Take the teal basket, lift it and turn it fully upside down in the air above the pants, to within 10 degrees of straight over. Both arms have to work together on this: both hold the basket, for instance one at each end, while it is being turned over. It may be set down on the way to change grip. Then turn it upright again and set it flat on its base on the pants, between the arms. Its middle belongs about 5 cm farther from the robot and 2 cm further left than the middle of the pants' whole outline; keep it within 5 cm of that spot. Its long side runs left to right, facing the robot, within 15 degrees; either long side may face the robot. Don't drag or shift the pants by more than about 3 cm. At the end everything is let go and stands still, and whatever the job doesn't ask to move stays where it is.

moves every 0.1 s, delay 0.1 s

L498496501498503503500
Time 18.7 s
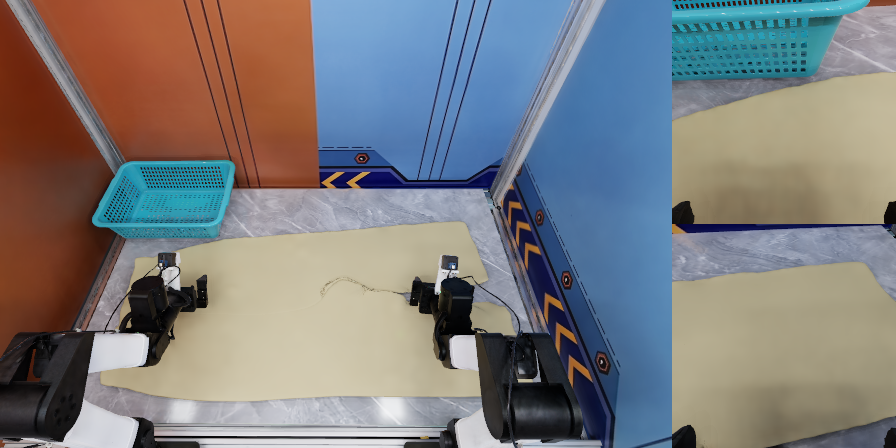C551 R565705370508547588600501491096 L407703375496546589600505502095

L497493503497506505500
L493484507495511510500
L490474513494516514500
L490471515493520517500
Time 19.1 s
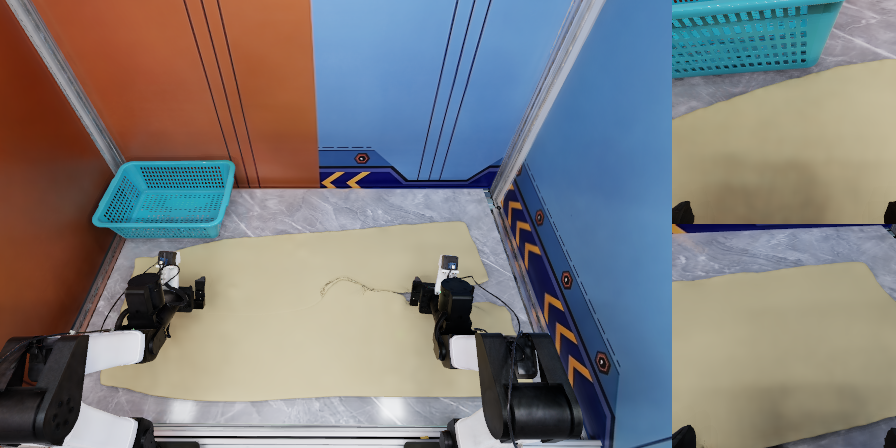C551 R565705370508547588600501491096 L405702375497550587599510497095

L492477513490522518500
L494486509487524518500
L494489508486524518500
L493491509486524518500
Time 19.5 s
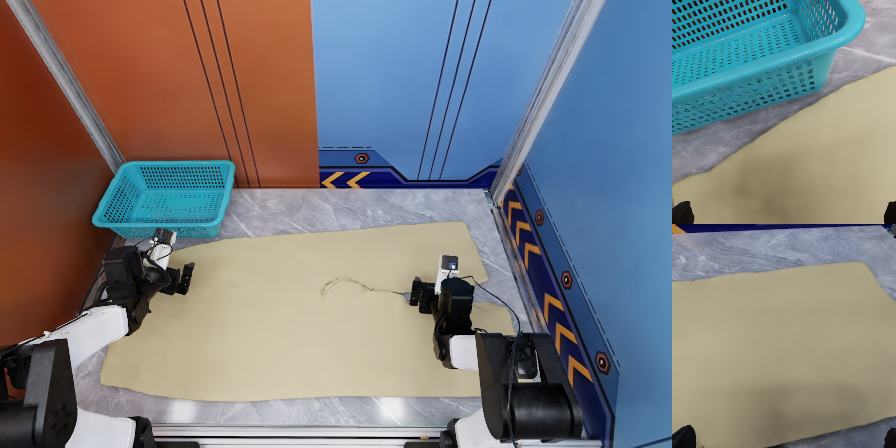C551 R565705370508547588600501491096 L401692382503555584594526479095

L493495509485524518500
L493497508484524518500
L492496508484524518500
L491496508485524518500
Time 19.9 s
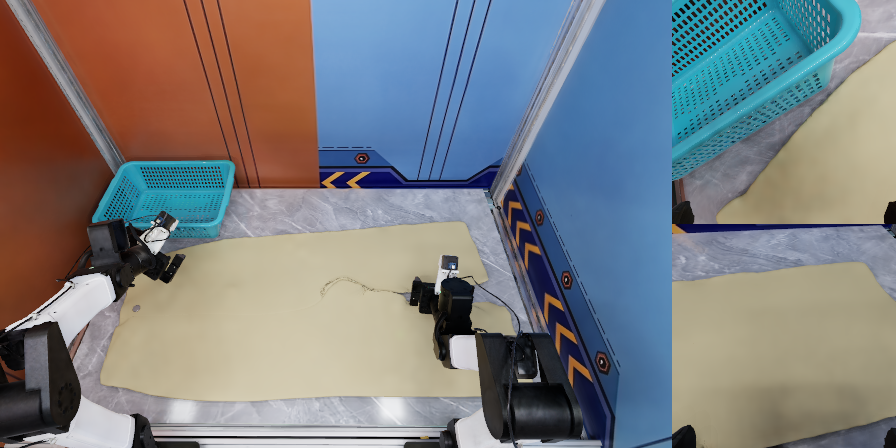C551 R565705370508547588600501491096 L396687389509566574580540455095

L490497508485524518500
L490498507485524517500
L490498507485524517500
L489498507485523517500
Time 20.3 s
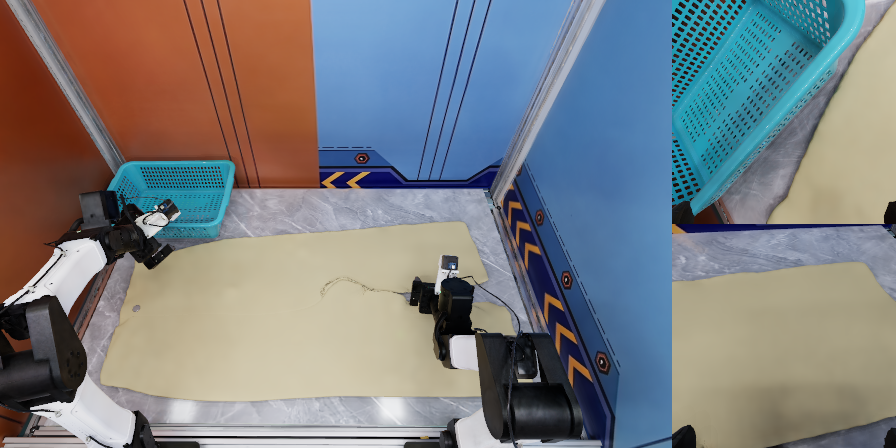C551 R565705370508547588600501491096 L392683395510576564560547435095

L489499507485523517500
L487500507484522517500
L485502506483522517500
L485503504484520517500
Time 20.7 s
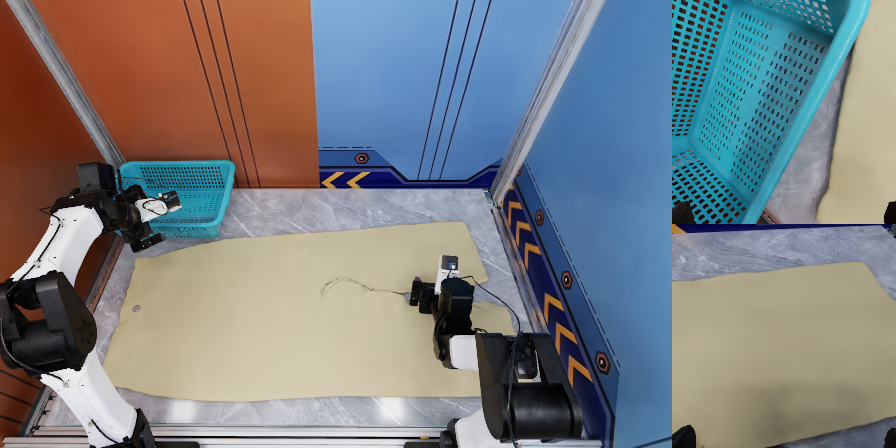C551 R565705370508547588600501491096 L389680402509582556539549422095

L486506500485518515500
L488507496485515513500
L492508492488511508500
L494507492489509506500
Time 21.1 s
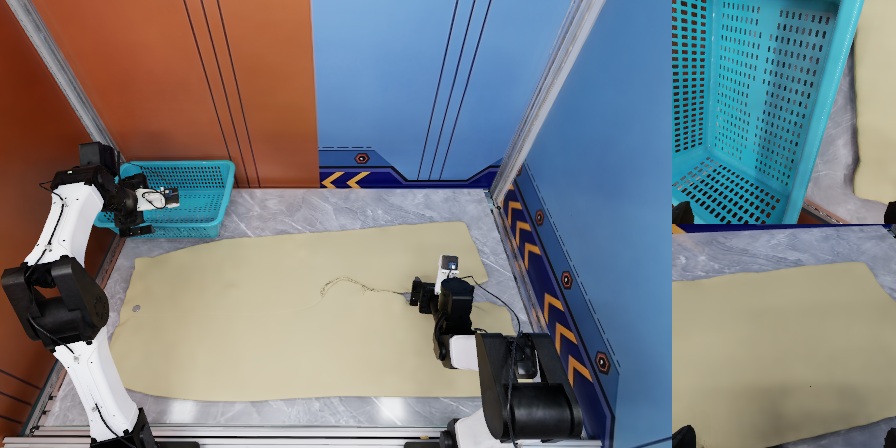C551 R565705370508547588600501491096 L385679407504588546516545412095

L495507493490508505500
L494505498492508506500
L494506498492507506500
L495507497491507506500
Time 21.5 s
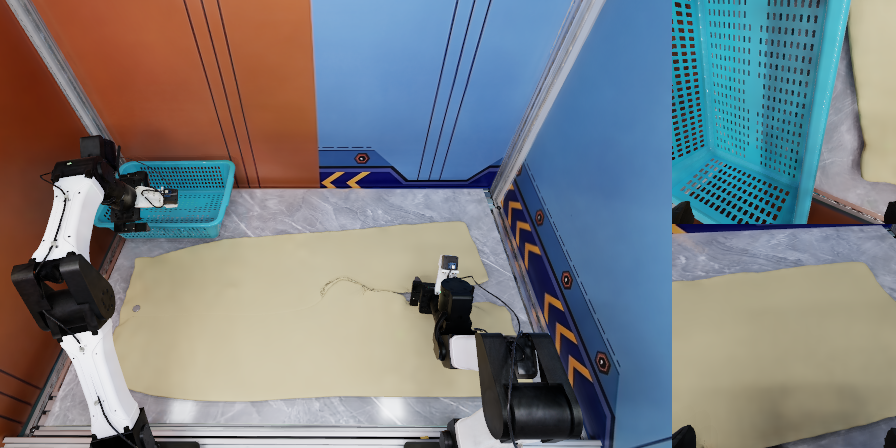C551 R565705370508547588600501491096 L383679408502591542507542409095

L495506498492507505500
L498507495492505503500
L500508492493504501500
L502508491494502500500
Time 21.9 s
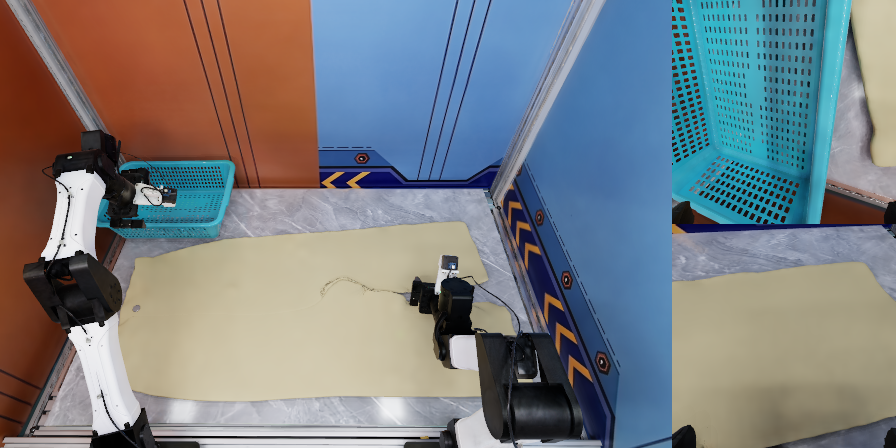C551 R565705370508547588600501491096 L381679409499592539501539408095

L502507492495502500500
L502506494496501500500
L502506494496501499500
L501506495496501499500
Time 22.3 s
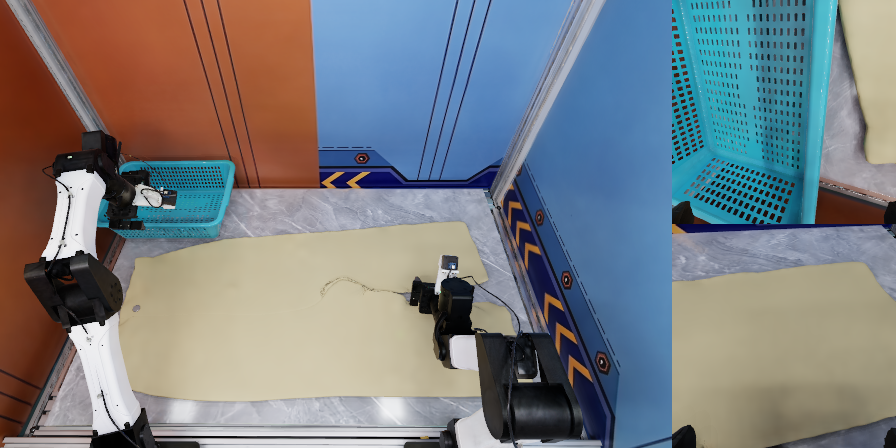C551 R565705370508547588600501491096 L381680408499593537500537407095

L501505497
L501503499
hold
L501498501
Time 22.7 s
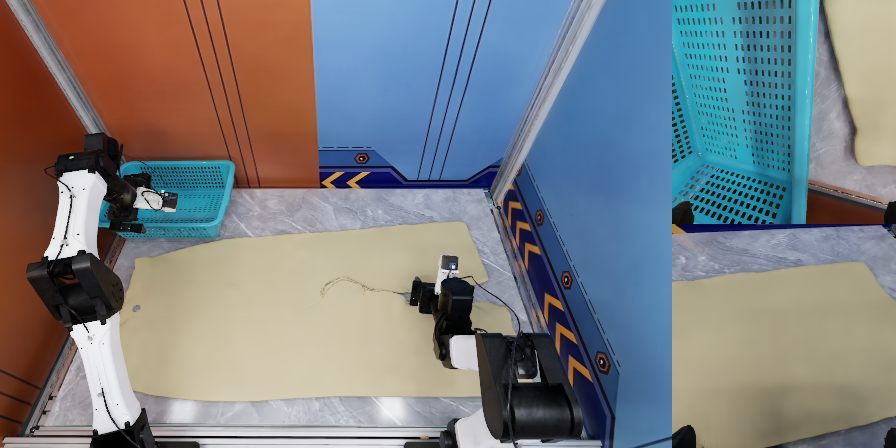C551 R565705370508547588600501491096 L381681407500594534500534406095

L501497502
L500499502
hold
hold
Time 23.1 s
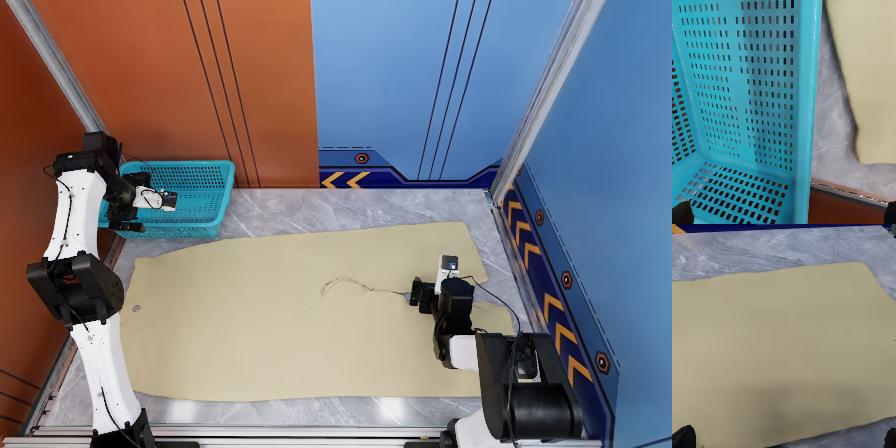C551 R565705370508547588600501491096 L381680407500594535500535406095

hold
hold
hold
hold
L501513501500500500464
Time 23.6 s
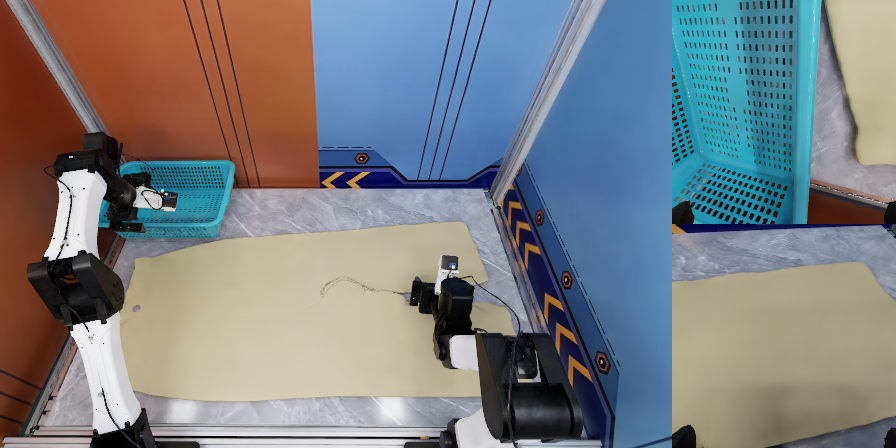C551 R565705370508547588600501491096 L381681407500594535500535406095

L501527502499500500464
L501524501500500500481
L499511507504500501500
L497501512507499502500
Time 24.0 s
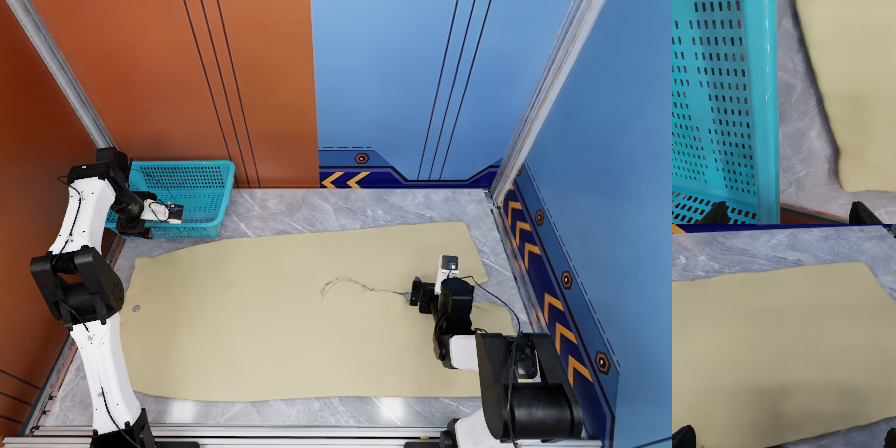C551 R565705370508547588600501491096 L382694406502596527500527404060

L498501512507499502500
L499500508505499502500
L499501507503499502500
L499500507503499502500
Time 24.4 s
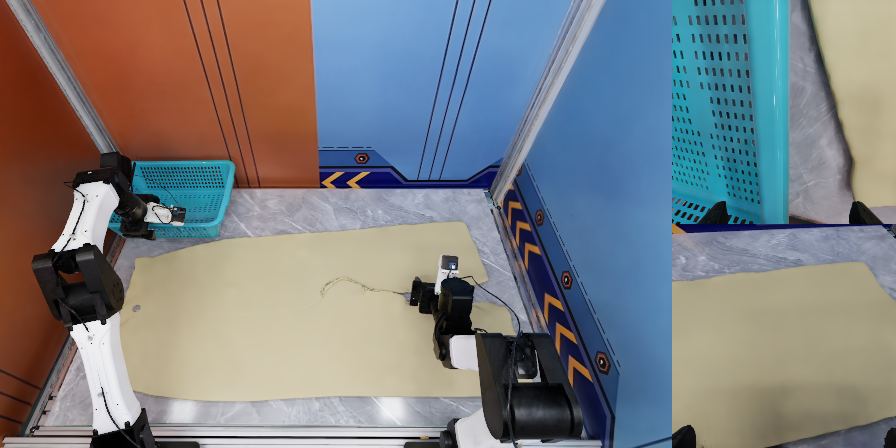C551 R565705370508547588600501491096 L381697408501595531500531405060

L500503506
L500506506
L500508504
L500512503
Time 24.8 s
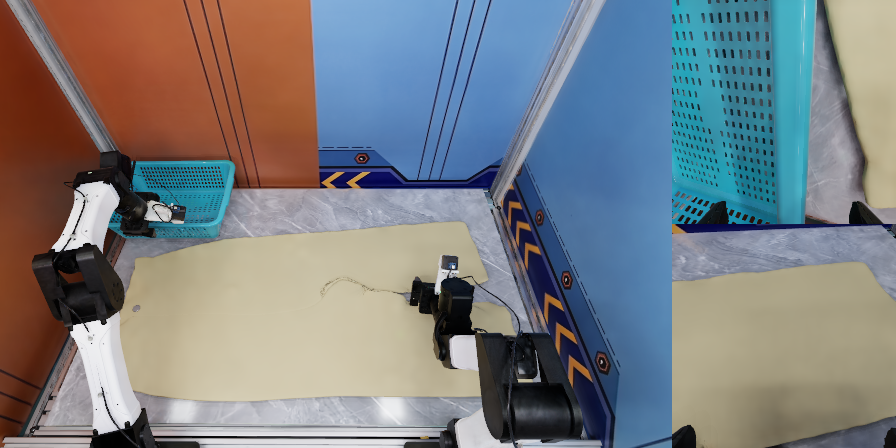C551 R565705370508547588600501491096 L381696410500594533500533406060

L500515502
L500514501
L501511501
L501509501
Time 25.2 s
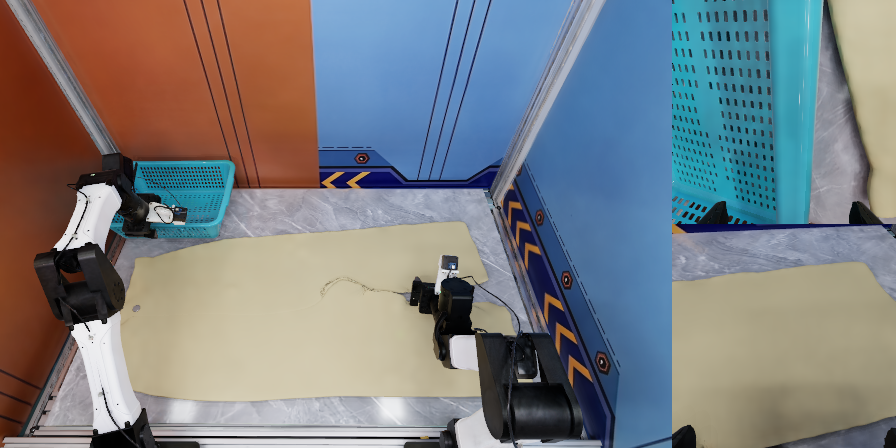C551 R565705370508547588600501491096 L381699411500594533500533406060

L501507501
L500507500
L500507499
L500506499
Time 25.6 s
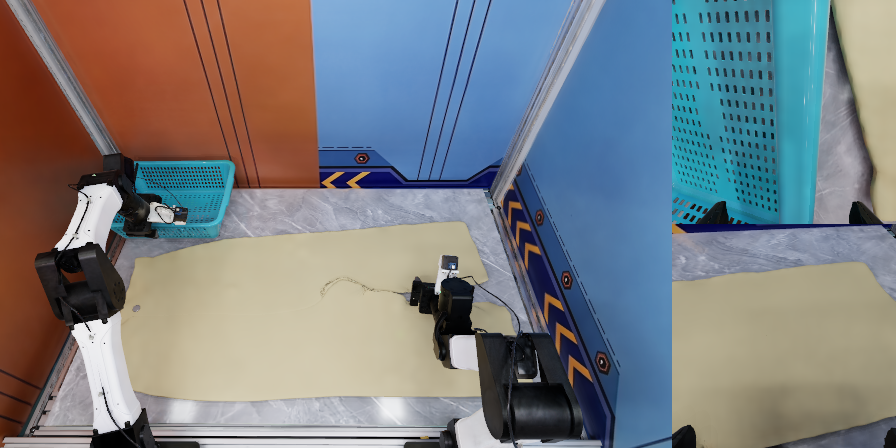C551 R565705370508547588600501491096 L381699411500594533499533406060

L500506499
L500506499
L500506499
L500504499
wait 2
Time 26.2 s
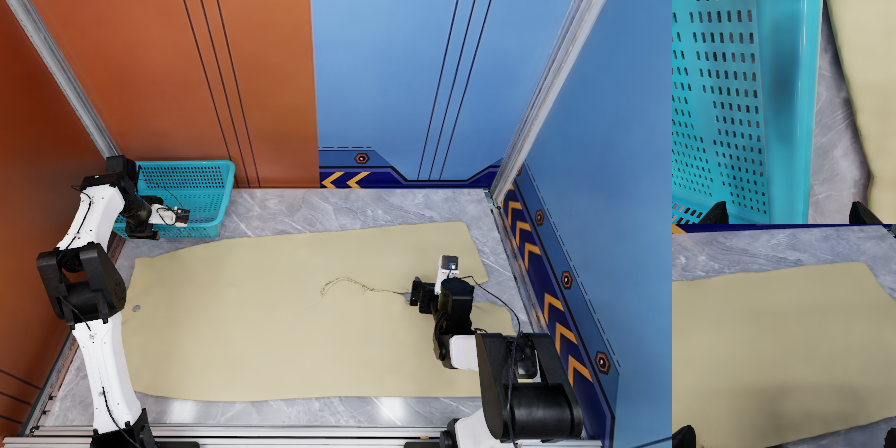C551 R565705370508547588600501491096 L381701411499595532500532405060

hold
hold
hold
L500499500499500499460
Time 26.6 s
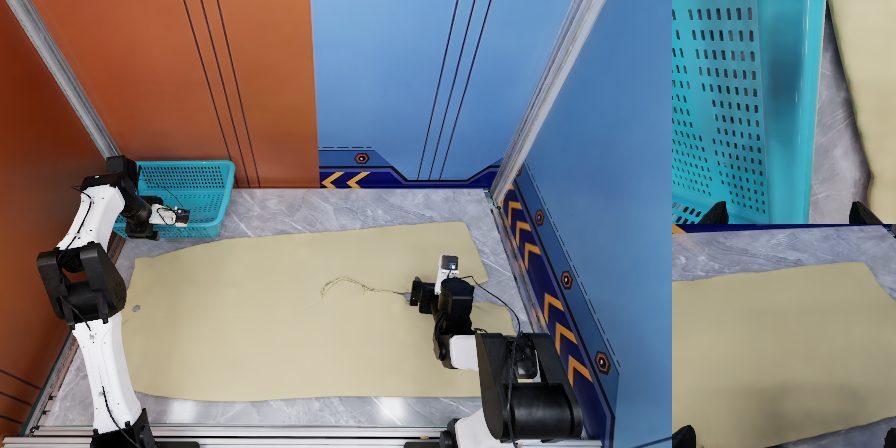C551 R565705370508547588600501491096 L381701411499595532500532405060

L500498500499500499460
L500498500500500499460
L500496500500500500479
L500495499500500500488
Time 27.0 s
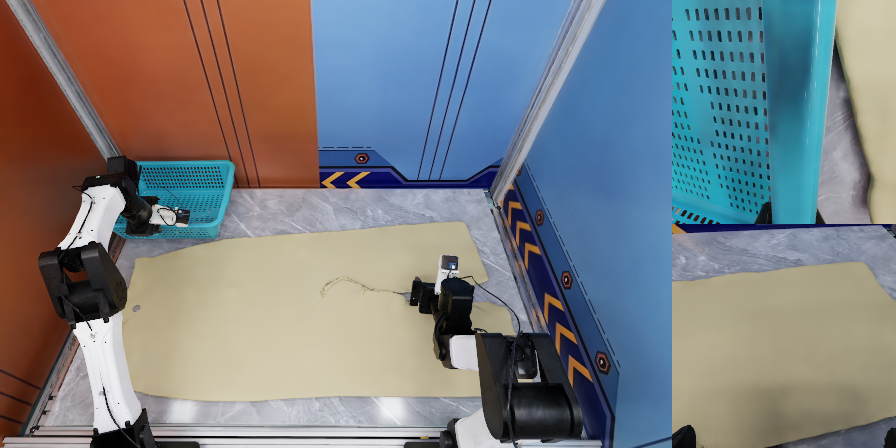C551 R565705370508547588600501491096 L381702411499595532500532405013

L500495499500500500488
L501491500501500500488
L501487500
L505476498
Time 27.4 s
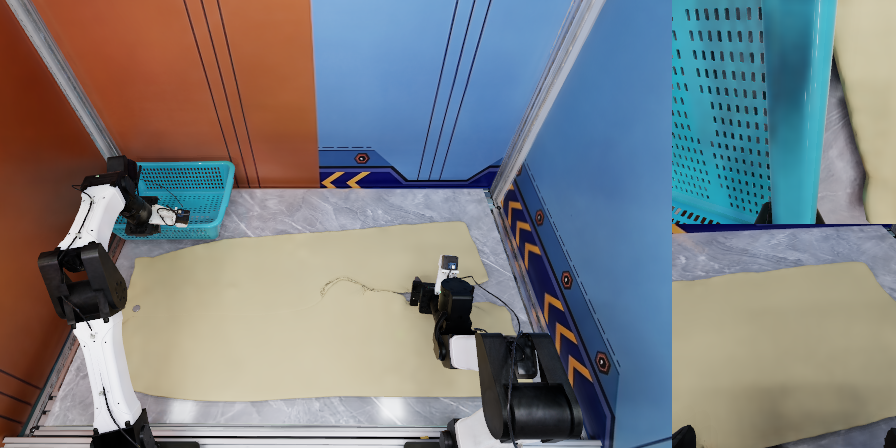C551 R565705370508547588600501491096 L381701410499595530501530405013

L508466497
L518456492503500500490
L527449487504501501490
L533451481505501501490
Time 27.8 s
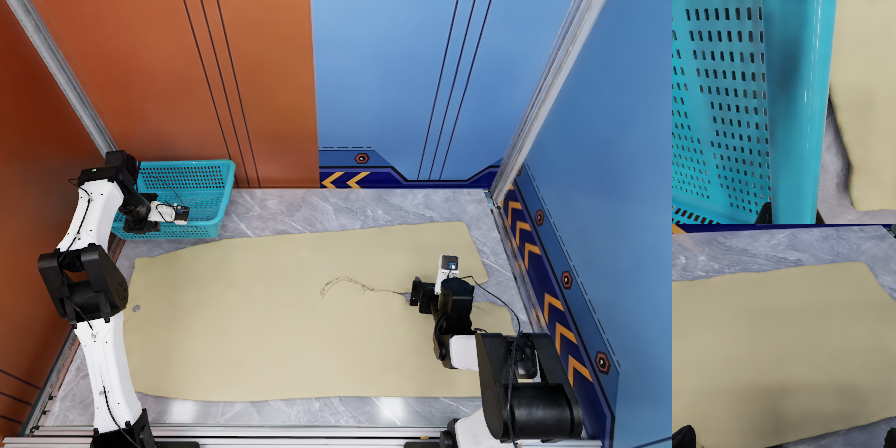C551 R565705370508547588600501491096 L385696407501597526501526403013

L536447478507500501490
L534449478508499501490
L532456480508498502490
L532466481507498502490
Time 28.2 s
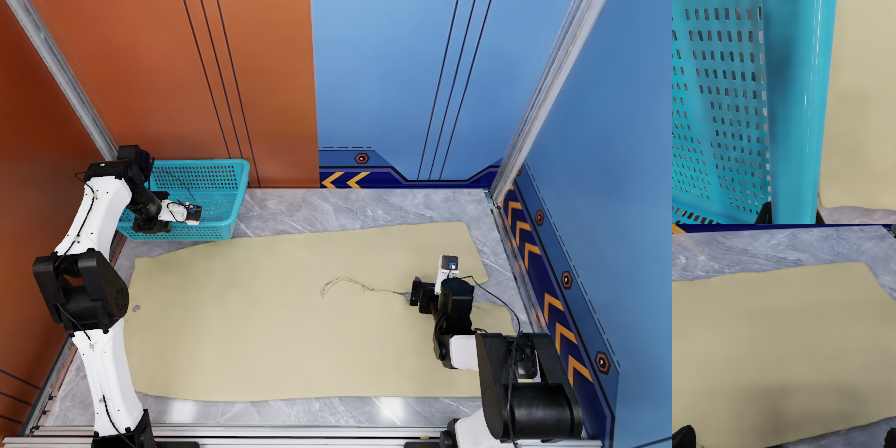C551 R565705370508547588600501491096 L398686399501597526499526403013

L533472480507498502490
L534474481507498501490
L534473483509498501490
L534472485510497501490
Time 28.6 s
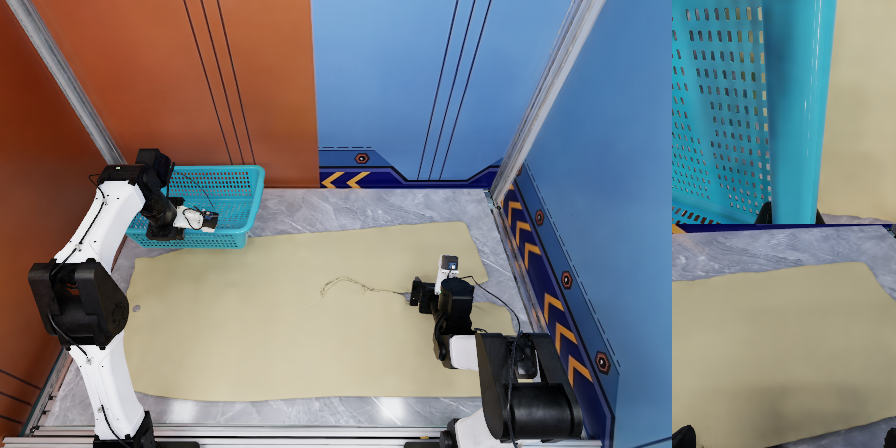C551 R565705370508547588600501491096 L410684390501597523498523403013

L521474493511497501490
L522477493510497501490
L524479492510497501490
L530481487509497501490
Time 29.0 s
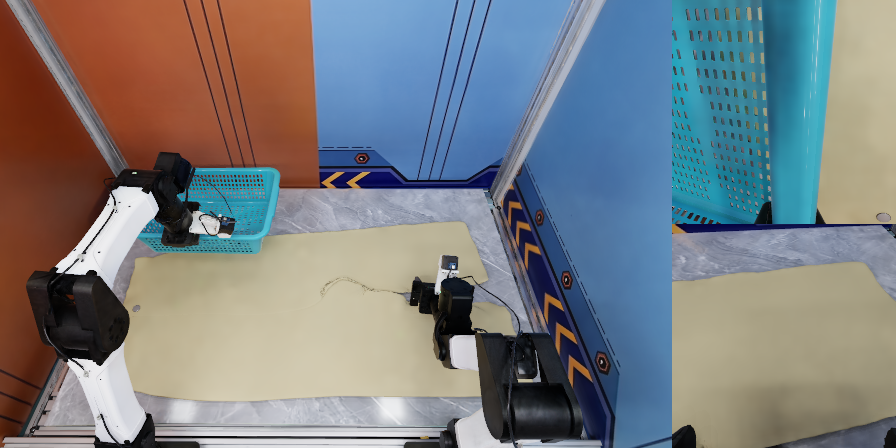C551 R565705370508547588600501491096 L419681385500597524498524403013

L523480492510498500490
L525479492511498500490
L526481491510497500490
L531482488510497500490
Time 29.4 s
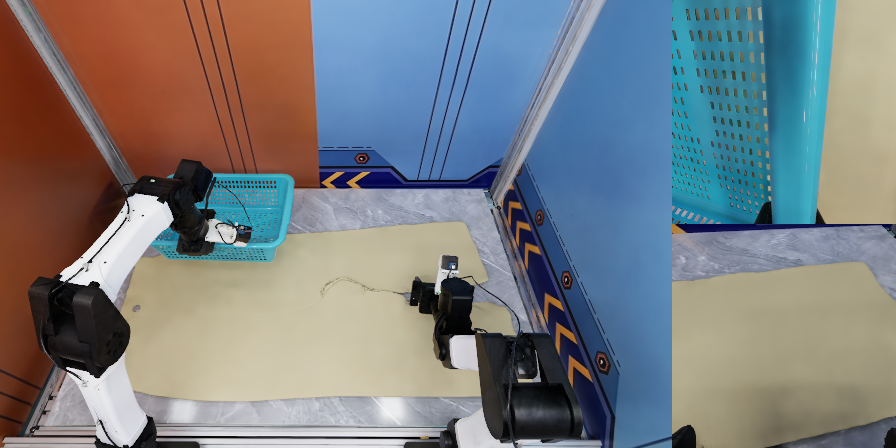C551 R565705370508547588600501491096 L429681378499597524498524403013

L523482493510497499490
L525484492509497499490
L526484491510497499490
L530485488510496499490
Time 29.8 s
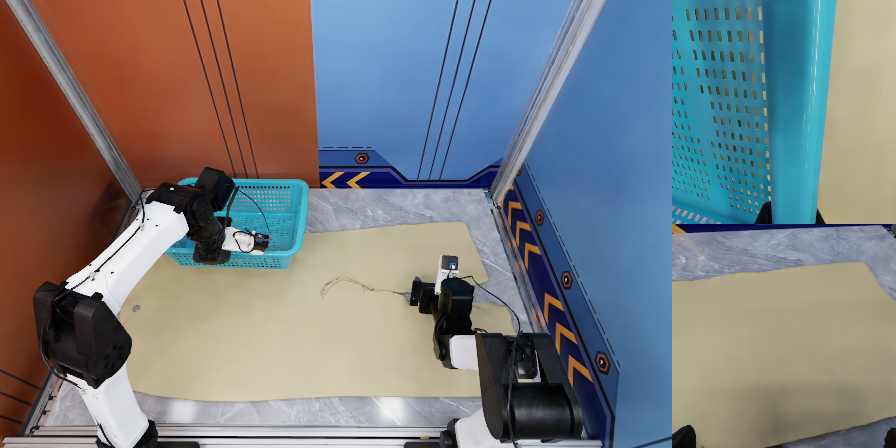C551 R565705370508547588600501491096 L438681373499597524497524403013

L523485492509497499490
L525485492509497498490
L525486492509496498490
L530488488509496499490
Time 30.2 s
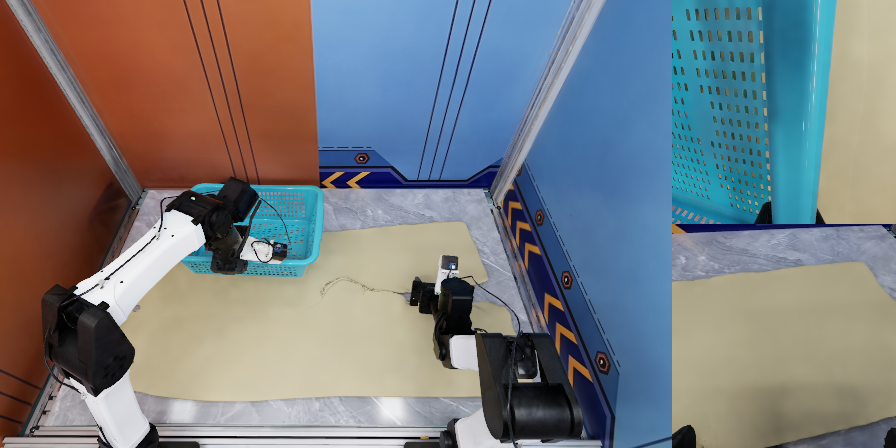C551 R565705370508547588600501491096 L449681368498597524498524403013

L523488491509497499490
L524489491509497498490
L524491491509496499490
L529492490509496499490
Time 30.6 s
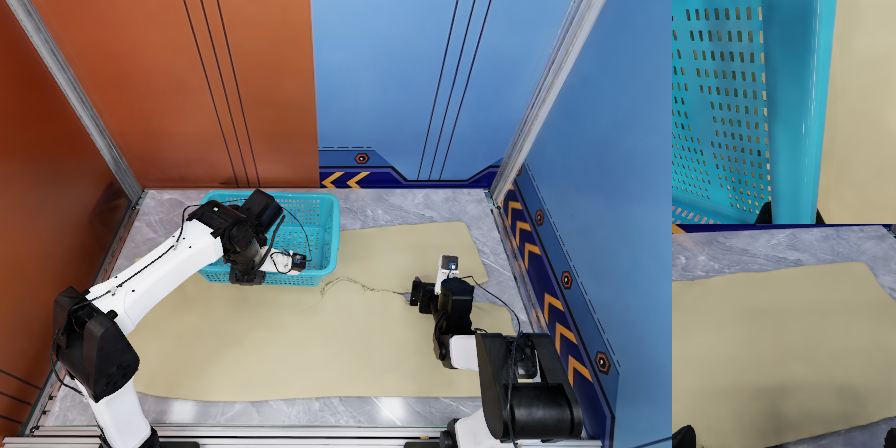C551 R565705370508547588600501491096 L459682362498597525497525403013

L523491494509497498490
L525495494508497498490
L526499495507496499490
L529502494507496499490
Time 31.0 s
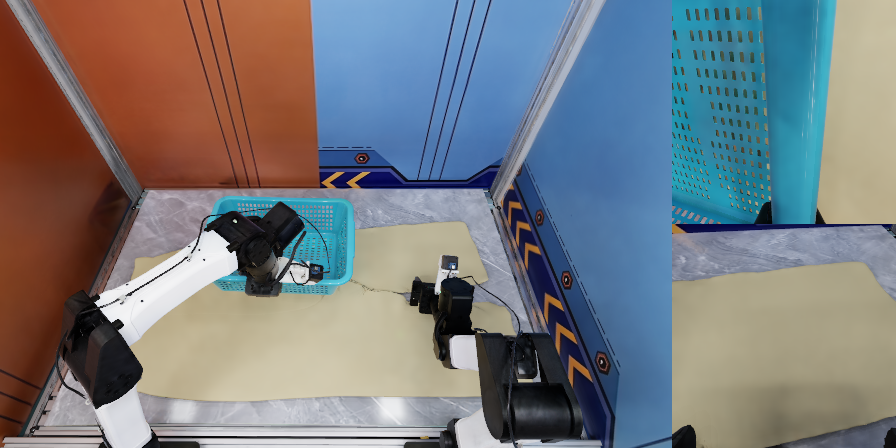C551 R565705370508547588600501491096 L468682356499596527498527404013

L525502498507497499490
L523502500507497499490
L519499504508496498490
L518499506509496498490
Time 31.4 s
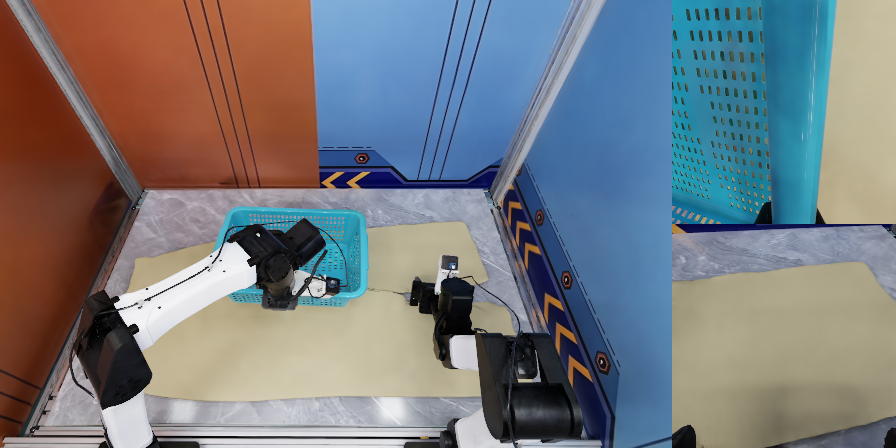C551 R565705370508547588600501491096 L475687351497597525497525403013

L517498507509497498490
L517496507509498498490
L514496509508498498490
L511496510508498498490
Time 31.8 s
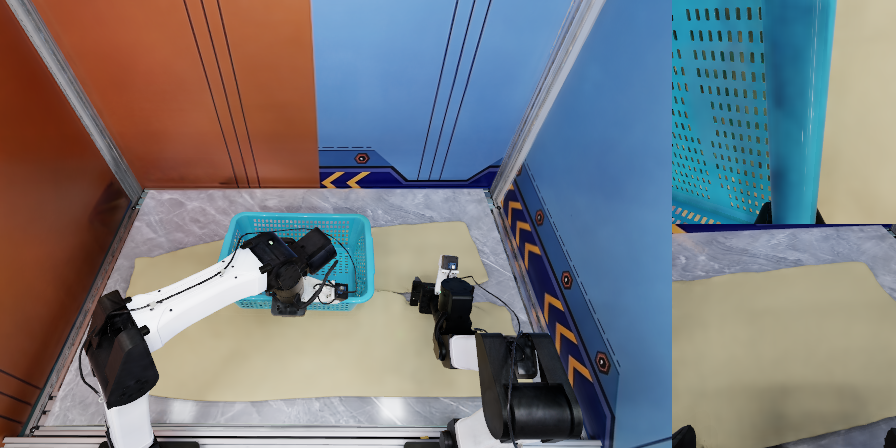C551 R565705370508547588600501491096 L479689348497597525498525403013

L510495511509498498490
L511495510509498497490
L511496509508499498490
L509497509508499498490
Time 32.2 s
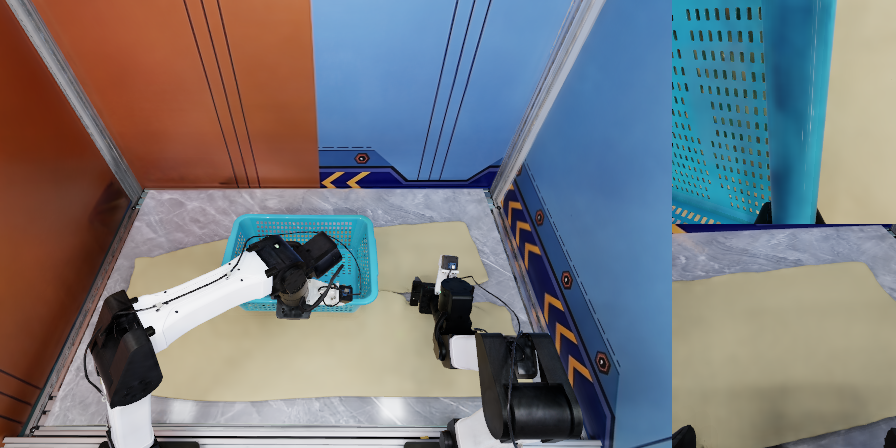C551 R565705370508547588600501491096 L482690348498596526499526404013

L506497510507499499490
L504495511507499499490
L503495511507499499490
L503494511507499499490
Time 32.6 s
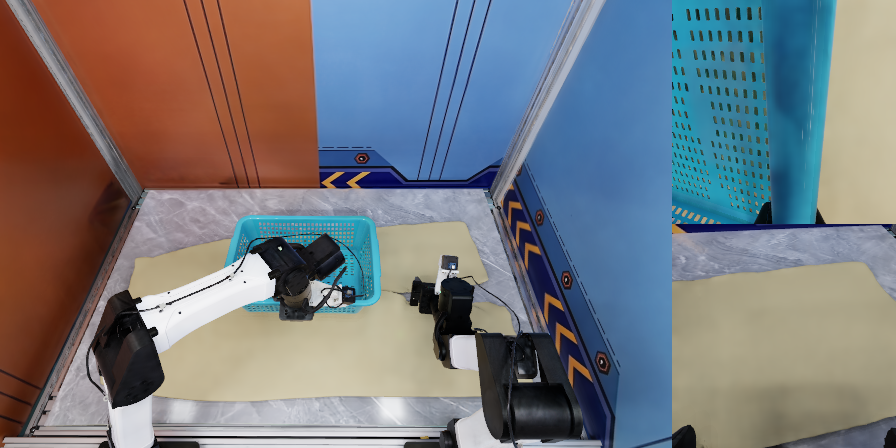C551 R565705370508547588600501491096 L482690348498596526499526404013

L503494511507499499490
L502494510507499499490
L502495507505499499490
L501496504503500499490
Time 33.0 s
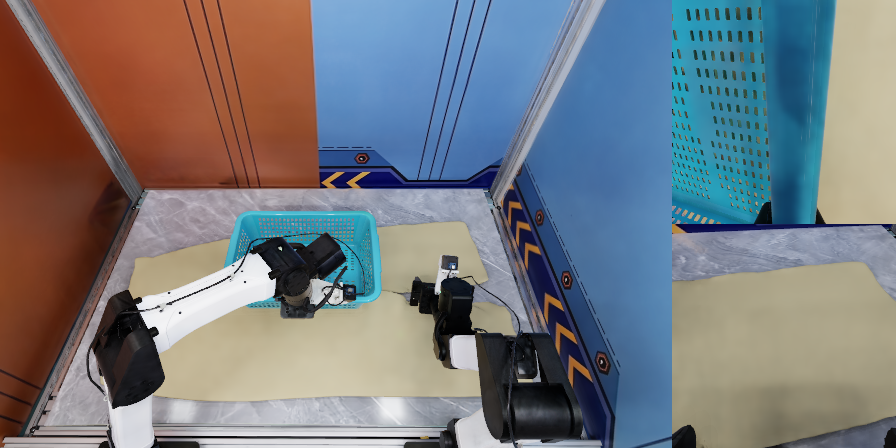C551 R565705370508547588600501491096 L483690350498595531500531405013

L500498501
L499498499
L499498499
L498499498
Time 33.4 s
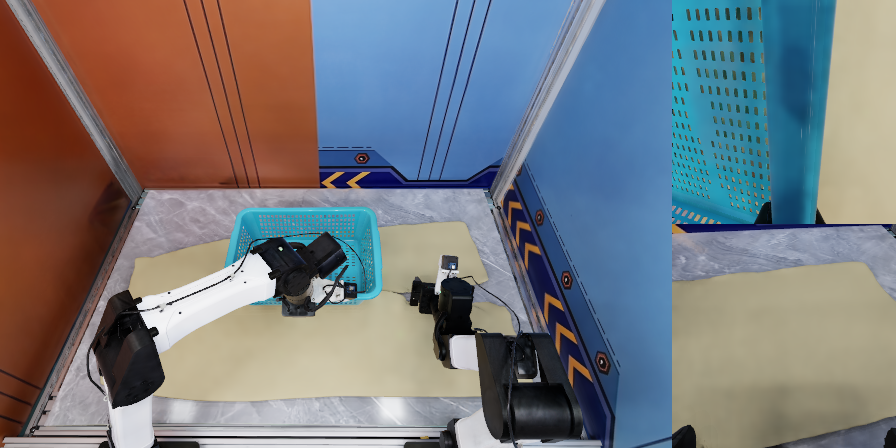C551 R565705370508547588600501491096 L483689351498595533500533405013

L498499498
L498499498
L499497499
L500497499
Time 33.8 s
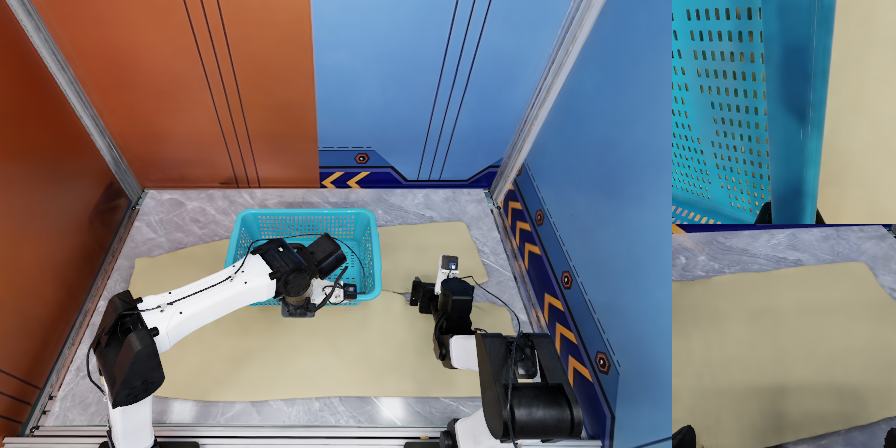C551 R565705370508547588600501491096 L483690351498595532500532405013

L500496499
L500497499
L500497499
hold
hold
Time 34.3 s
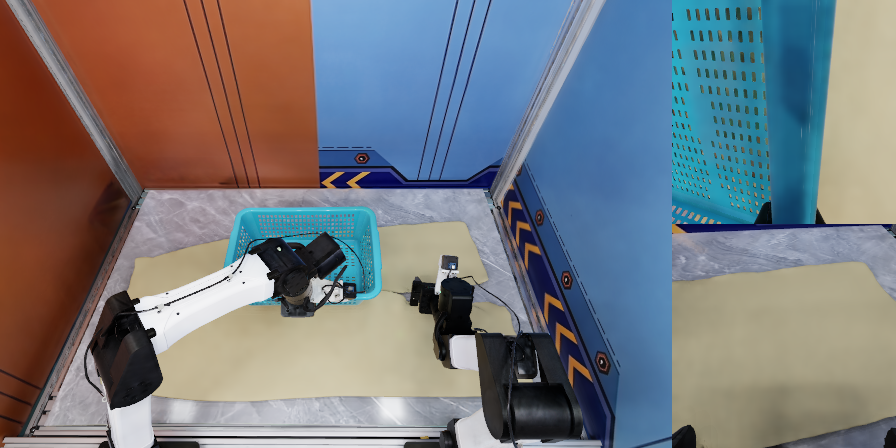C551 R565705370508547588600501491096 L483689351499594533500533406013

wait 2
L500512499
L500523500
L500528500
L503526502
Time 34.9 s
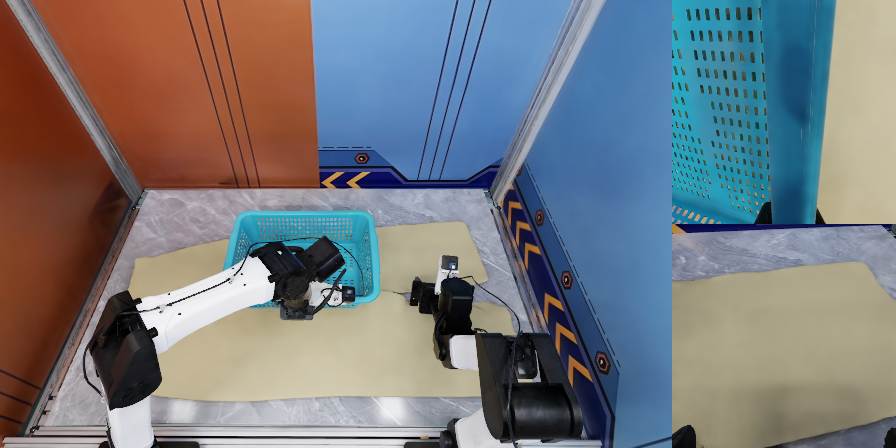C551 R565705370508547588600501491096 L481694349496595531500531405013

L506518504
L507514505502500498490
L506511504
L505509504
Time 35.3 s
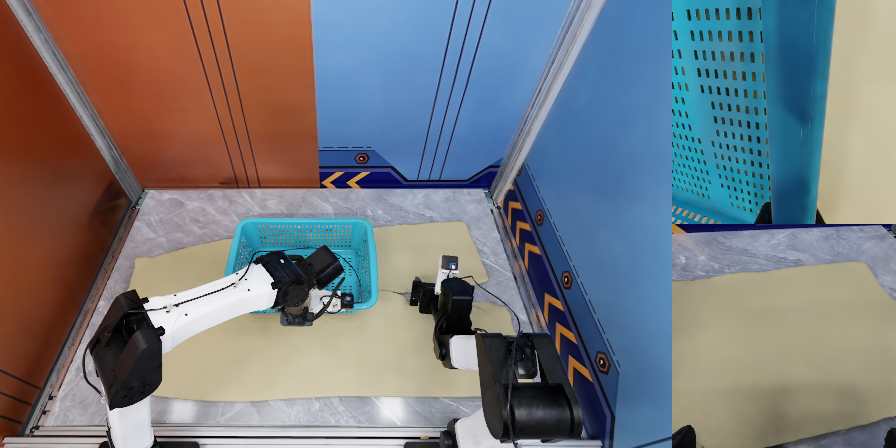C551 R565705370508547588600501491096 L482698350497595532500532405013

L504508503500500499540
L503507502500499500540
R500497500498500500500 L501507501499499500540
R500494500497499501500 L500508499498500501516
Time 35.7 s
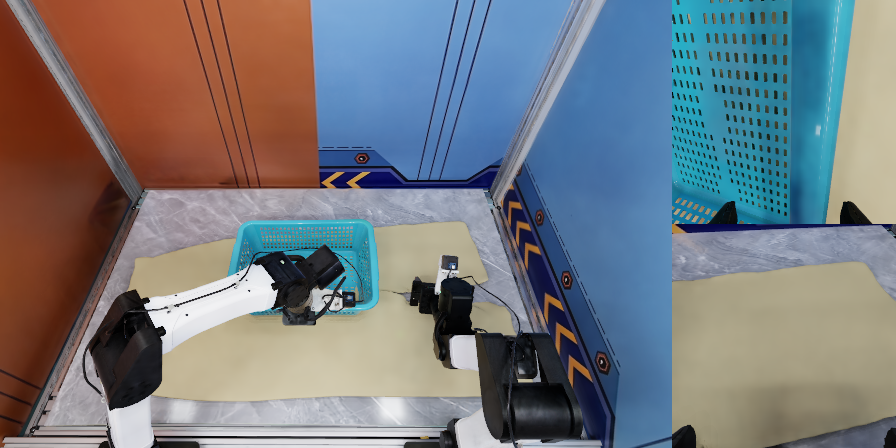C551 R565705370508547588600501491096 L483698351499594534500534406057

R499487501494499502500 L499502496497495500538
R498478504494498502500 L499495493496491498531
R496473504490497503500 L497483489494484496515
R495475500486497504500 L498472487493479493500
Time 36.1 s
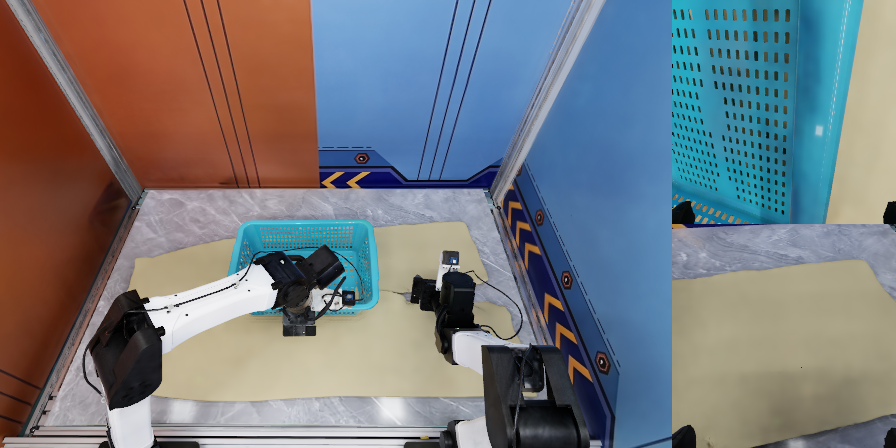C551 R564699371506551586600501492096 L483696350498594533506533406095

R492479497482497504500 L495465486492475491500
R489483493480496505500 L490463485491473491500
R486487491478496505500 L482464488490472491500
R484487489478496506500 L476464492490471491500
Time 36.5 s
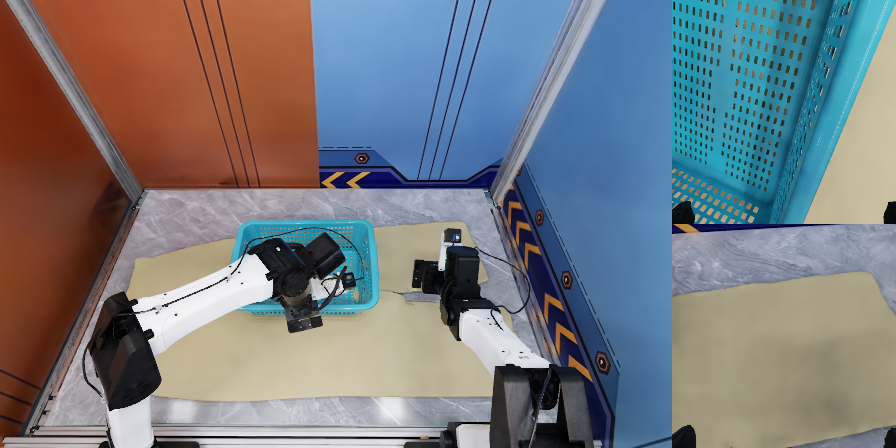C551 R563690373502562578600504494096 L483686348500596529529528408095

R481487490478497506500 L468470499490471491500
R477490490478496506500 L464476506490471491500
R475494490477496505500 L463483510490471491500
R474496489477497505500 L465486512491472490500
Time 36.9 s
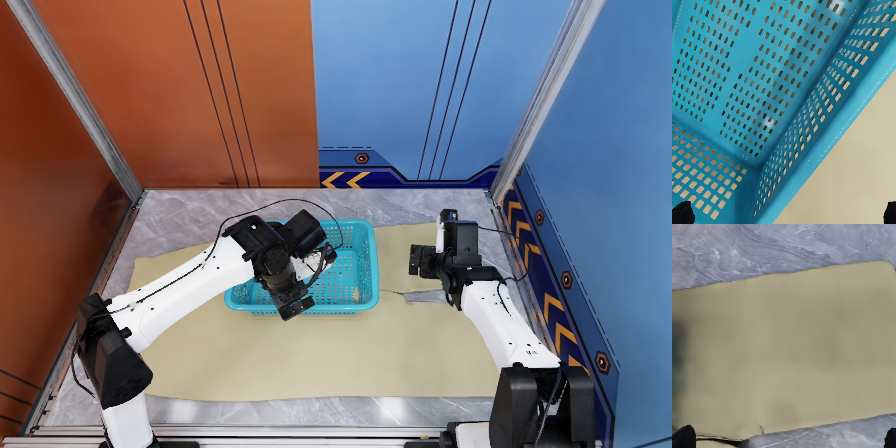C551 R557682374497574567600507497096 L473678352501597523556518419095

R474495490478497505500 L468489514491473490500
R473494490478497505500 L469490515492473489500
R473495490478497505500 L471492516492474489500
R472496490479497505500 L472495517492474489500
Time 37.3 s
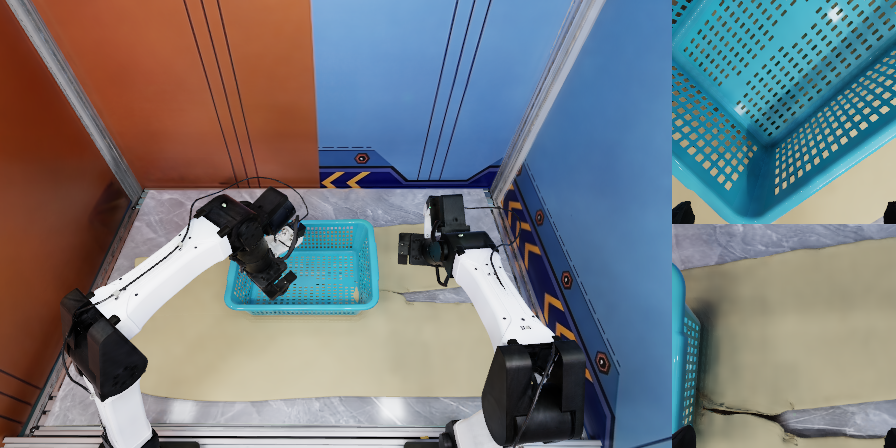C551 R549678375491584553599511499096 L462677358504598518577509437095

R472497489479498505500 L472496517492474489500
R471498488478498505500 L473498519492474488500
R471498489478498505500 L474502519491474489500
R471499488479497505500 L475505519491475489500
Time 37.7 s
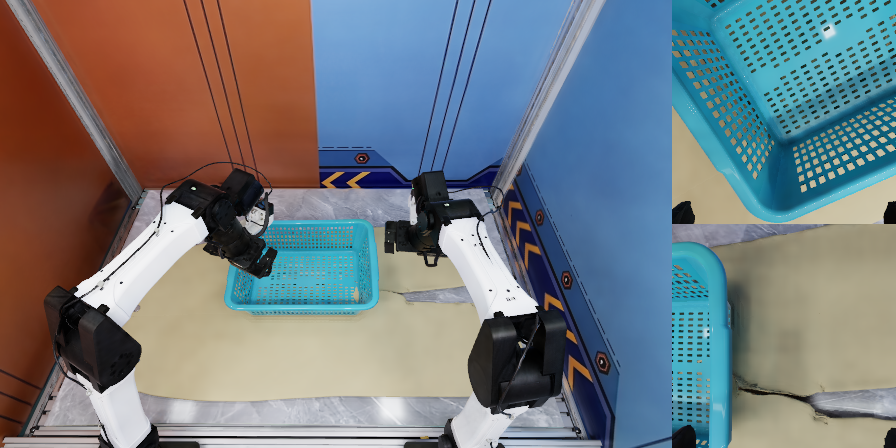C551 R541675377486591539599515501096 L452674366510598517591498459095

R480502486483498503500 L485508512491482492500
R482503485484499503500 L487509509491484493500
R484502486485499503500 L490507509492485493500
R483501490486499503500 L488506510493485493500
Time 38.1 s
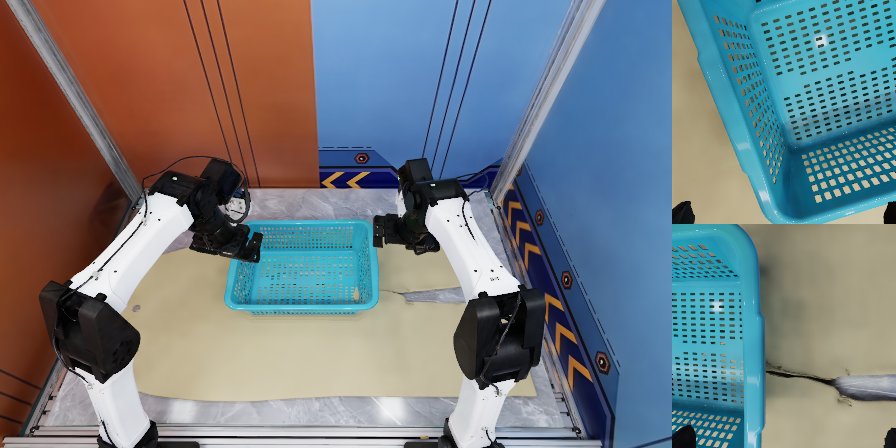C551 R535675376483595527598518500096 L447675370513598514596491475095

R484501490488499502500 L487506509493486494500
R487502489489499502500 L489506507493488494500
R490502490491499502500 L493506505493489494500
R492502491492499502500 L494506504493489494500
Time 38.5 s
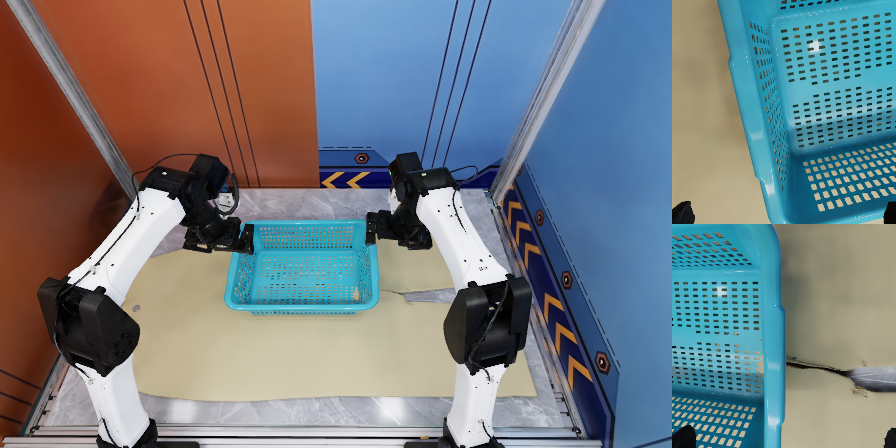C551 R531674376481596520598520500096 L442675373516598514598486487095

R492502492492499501500 L494506504493489495500
R491501493493499501500 L493506504493489495500
R491501494493499501500 L494507504494490495500
R493502493494499501500 L495507502494492496500
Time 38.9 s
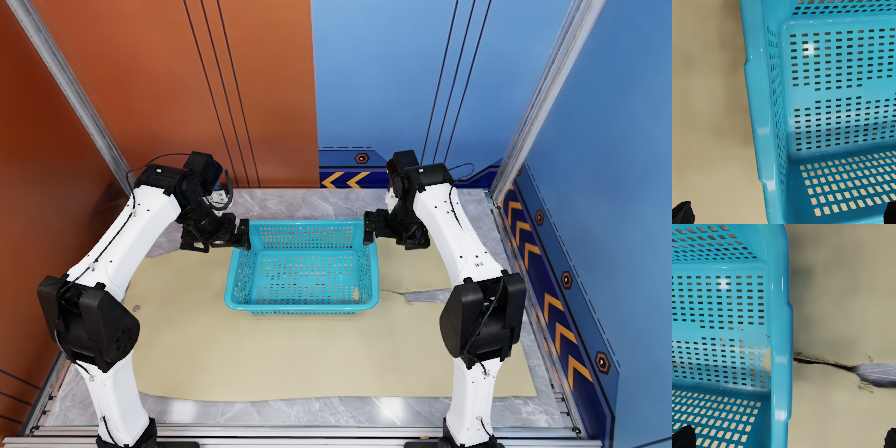C551 R530674376480596517598520500096 L441675374518597514598483494095

R495502493495500501500 L498506501495495497500
R496502492495500501500 L500507500495497497500
R496502493496500500500 L500507500495497498500
R496502493496500500500 L500507500495497498500
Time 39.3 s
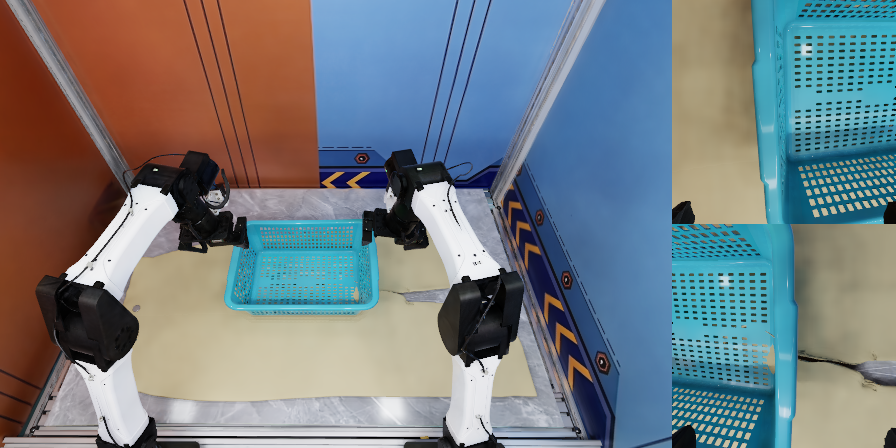C551 R530674376479597515598521500096 L440675375519597513598481498095

R497501495497500500500 L499507500495497498500
R498501497 L499505500496498498500
L499502499
hold
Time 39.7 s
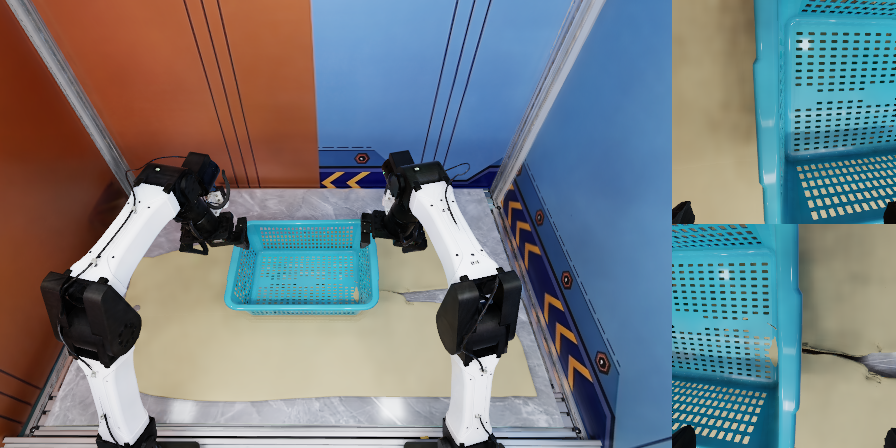C551 R529675374479597512598521499096 L440677375520597510598480501095

hold
hold
hold
hold
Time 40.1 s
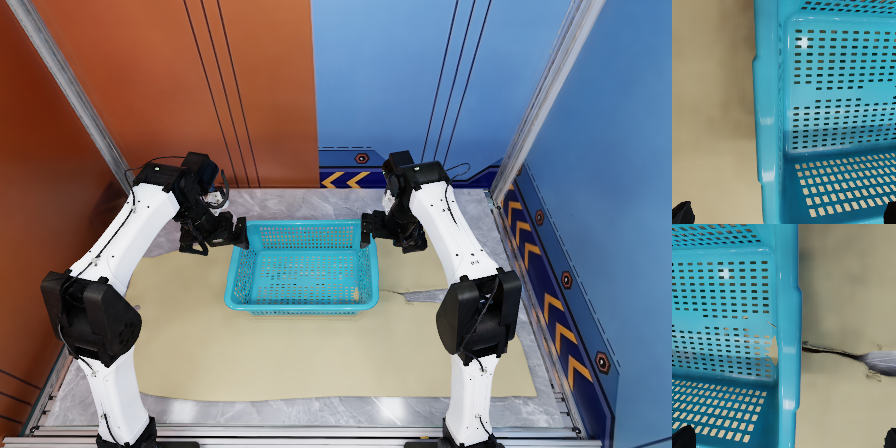C551 R529675374479597512598521499096 L440677375521597510598479501095

R498513507497499500464 L498513507498501501464
R496527513494498500464 L496525514495502501464
R496529512494498500480 L496527514494502501481
R496533506493498500500 L498533509493503501500
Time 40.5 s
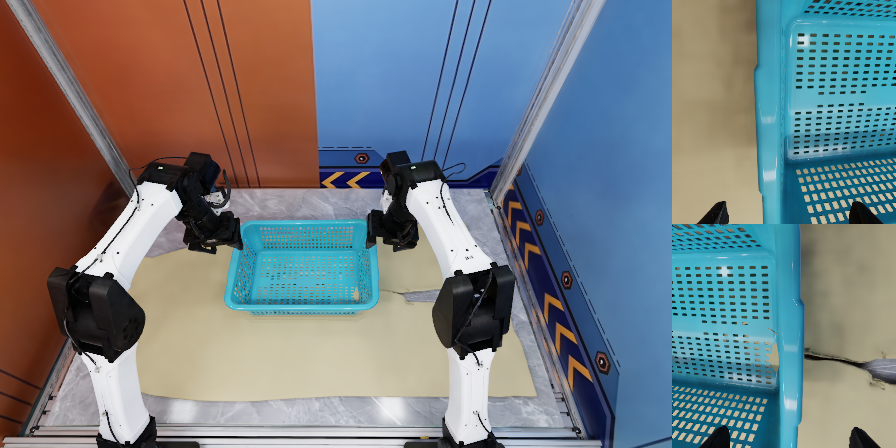C551 R528679377479597509598521498061 L440681377520598507598479502059

R495528502495498501500 L501530503494504500500
R494526501496498501500 L504527501495504500500
R495524500496498501500 L503523500496504500500
R496524498495498500500 L504525498495504500500
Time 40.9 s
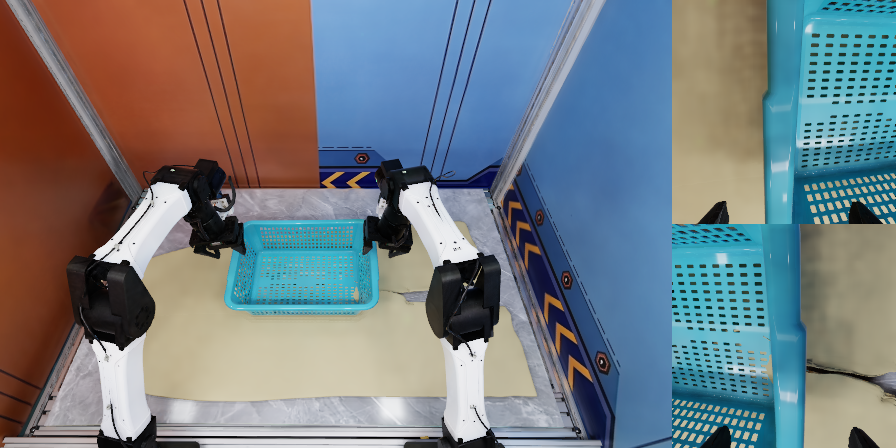C551 R526688378479598503598521498061 L439689379520598500598480503059

R497521498495498500500 L504523497495504500500
R498520496494498500500 L504522497495504500500
R498519496494498500500 L504521496495504500500
R498515496495498500500 L504519496495504500500
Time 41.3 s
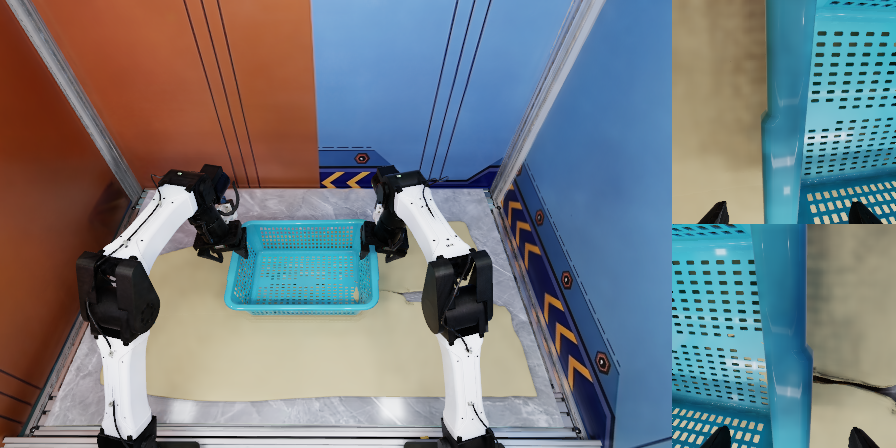C551 R525693379479598498598521497061 L440694380520598497598480503059

R498512496497498501500 L504517495496503500500
R498510497 L504517495497503500500
R498510497 L504516495498503500500
R499510496 L503514496498503500500
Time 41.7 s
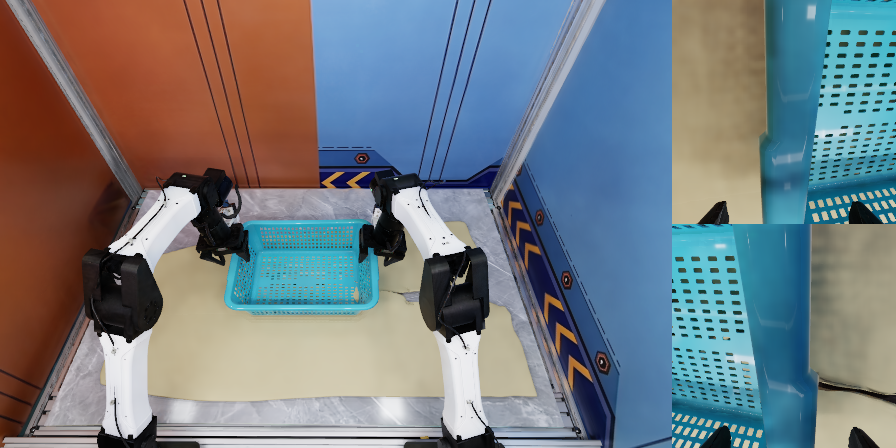C551 R525696378478598496598522497061 L440697379520598494598480503059

R499509496 L503511497
R500506497 L503510497
R500505496 L503510496499503501500
R501504496 L502510495498503501500
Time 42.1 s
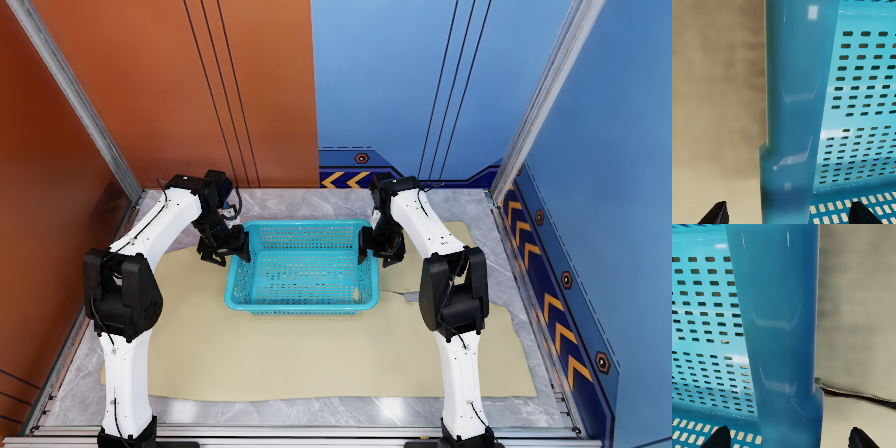C551 R524697379478597496598522497061 L440698380521598495598479503059

R501504496 L502509495498502501500
R501504496 L502508495498502501500
R501503496 L502508495498502501500
R500501497 L502507496
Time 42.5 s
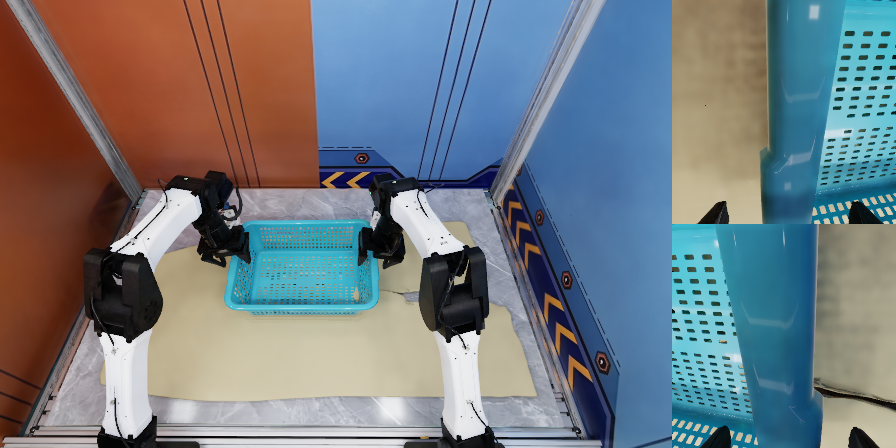C551 R524698378478597495598522497061 L440699379520598494598480503059

R500500499 L502505497
L501503499
hold
hold
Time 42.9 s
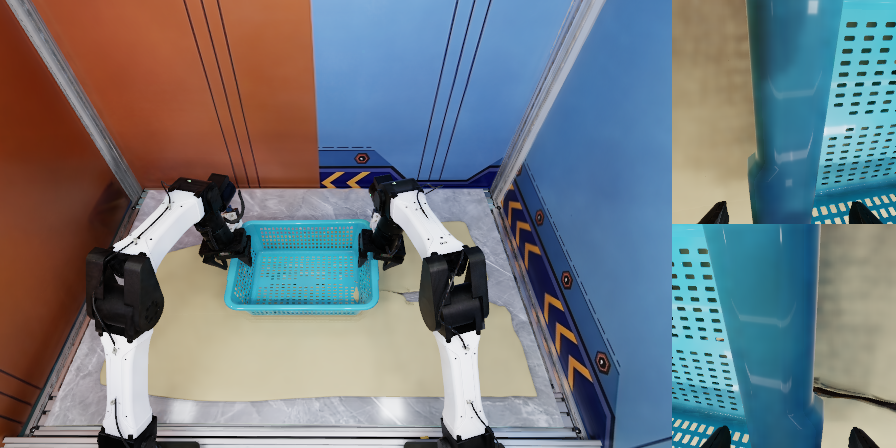C551 R524699377478597494598522498061 L441700378520598493598480502059

R500498500
hold
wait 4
R500498500500500500460 L499500500500500500460
R500498500500500500460 L499499500500500500460
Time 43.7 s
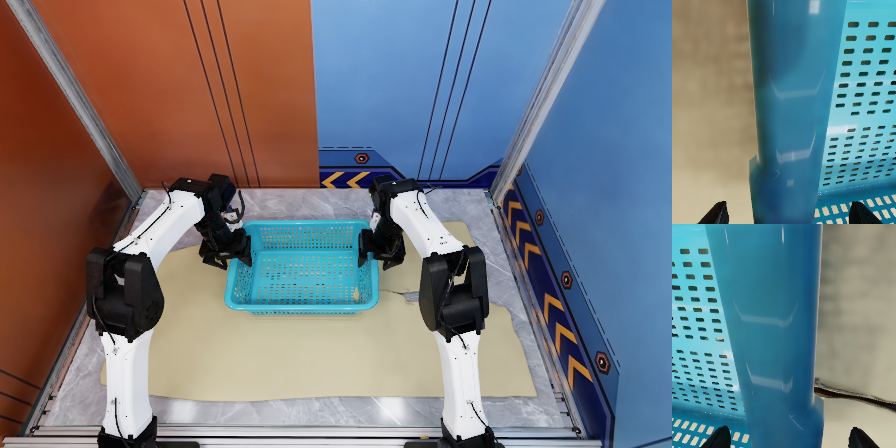C551 R524699378478597494598522498042 L441700378520598493598480502040

R500498500501500500460 L500499500500500500460
R501498501501500499479 L500499500500500500479
R502498501500501499485 L499499500500500500484
R503498500500501498485 L499499500500500500484
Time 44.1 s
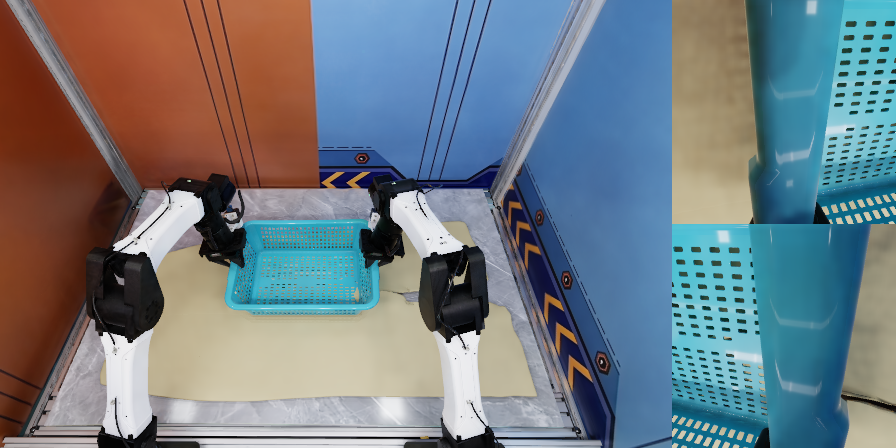C551 R523699378476597494597524500017 L441700378521598493598479501017

R503492501501501498485 L499493500501500500484
R503487501502501498490 L499488500502499500490
R503475502507501498490 L499476501507499500490
R502463504512501499490 L499464503512499501490
R502448506520501499490 L498446505520499501490
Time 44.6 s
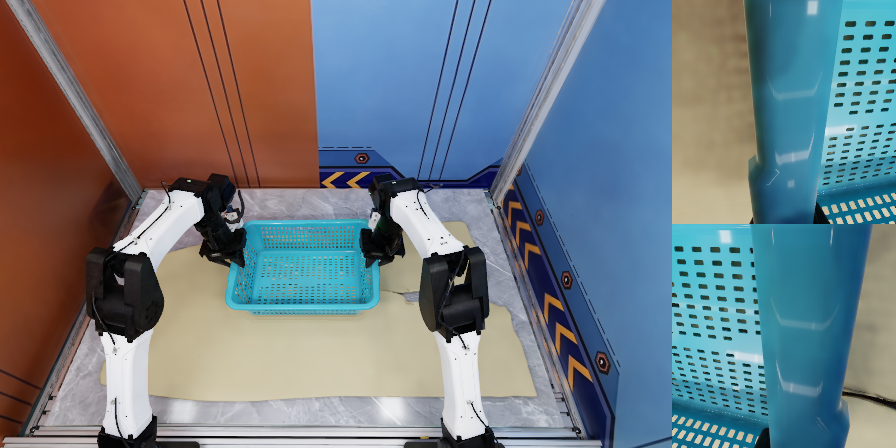C551 R524696377477597496597523500016 L442698379522597494597478500017

R501438508526501499490 L497434506526499502490
R500435510529501500490 L496430507530498503490
R499437514531501500490 L495431510531497503490
R499442517531501500490 L495436511531497503490
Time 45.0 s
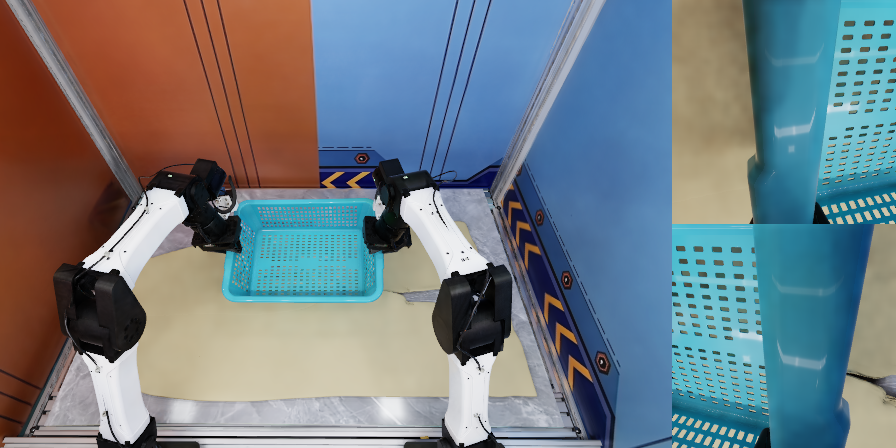C551 R525677377478595520598522505016 L443679379524595518597477493017

R499443518531501500490 L495438513531497503490
R498442520532501500490 L494438514532497503490
R498440521534501500490 L494435514534497503490
R498437522535501500490 L494433515535496502490
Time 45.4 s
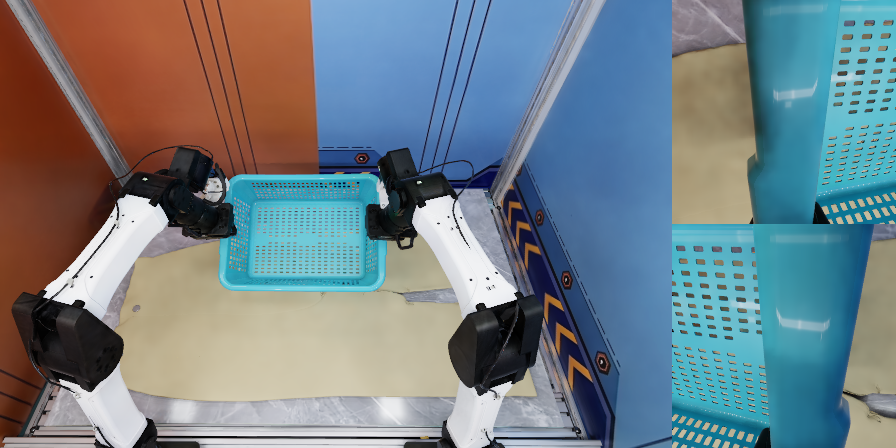C551 R525662378478587544598519510016 L443664381524588541597479488017

R498435523536501500490 L494431516536496502490
R498433524537501500490 L494430517536496502490
R498433524537501500490 L494429517537496502490
R498431523538501500490 L495428517537496502490
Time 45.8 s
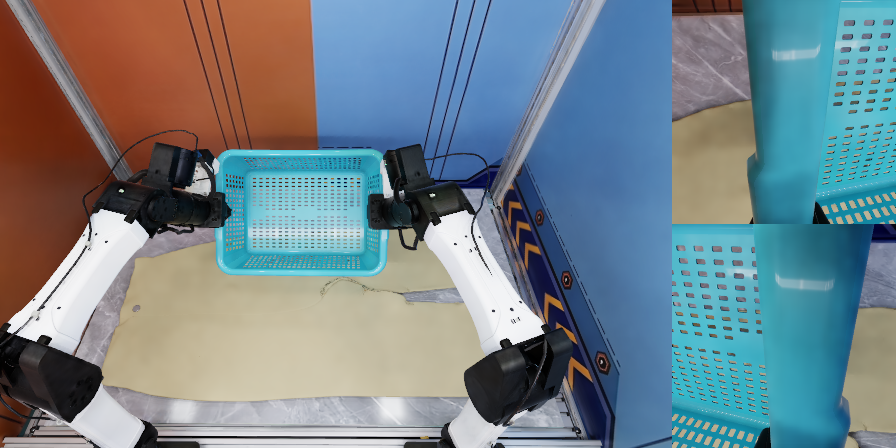C551 R525649379478574563598516515016 L443650383524575561597483483017

R498429523538501500490 L494426516538496501490
R498427522539501501490 L494425515539496501490
R497425520540501501490 L494423513540496501490
R497424518540501501490 L494421511540496501490
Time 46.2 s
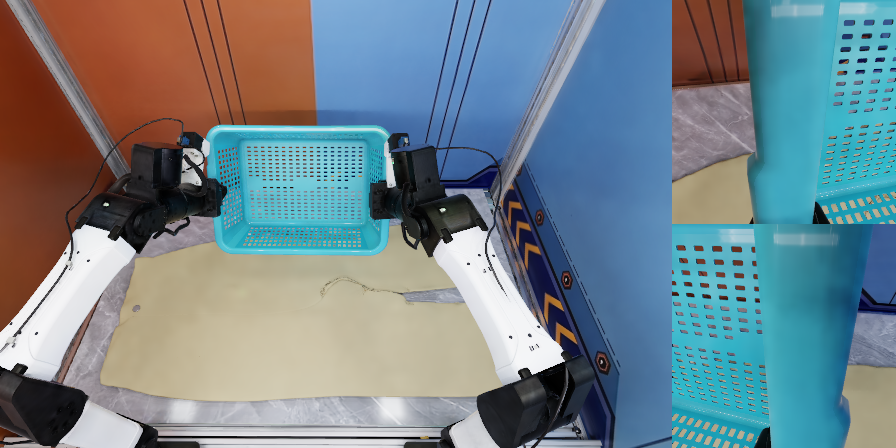C551 R525634383478552582598511519016 L443635387524553581597488479017

R497421516541501501490 L494419510541496501490
R497420515542501501490 L494418508542496501490
R497420512542501501490 L494418506542496501490
R497420509542501501490 L495418503542496501490
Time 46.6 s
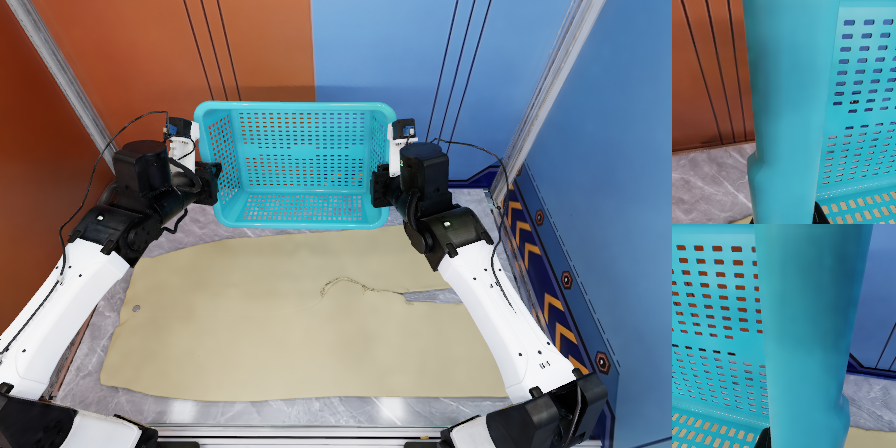C551 R525621386478527594598504522016 L443621390524528593597494476017

R498419506542501502490 L495417500542496501490
R497420504543501502490 L495418497542496500490
R497422501542500502490 L495420495542496500490
R497424499542500502490 L495423493542496500490
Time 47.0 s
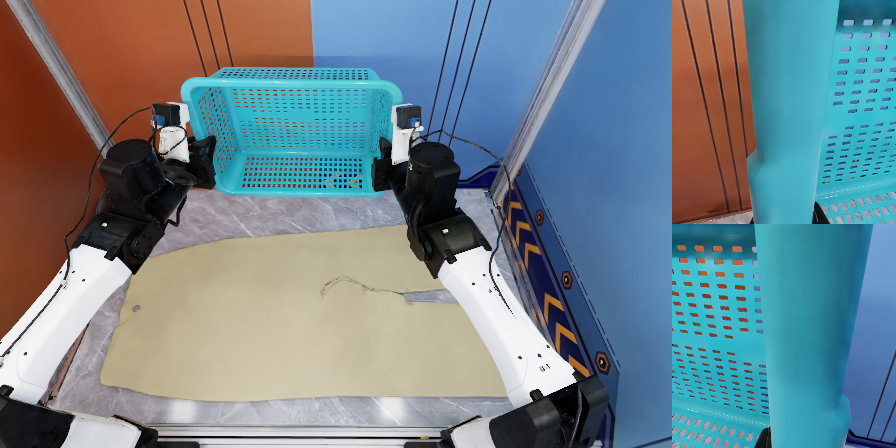C551 R525606389478498598598497522016 L443605393524500597597501476017

R497426497542500502490 L495425491542497500490
R497431497541500502490 L495430491541497500490
R497437496540500502490 L495436491540497500490
R497442494539500502490 L496440489539497500490
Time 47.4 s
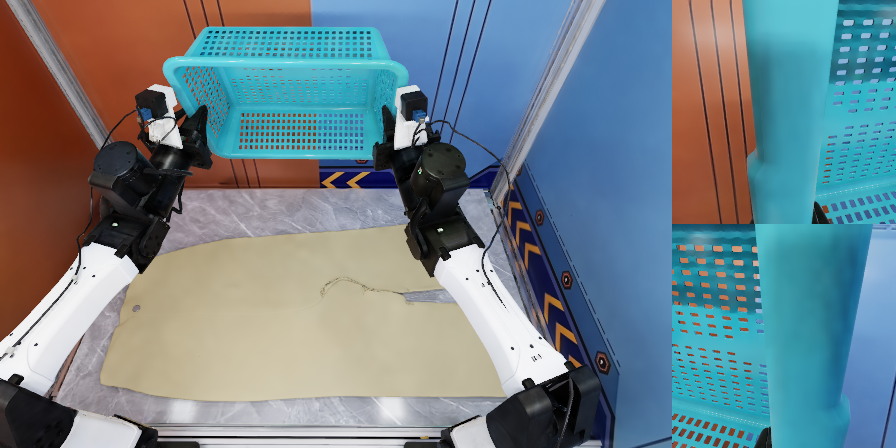C551 R525591391478468592597490520016 L443590394524469592597507477017

R498443491540499502490 L496441486539497500490
R498443487540499503490 L496441482540497500490
R498441483541499503490 L496439478541497500490
R498439478542499503490 L496438474542497500490
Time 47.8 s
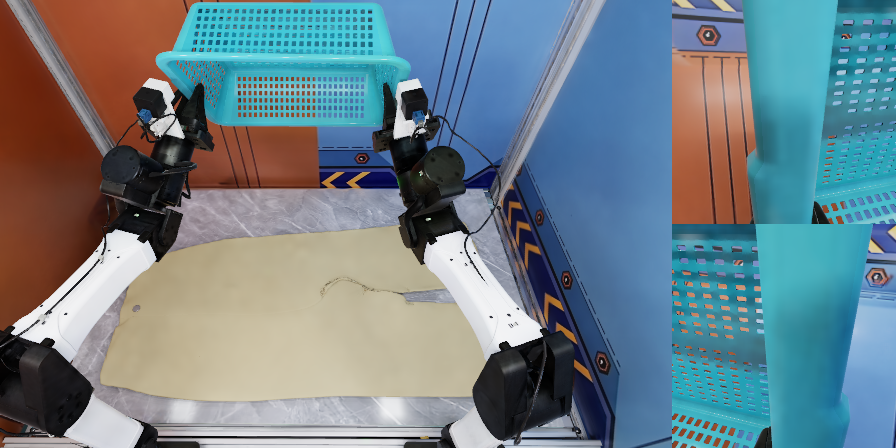C551 R525583394477445580597484517016 L443581397523445581597512480017

R499441474542499503490 L497439470542497500490
R499447473542499503490 L498444468541497500490
R499453473540498503490 L498450468540497500490
R499460473539498503490 L498458469539498500490
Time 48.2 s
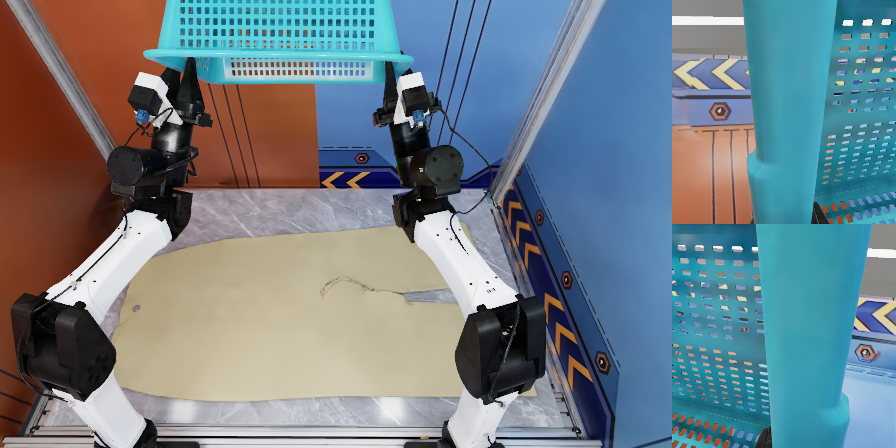C551 R525570394476421557597479511016 L443568395522422558598517486017

R500466474538499503490 L499463471537498500490
R500473474536498503490 L499470471536498501490
R501478476535498503490 L500474473535498501490
R501485479530498503490 L500481475530498501490
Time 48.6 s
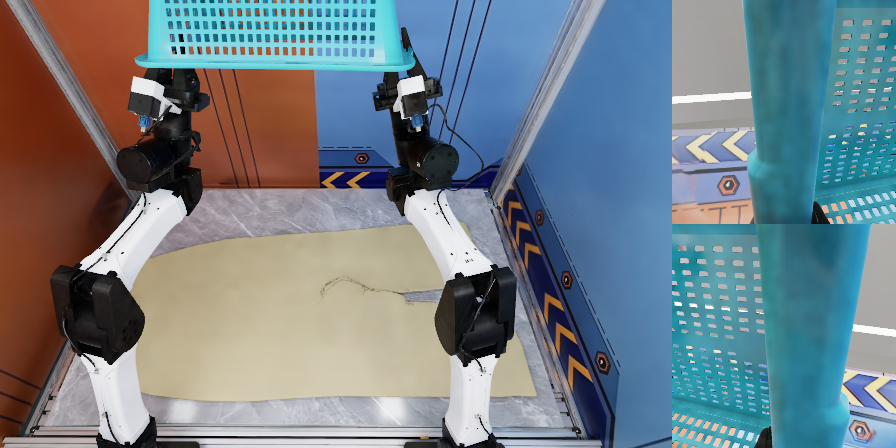C551 R524561390475407527597475504016 L442559391521406528598520493017

R501490483525498503490 L501486479525499501490
R501497489515498503490 L501492485515499501490
R503500493508498503490 L502495491507499501490
R503503499502498503490 L502498497
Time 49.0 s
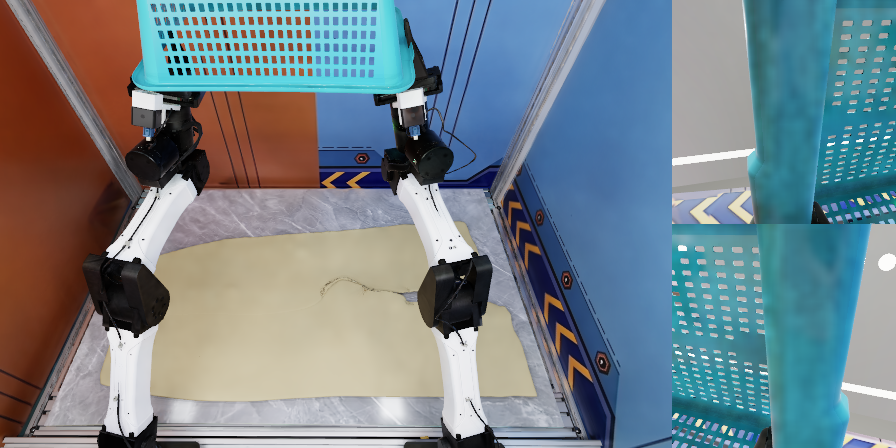C551 R524557386475403506597475499016 L442556386521402507598521498017

R503503500501498504490 L502498499
R503503501500498504490 L502498500
R503503502500498504490 L502498500
R503503502500498503490 L502498500
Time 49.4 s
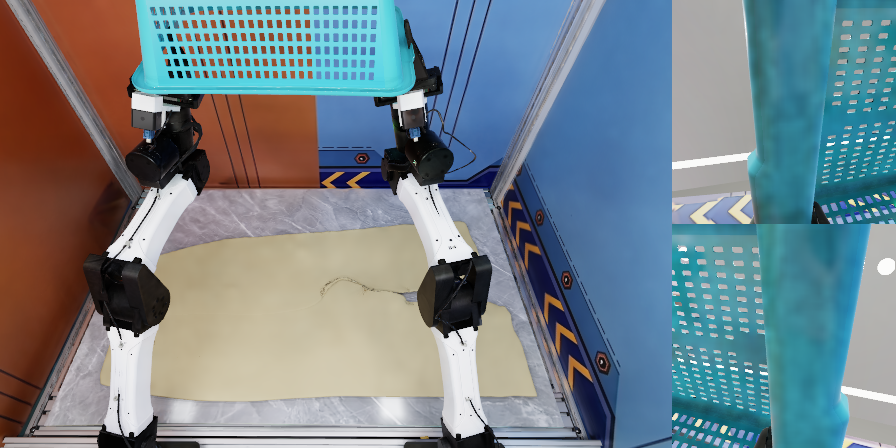C551 R524557386475403505597475499016 L442556385521402506598521499017

R503502502500499503490 L502498501
R502501501500499503490 L501498501
L501498501
L500498501
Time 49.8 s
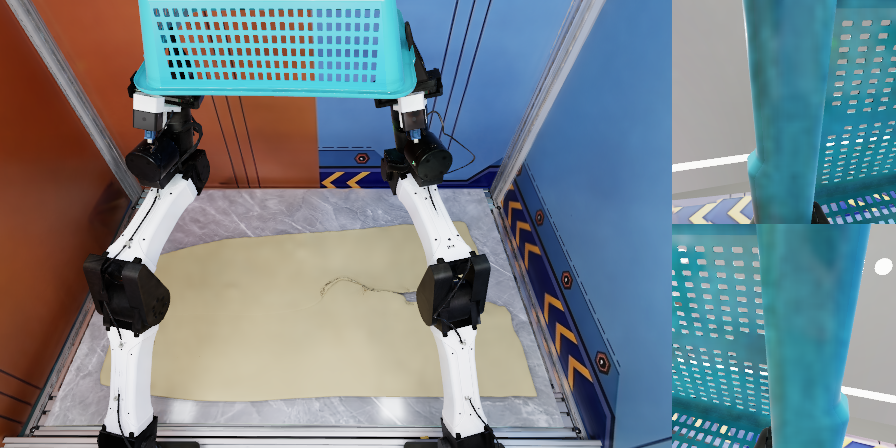C551 R524558386476403504597476500016 L442556385522403506598522499017

L500498501
R501498499 L500498500
R501498498 L500498500
R501498498 L500498500
R501498498 L500498500
R501498498
R501498498
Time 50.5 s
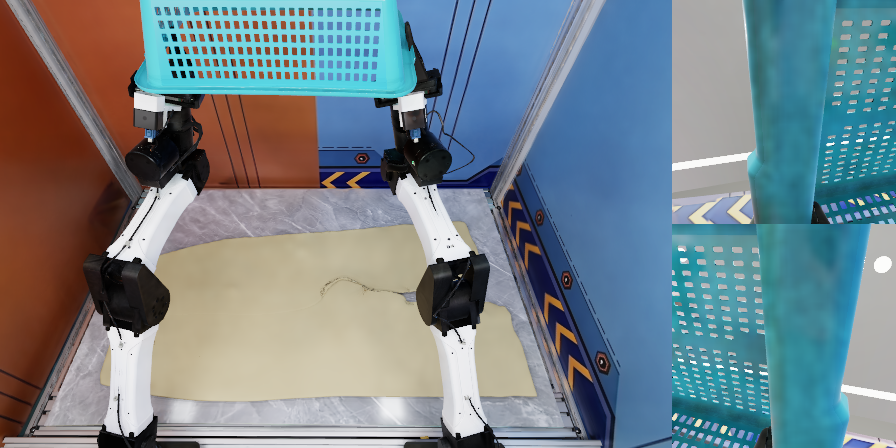C551 R524559387476403505597476500016 L442556386522403507598522499017

R500498497
R500498497
R500498496 L499499498
R500498496 L499499498
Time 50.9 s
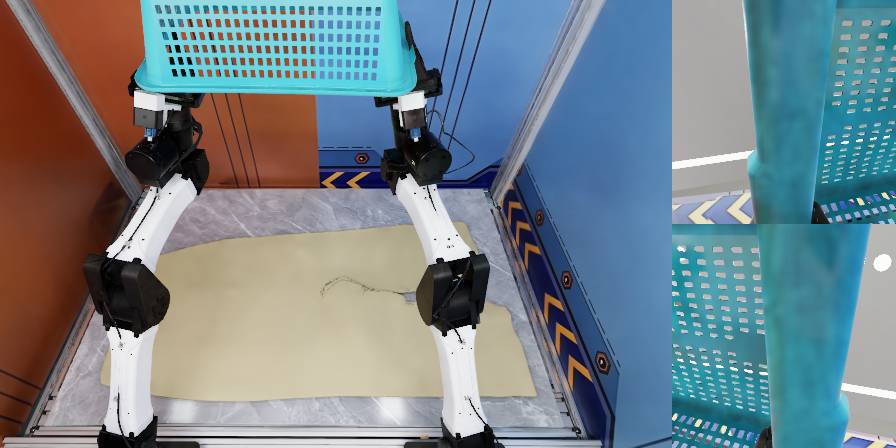C551 R524559387476403506597476500016 L442556386522403507597522499017

R500498497
R500498497
R500499497
hold
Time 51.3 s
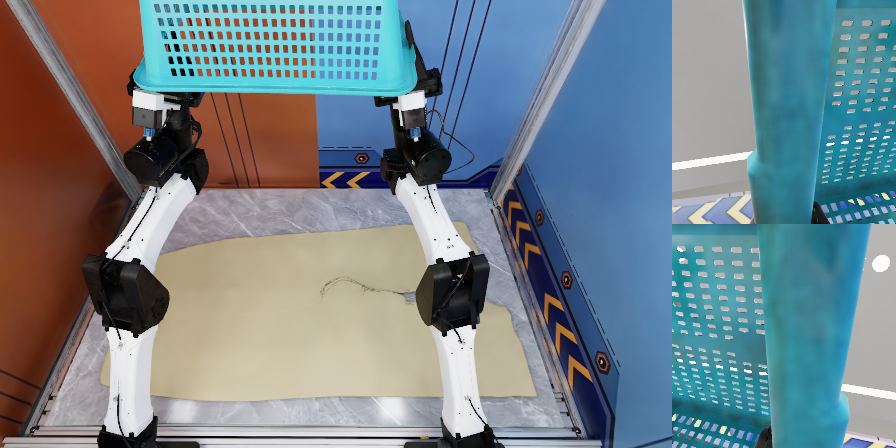C551 R524558387477403505597477500016 L442555385522403507597522500017

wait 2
R500502501495500500490 L500503502495501499490
R500504502489500500490 L500505503490500499490
R500505501483500500490 L499507503483500499490
R500501494480501499490 L499504498481501498490
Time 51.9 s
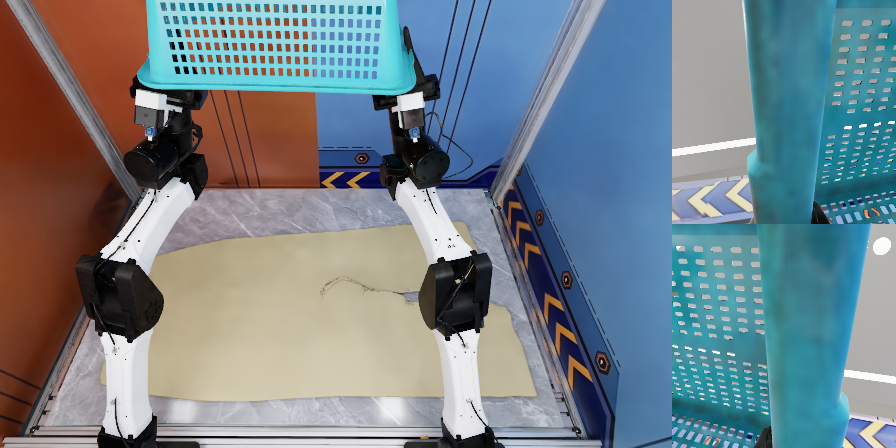C551 R524563390478404517598478504017 L442559389523405519597523497017

R500500491479501499490 L500504494479501498490
R501503493477501499490 L501507496478501498490
R501510499475500499490 L501513501476500498490
R502517505473501499490 L502520508474500498490
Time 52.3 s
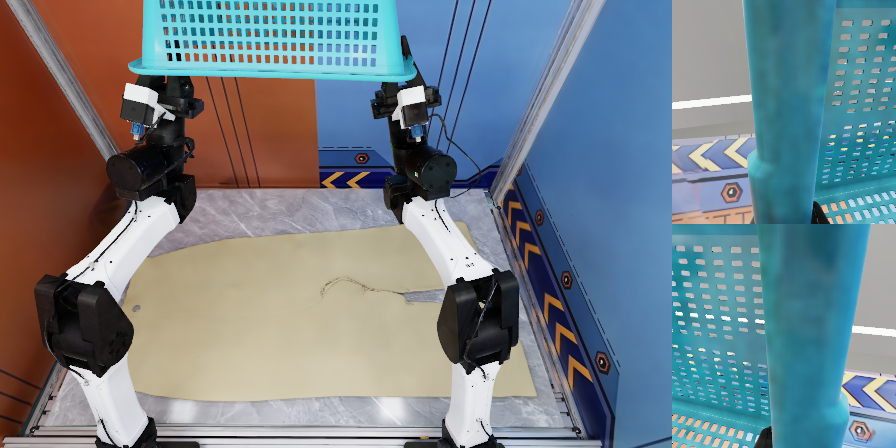C551 R524564387478411539597479509017 L442560386523412541597522492017

R502523509472501499490 L502525511472500498490
R502526510471501499490 L502528512472500499490
R502529509471500499490 L502530511472500499490
R502531508471500499490 L503532510472500499490
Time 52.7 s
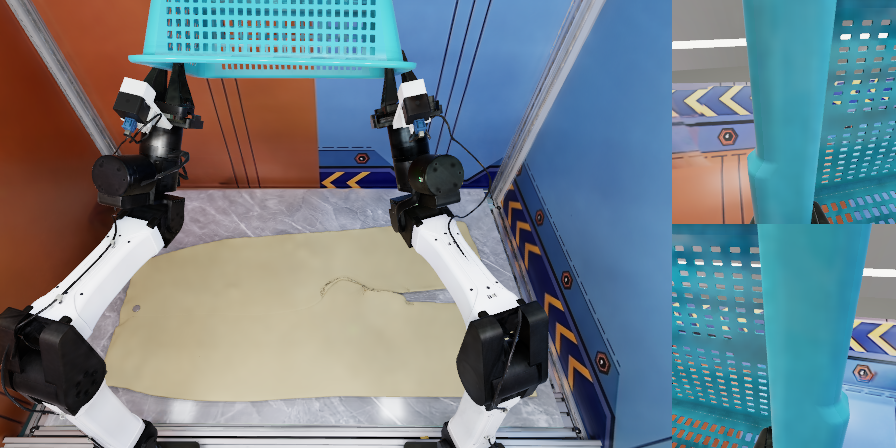C551 R524571388478426563597483514017 L441568388522427565597518486017

R503534507471500499490 L503535509472500499490
R502536506471500500490 L503537509471500499490
R502539506471500500490 L503539509471500500490
R502541506471500500490 L503541508471500500490
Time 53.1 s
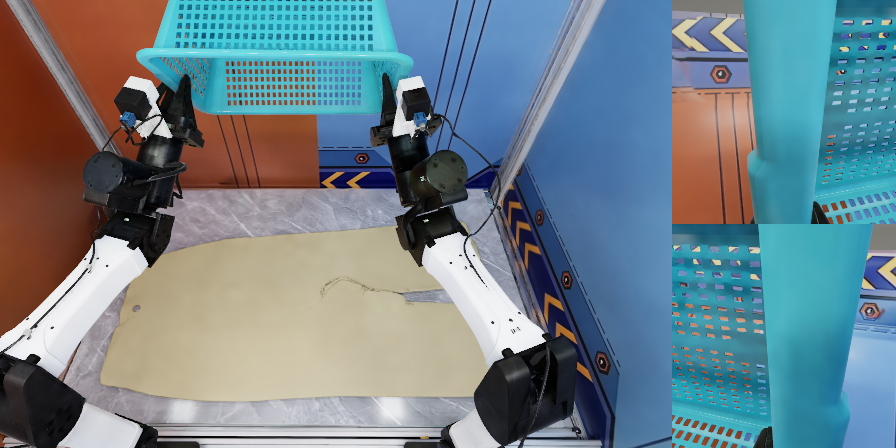C551 R524580388479447582598487517017 L442578389522449583598512482017

R502544505471499500490 L503544508471500500490
R502546504471499500490 L503546507471500500490
R503548503471499500490 L503548506471500500490
R502548502471499500490 L503548505471500500490
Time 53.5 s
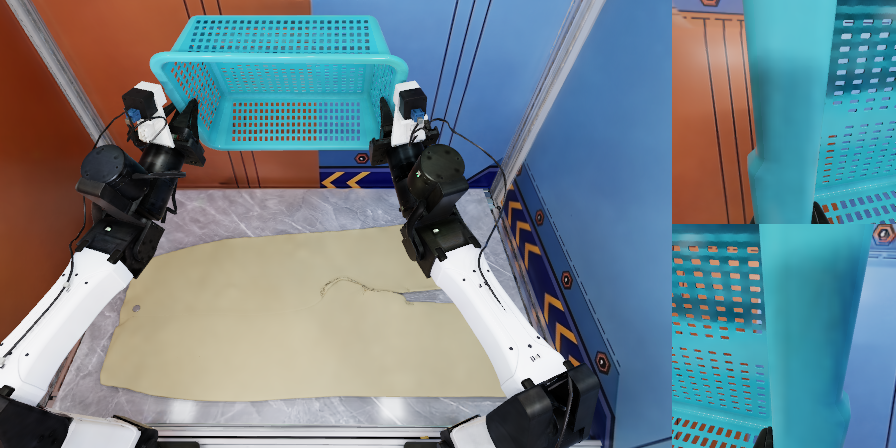C551 R524593388479475594598493520017 L442591390522476595598506479017

R502546501472499500490 L503546503472500500490
R502542499473498501490 L502541501473500500490
R502538496474498501490 L502538498475500500490
R502538496475498501490 L501537497475500500490
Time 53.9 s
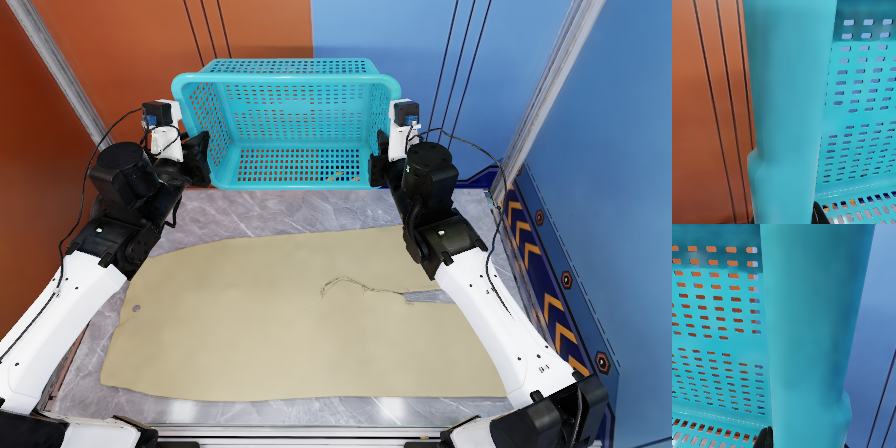C551 R524609387480506598598499520017 L442608389522508597598499478017

R502540496475498501490 L501540498475500500490
R501544498474498502490 L501543500475500501490
R501548501473498502490 L501548502474500500490
R501552502472498502490 L501551503473499500490
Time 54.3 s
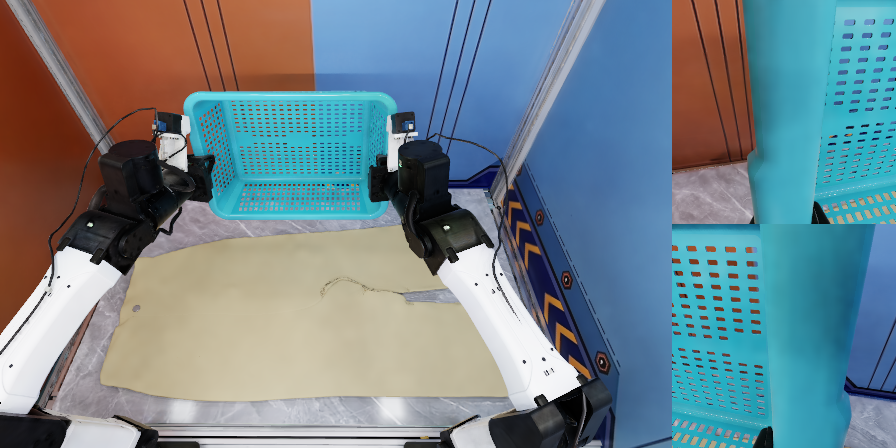C551 R524620384481532593598504519018 L442620386521533592598493480017

R500538503480498502490 L500536504481500500490
R500537502481498503490 L500535504481500500490
R500538501480498504490 L500536503481501500490
R500527504485497504490 L500526505486500500490
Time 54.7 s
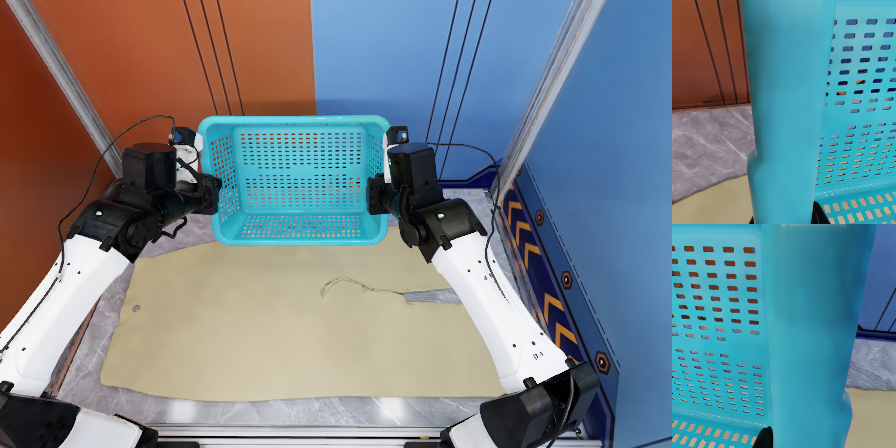C551 R525632382482551584598507516018 L442633385521552583598490482017

R500533504483497504490 L500532504484500500490
R500537502480497504490 L499536503481500500490
R499529503484498504490 L499528505485500499490
R499534503482498504490 L499533504483500499490
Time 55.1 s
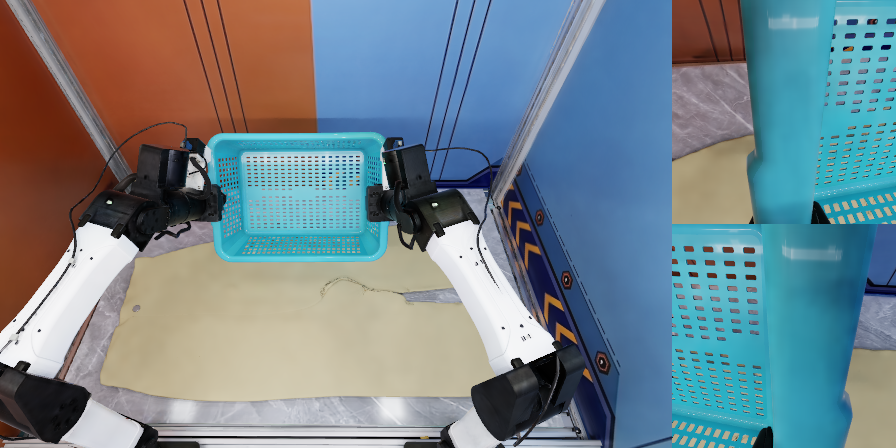C551 R525644381482568571598511514018 L442645384520569569598486485017

R500538501480498504490 L499537502481500499490
R500531503484499505490 L500530504485500499490
R501537502482499505490 L500535503483500499490
R501540500480499505490 L500539501481500499490
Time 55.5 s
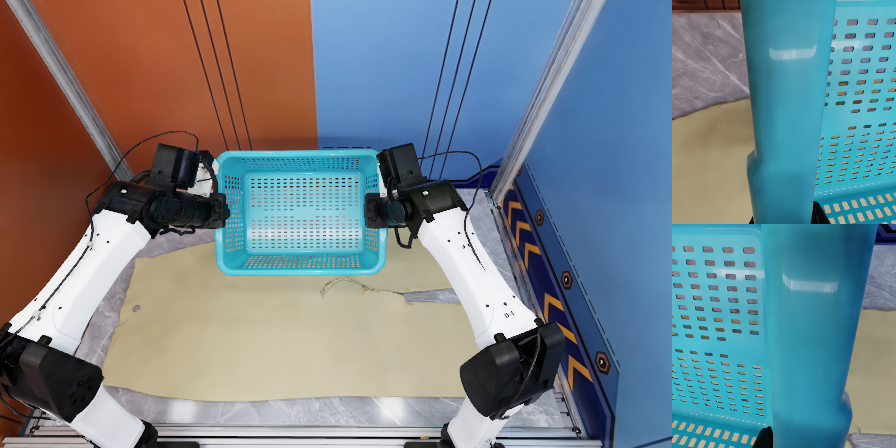C551 R525654380482580558598513512018 L442656382520581555598484488017

R500533502483499505490 L499532502484500499490
R500537501481499505490 L499537502482500499490
R500540499480500505490 L499539500481500499490
R501534500483500505490 L500533501484500499490
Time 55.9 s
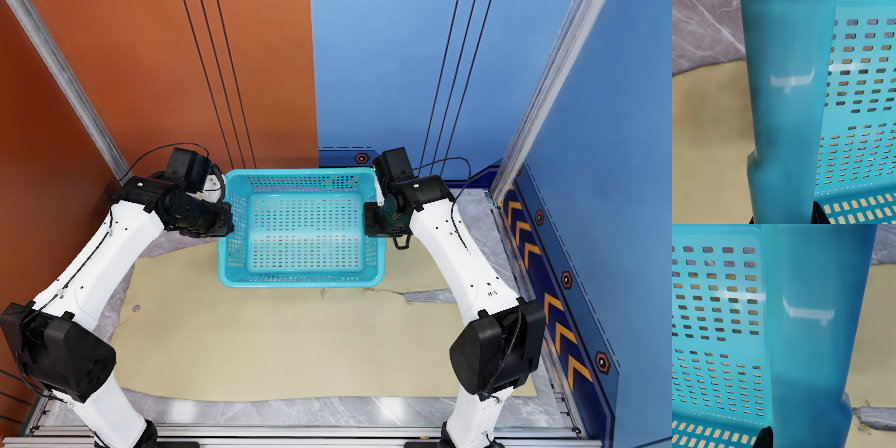C551 R524664379482588544598515510018 L442666381520589541598482490017

R501539498481500505490 L500537500482500499490
R501541497479500505490 L500539499481499499490
R501535499481500505490 L500534500483499499490
R500539497480501505490 L499539499481499499490
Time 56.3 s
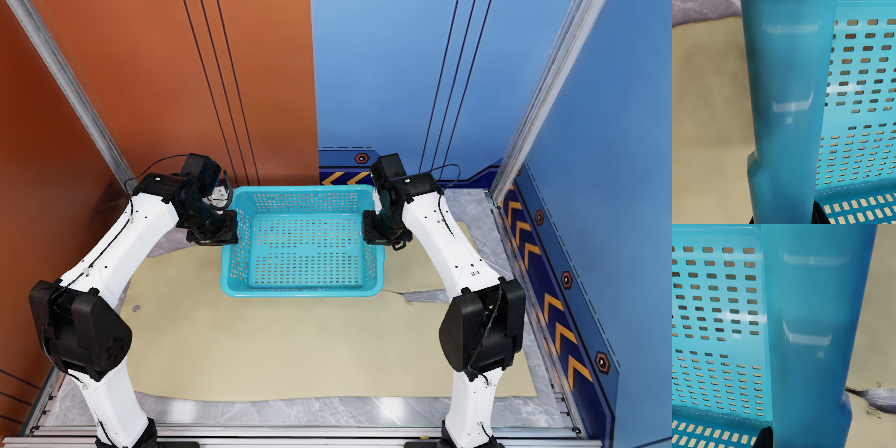C551 R525677378483595525598516506018 L442679380520595522598480494018

R501539495480501505490 L499537498481499499490
R501537495481501505490 L500536498482499499490
R501526496485501505490 L499526497487499499490
R501522496487501505490 L499521497489499499490
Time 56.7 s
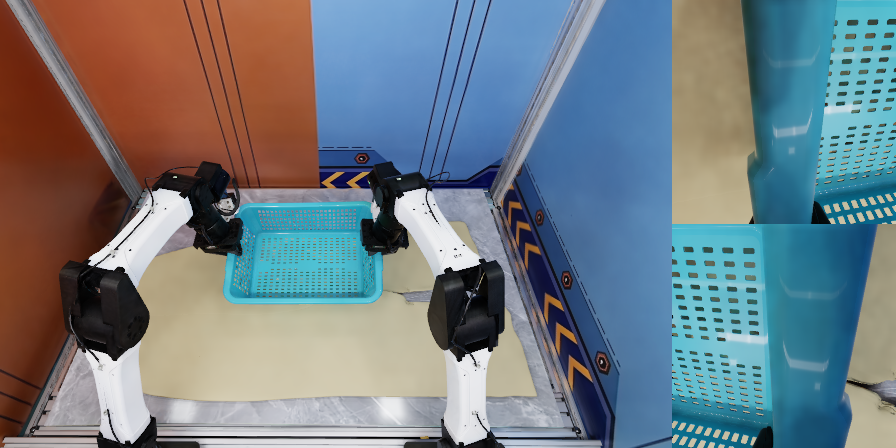C551 R525687377483598509599517503018 L442690379520598506598480497018

R501518497489501505490 L499517498491499499490
R501519497489502505490 L500518499491499499490
R501521497489502505490 L500519499491499499490
R501518497490502506490 L500517499492499499490
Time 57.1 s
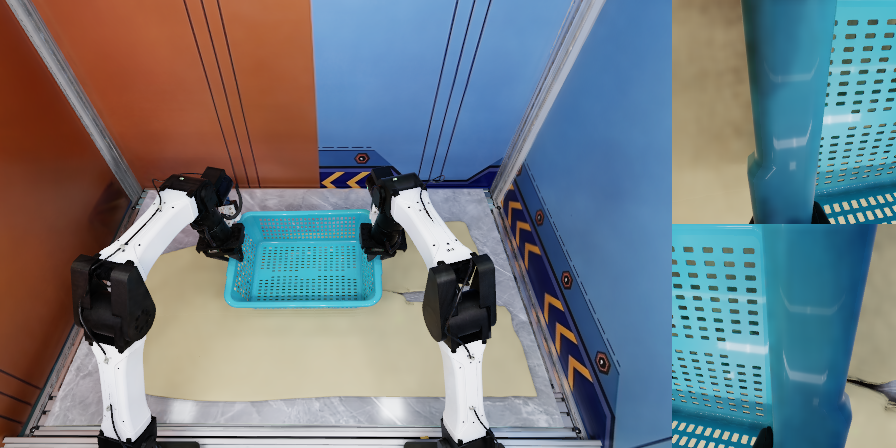C551 R525691377483599502599517502018 L442694378521598499598479499018

R501515498492502506490 L500514499494499499490
R501514498493502506490 L500512500495499499490
R501514498493502505490 L500513500495499499490
R501514498493502505490 L500513500495499499490
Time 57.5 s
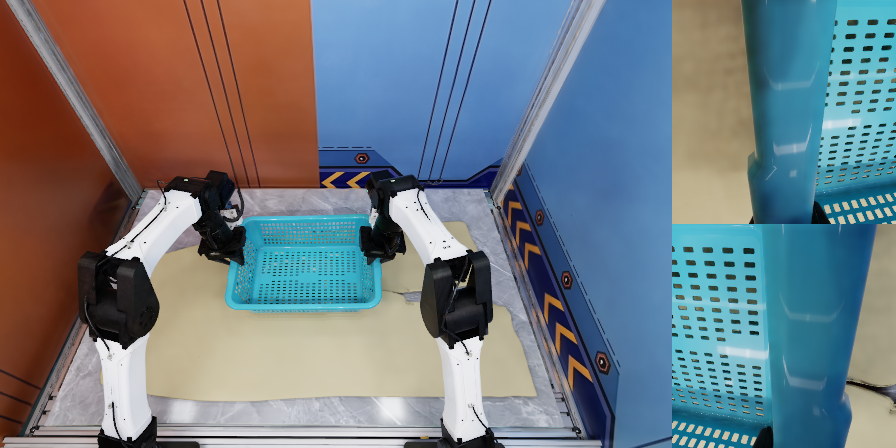C551 R525694377483599500599517502018 L442696378520598497598480499018

R501514498493502506490 L499513500495499499490
R501513498494502506490 L500512500496499499490
R501511498495502506490 L500510500497499499490
R501511498495502506490 L500510500497499499490
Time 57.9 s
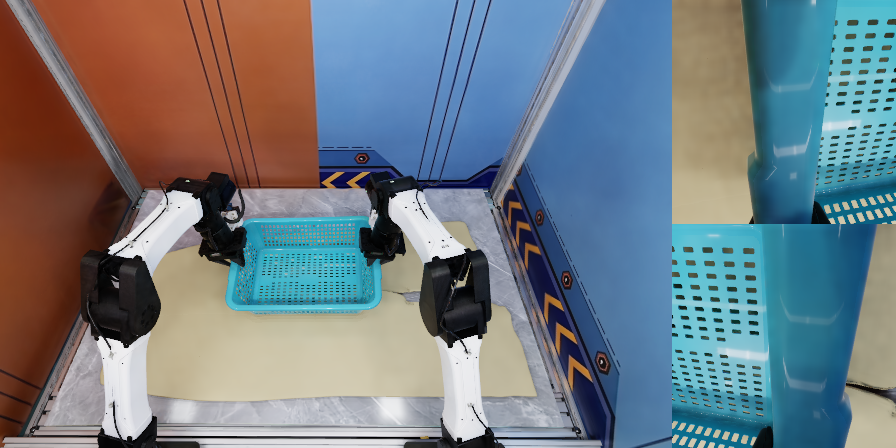C551 R525695377483599498599517501018 L442698377520598496598480500018

R501511498495502505490 L499510500497499499490
R501510498495502506490 L500509500497499499490
R501510498495502506490 L500509500497499499490
R501510498495502505490 L500509500497499499490
R500507498496502505490 L500507500497499499490
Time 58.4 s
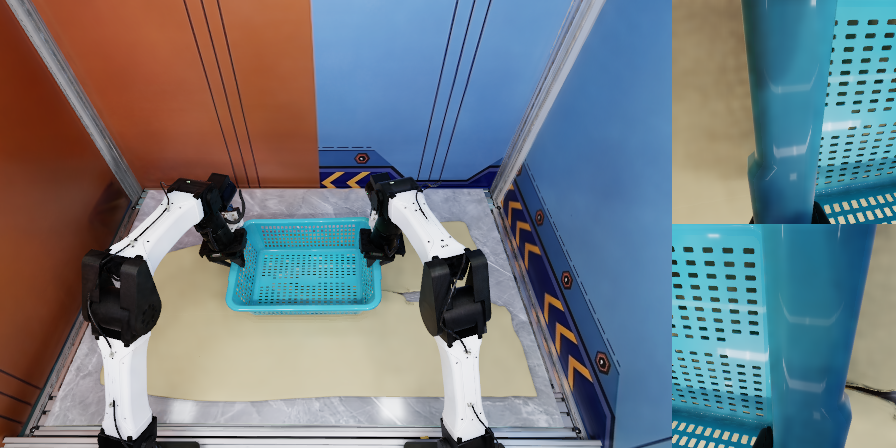C551 R525697377483598497598517501018 L442699377520598494598480500018

R499502498497502505490 L500502500
R499499497497502504490
R499499497498501503490
R499499497498502502490
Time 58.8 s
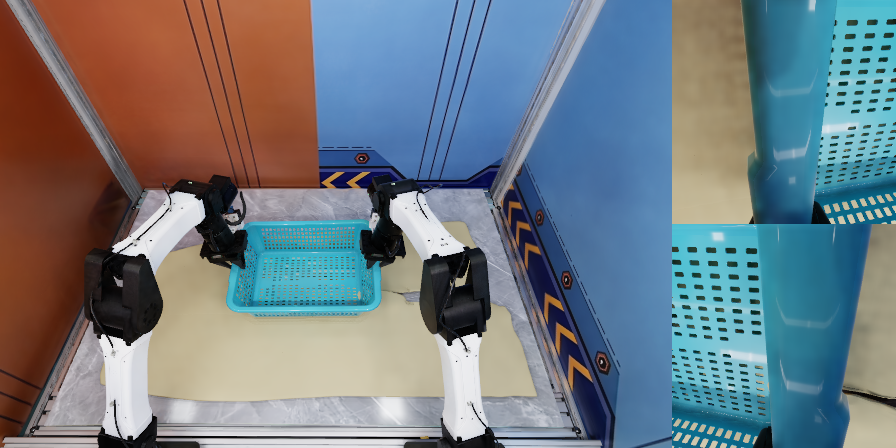C551 R525698377479598496598521501017 L442700377520598493598480500018

R499499498
R499499498
hold
hold
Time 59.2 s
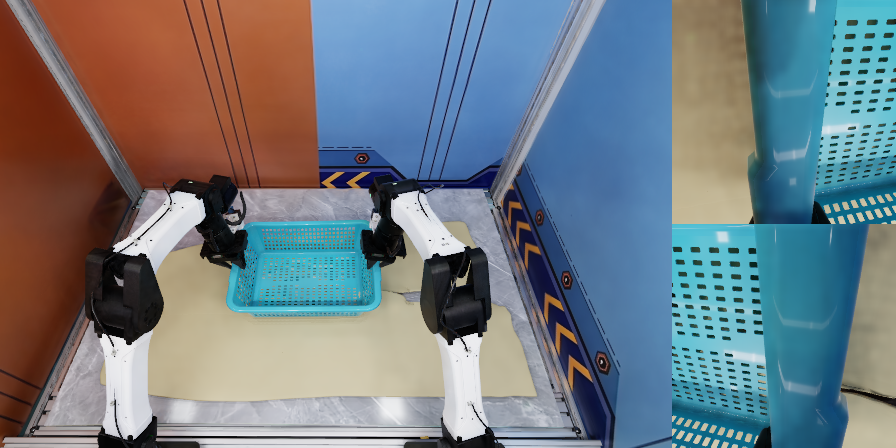C551 R524698376478597495598522500017 L442700377520598493598480500018

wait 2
R500499499499501500540 L501499501500500499540
R500499499499501500540 L500499501501500499540
R500499500500500500540 L500499502501500500540
R500499500501497500514 L502495506504500499512
R502490501504496500536 L500486507507500499534
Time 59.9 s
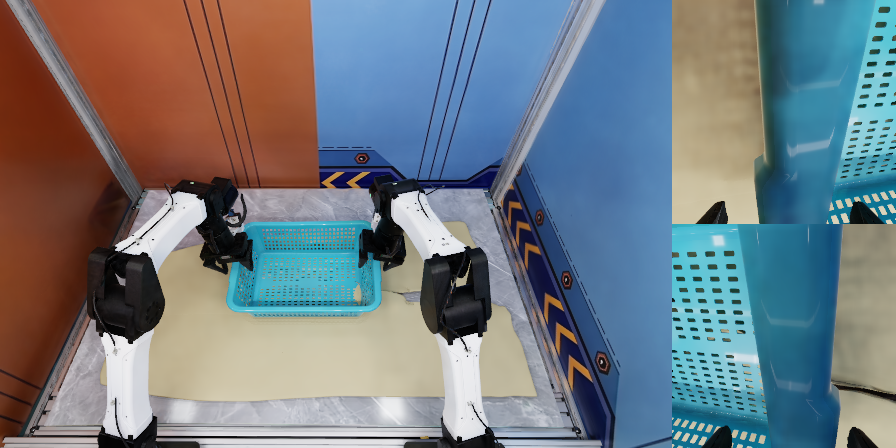C551 R525698376479598495598521496063 L442701376520597489598480501063

R503480501506496500530 L497477508509500499529
R508462500511497500516 L493458506515500499515
R513443499516497500500 L489439504520500499500
R518430490521497501500 L483428495524500499500
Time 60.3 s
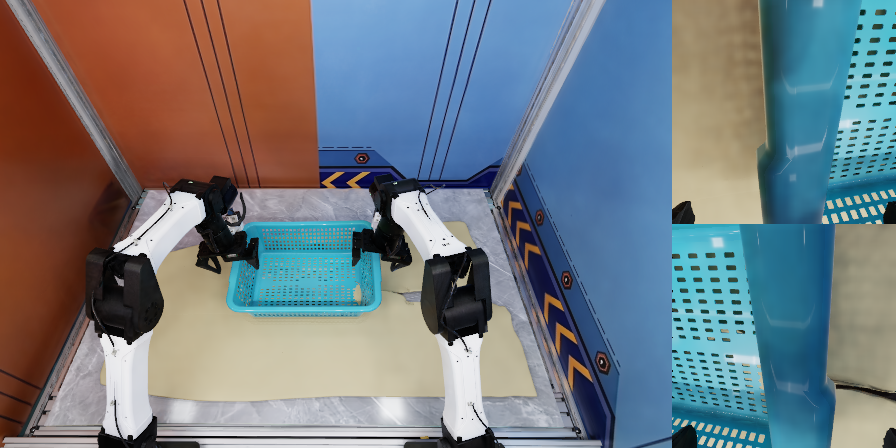C551 R525694377479598500598521497095 L441696376519598495598481500094

R522429479522496500500 L478429487524500499500
R521448473518496499500 L478448482520500500500
R517466477514496499500 L482464484516501500500
R510485488509496499500 L489481493511501500500
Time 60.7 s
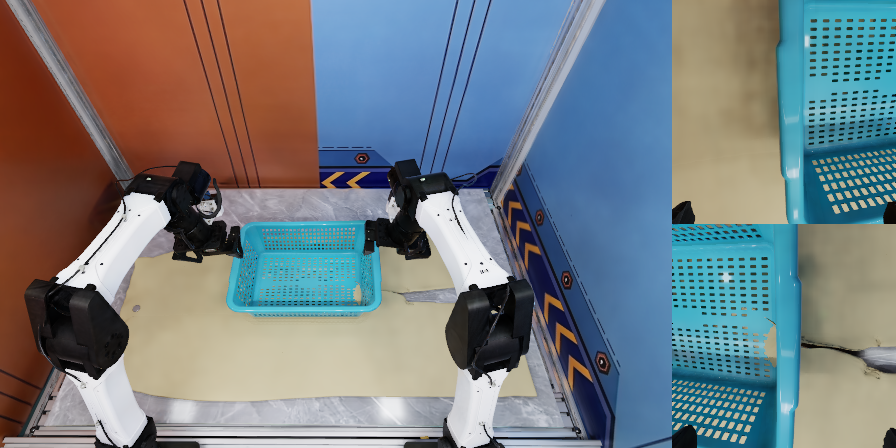C551 R532674369478596518598522501095 L435677369521597513598479497094

R506495497506496499500 L494490502508501500500
R502497502505496499500 L497493507507501500500
R502497502504497499500 L497493507507501500500
R502496501504497500500 L497493506506501500500
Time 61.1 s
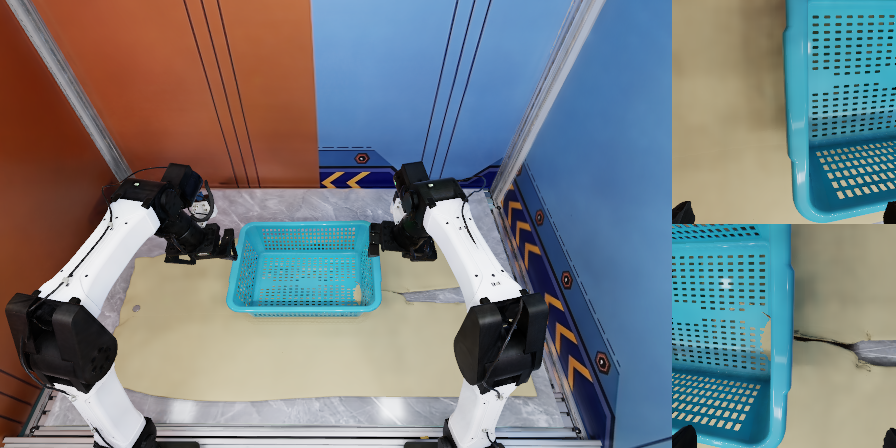C551 R533674368479596519598521502095 L435676368521597514598480496094

R501496500504497500500 L497493506506501500500
R501496500503497500500 L498492505506500499500
R501494500503498500500 L498493503505500499500
R500495500 L499494502503500499500
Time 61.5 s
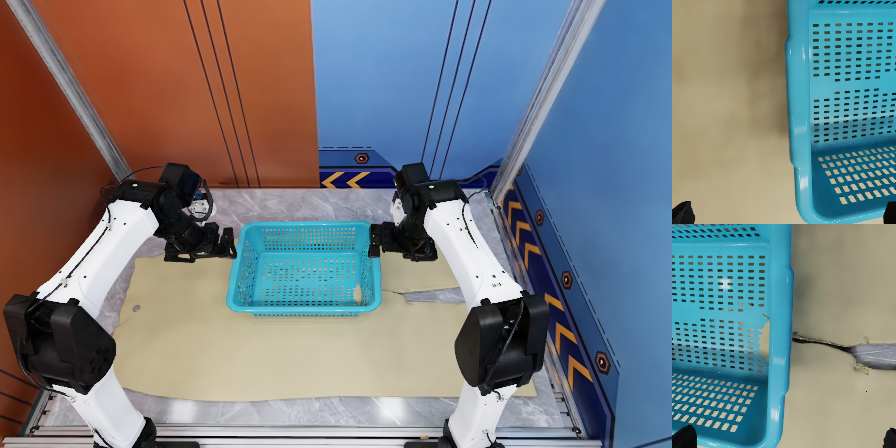C551 R533674368479596520598521504095 L434676369521596518598480495094

R500497500 L500497501
hold
hold
hold
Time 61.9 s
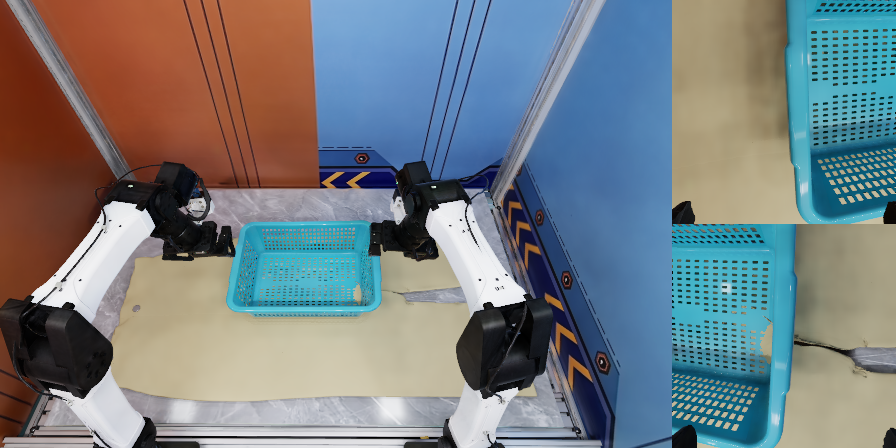C551 R533672368478595522598521505095 L434675369521596520598480495094

hold
hold
hold
hold
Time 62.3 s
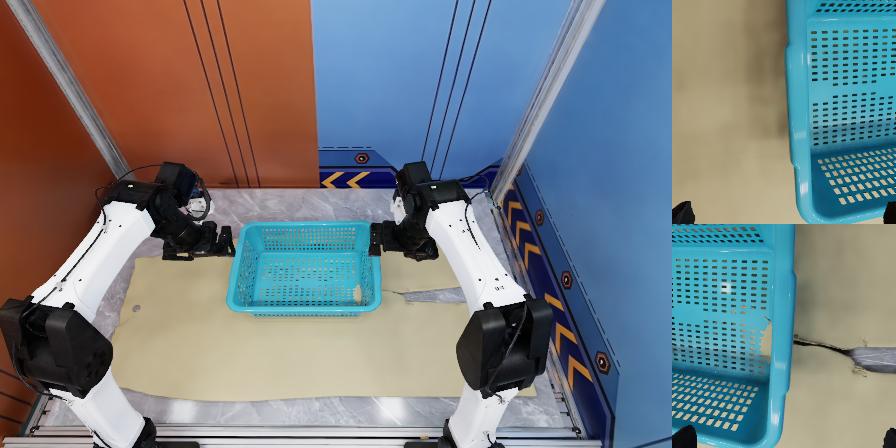C551 R533672368478595522598521505095 L434675369521596520598480495094

hold
hold
hold
hold
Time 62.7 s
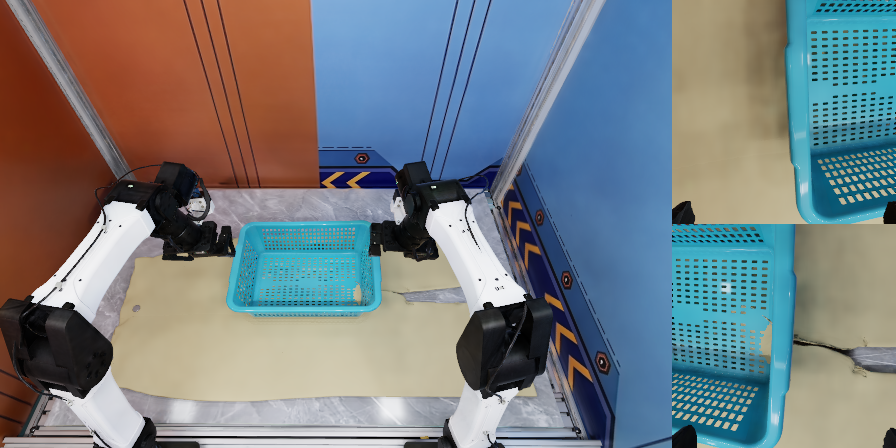C551 R533672368478595522598521505095 L434675369521596520598480495094

hold
hold
hold
hold
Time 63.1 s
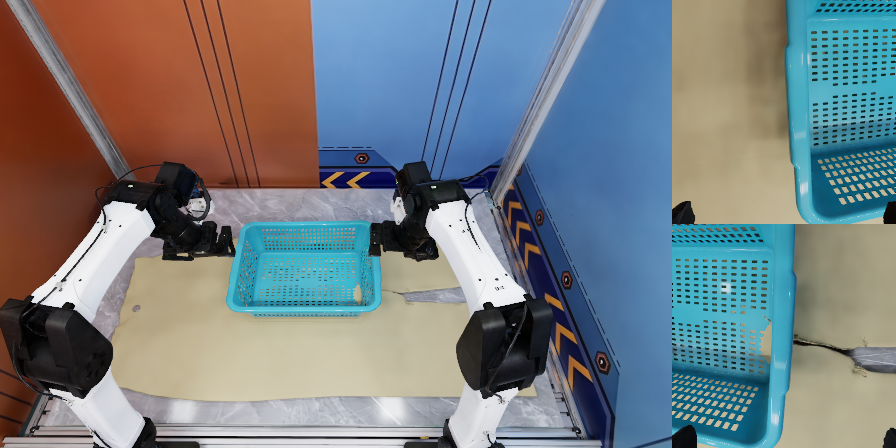C551 R533672368478595522598521505095 L434675369521596520598480495094

done
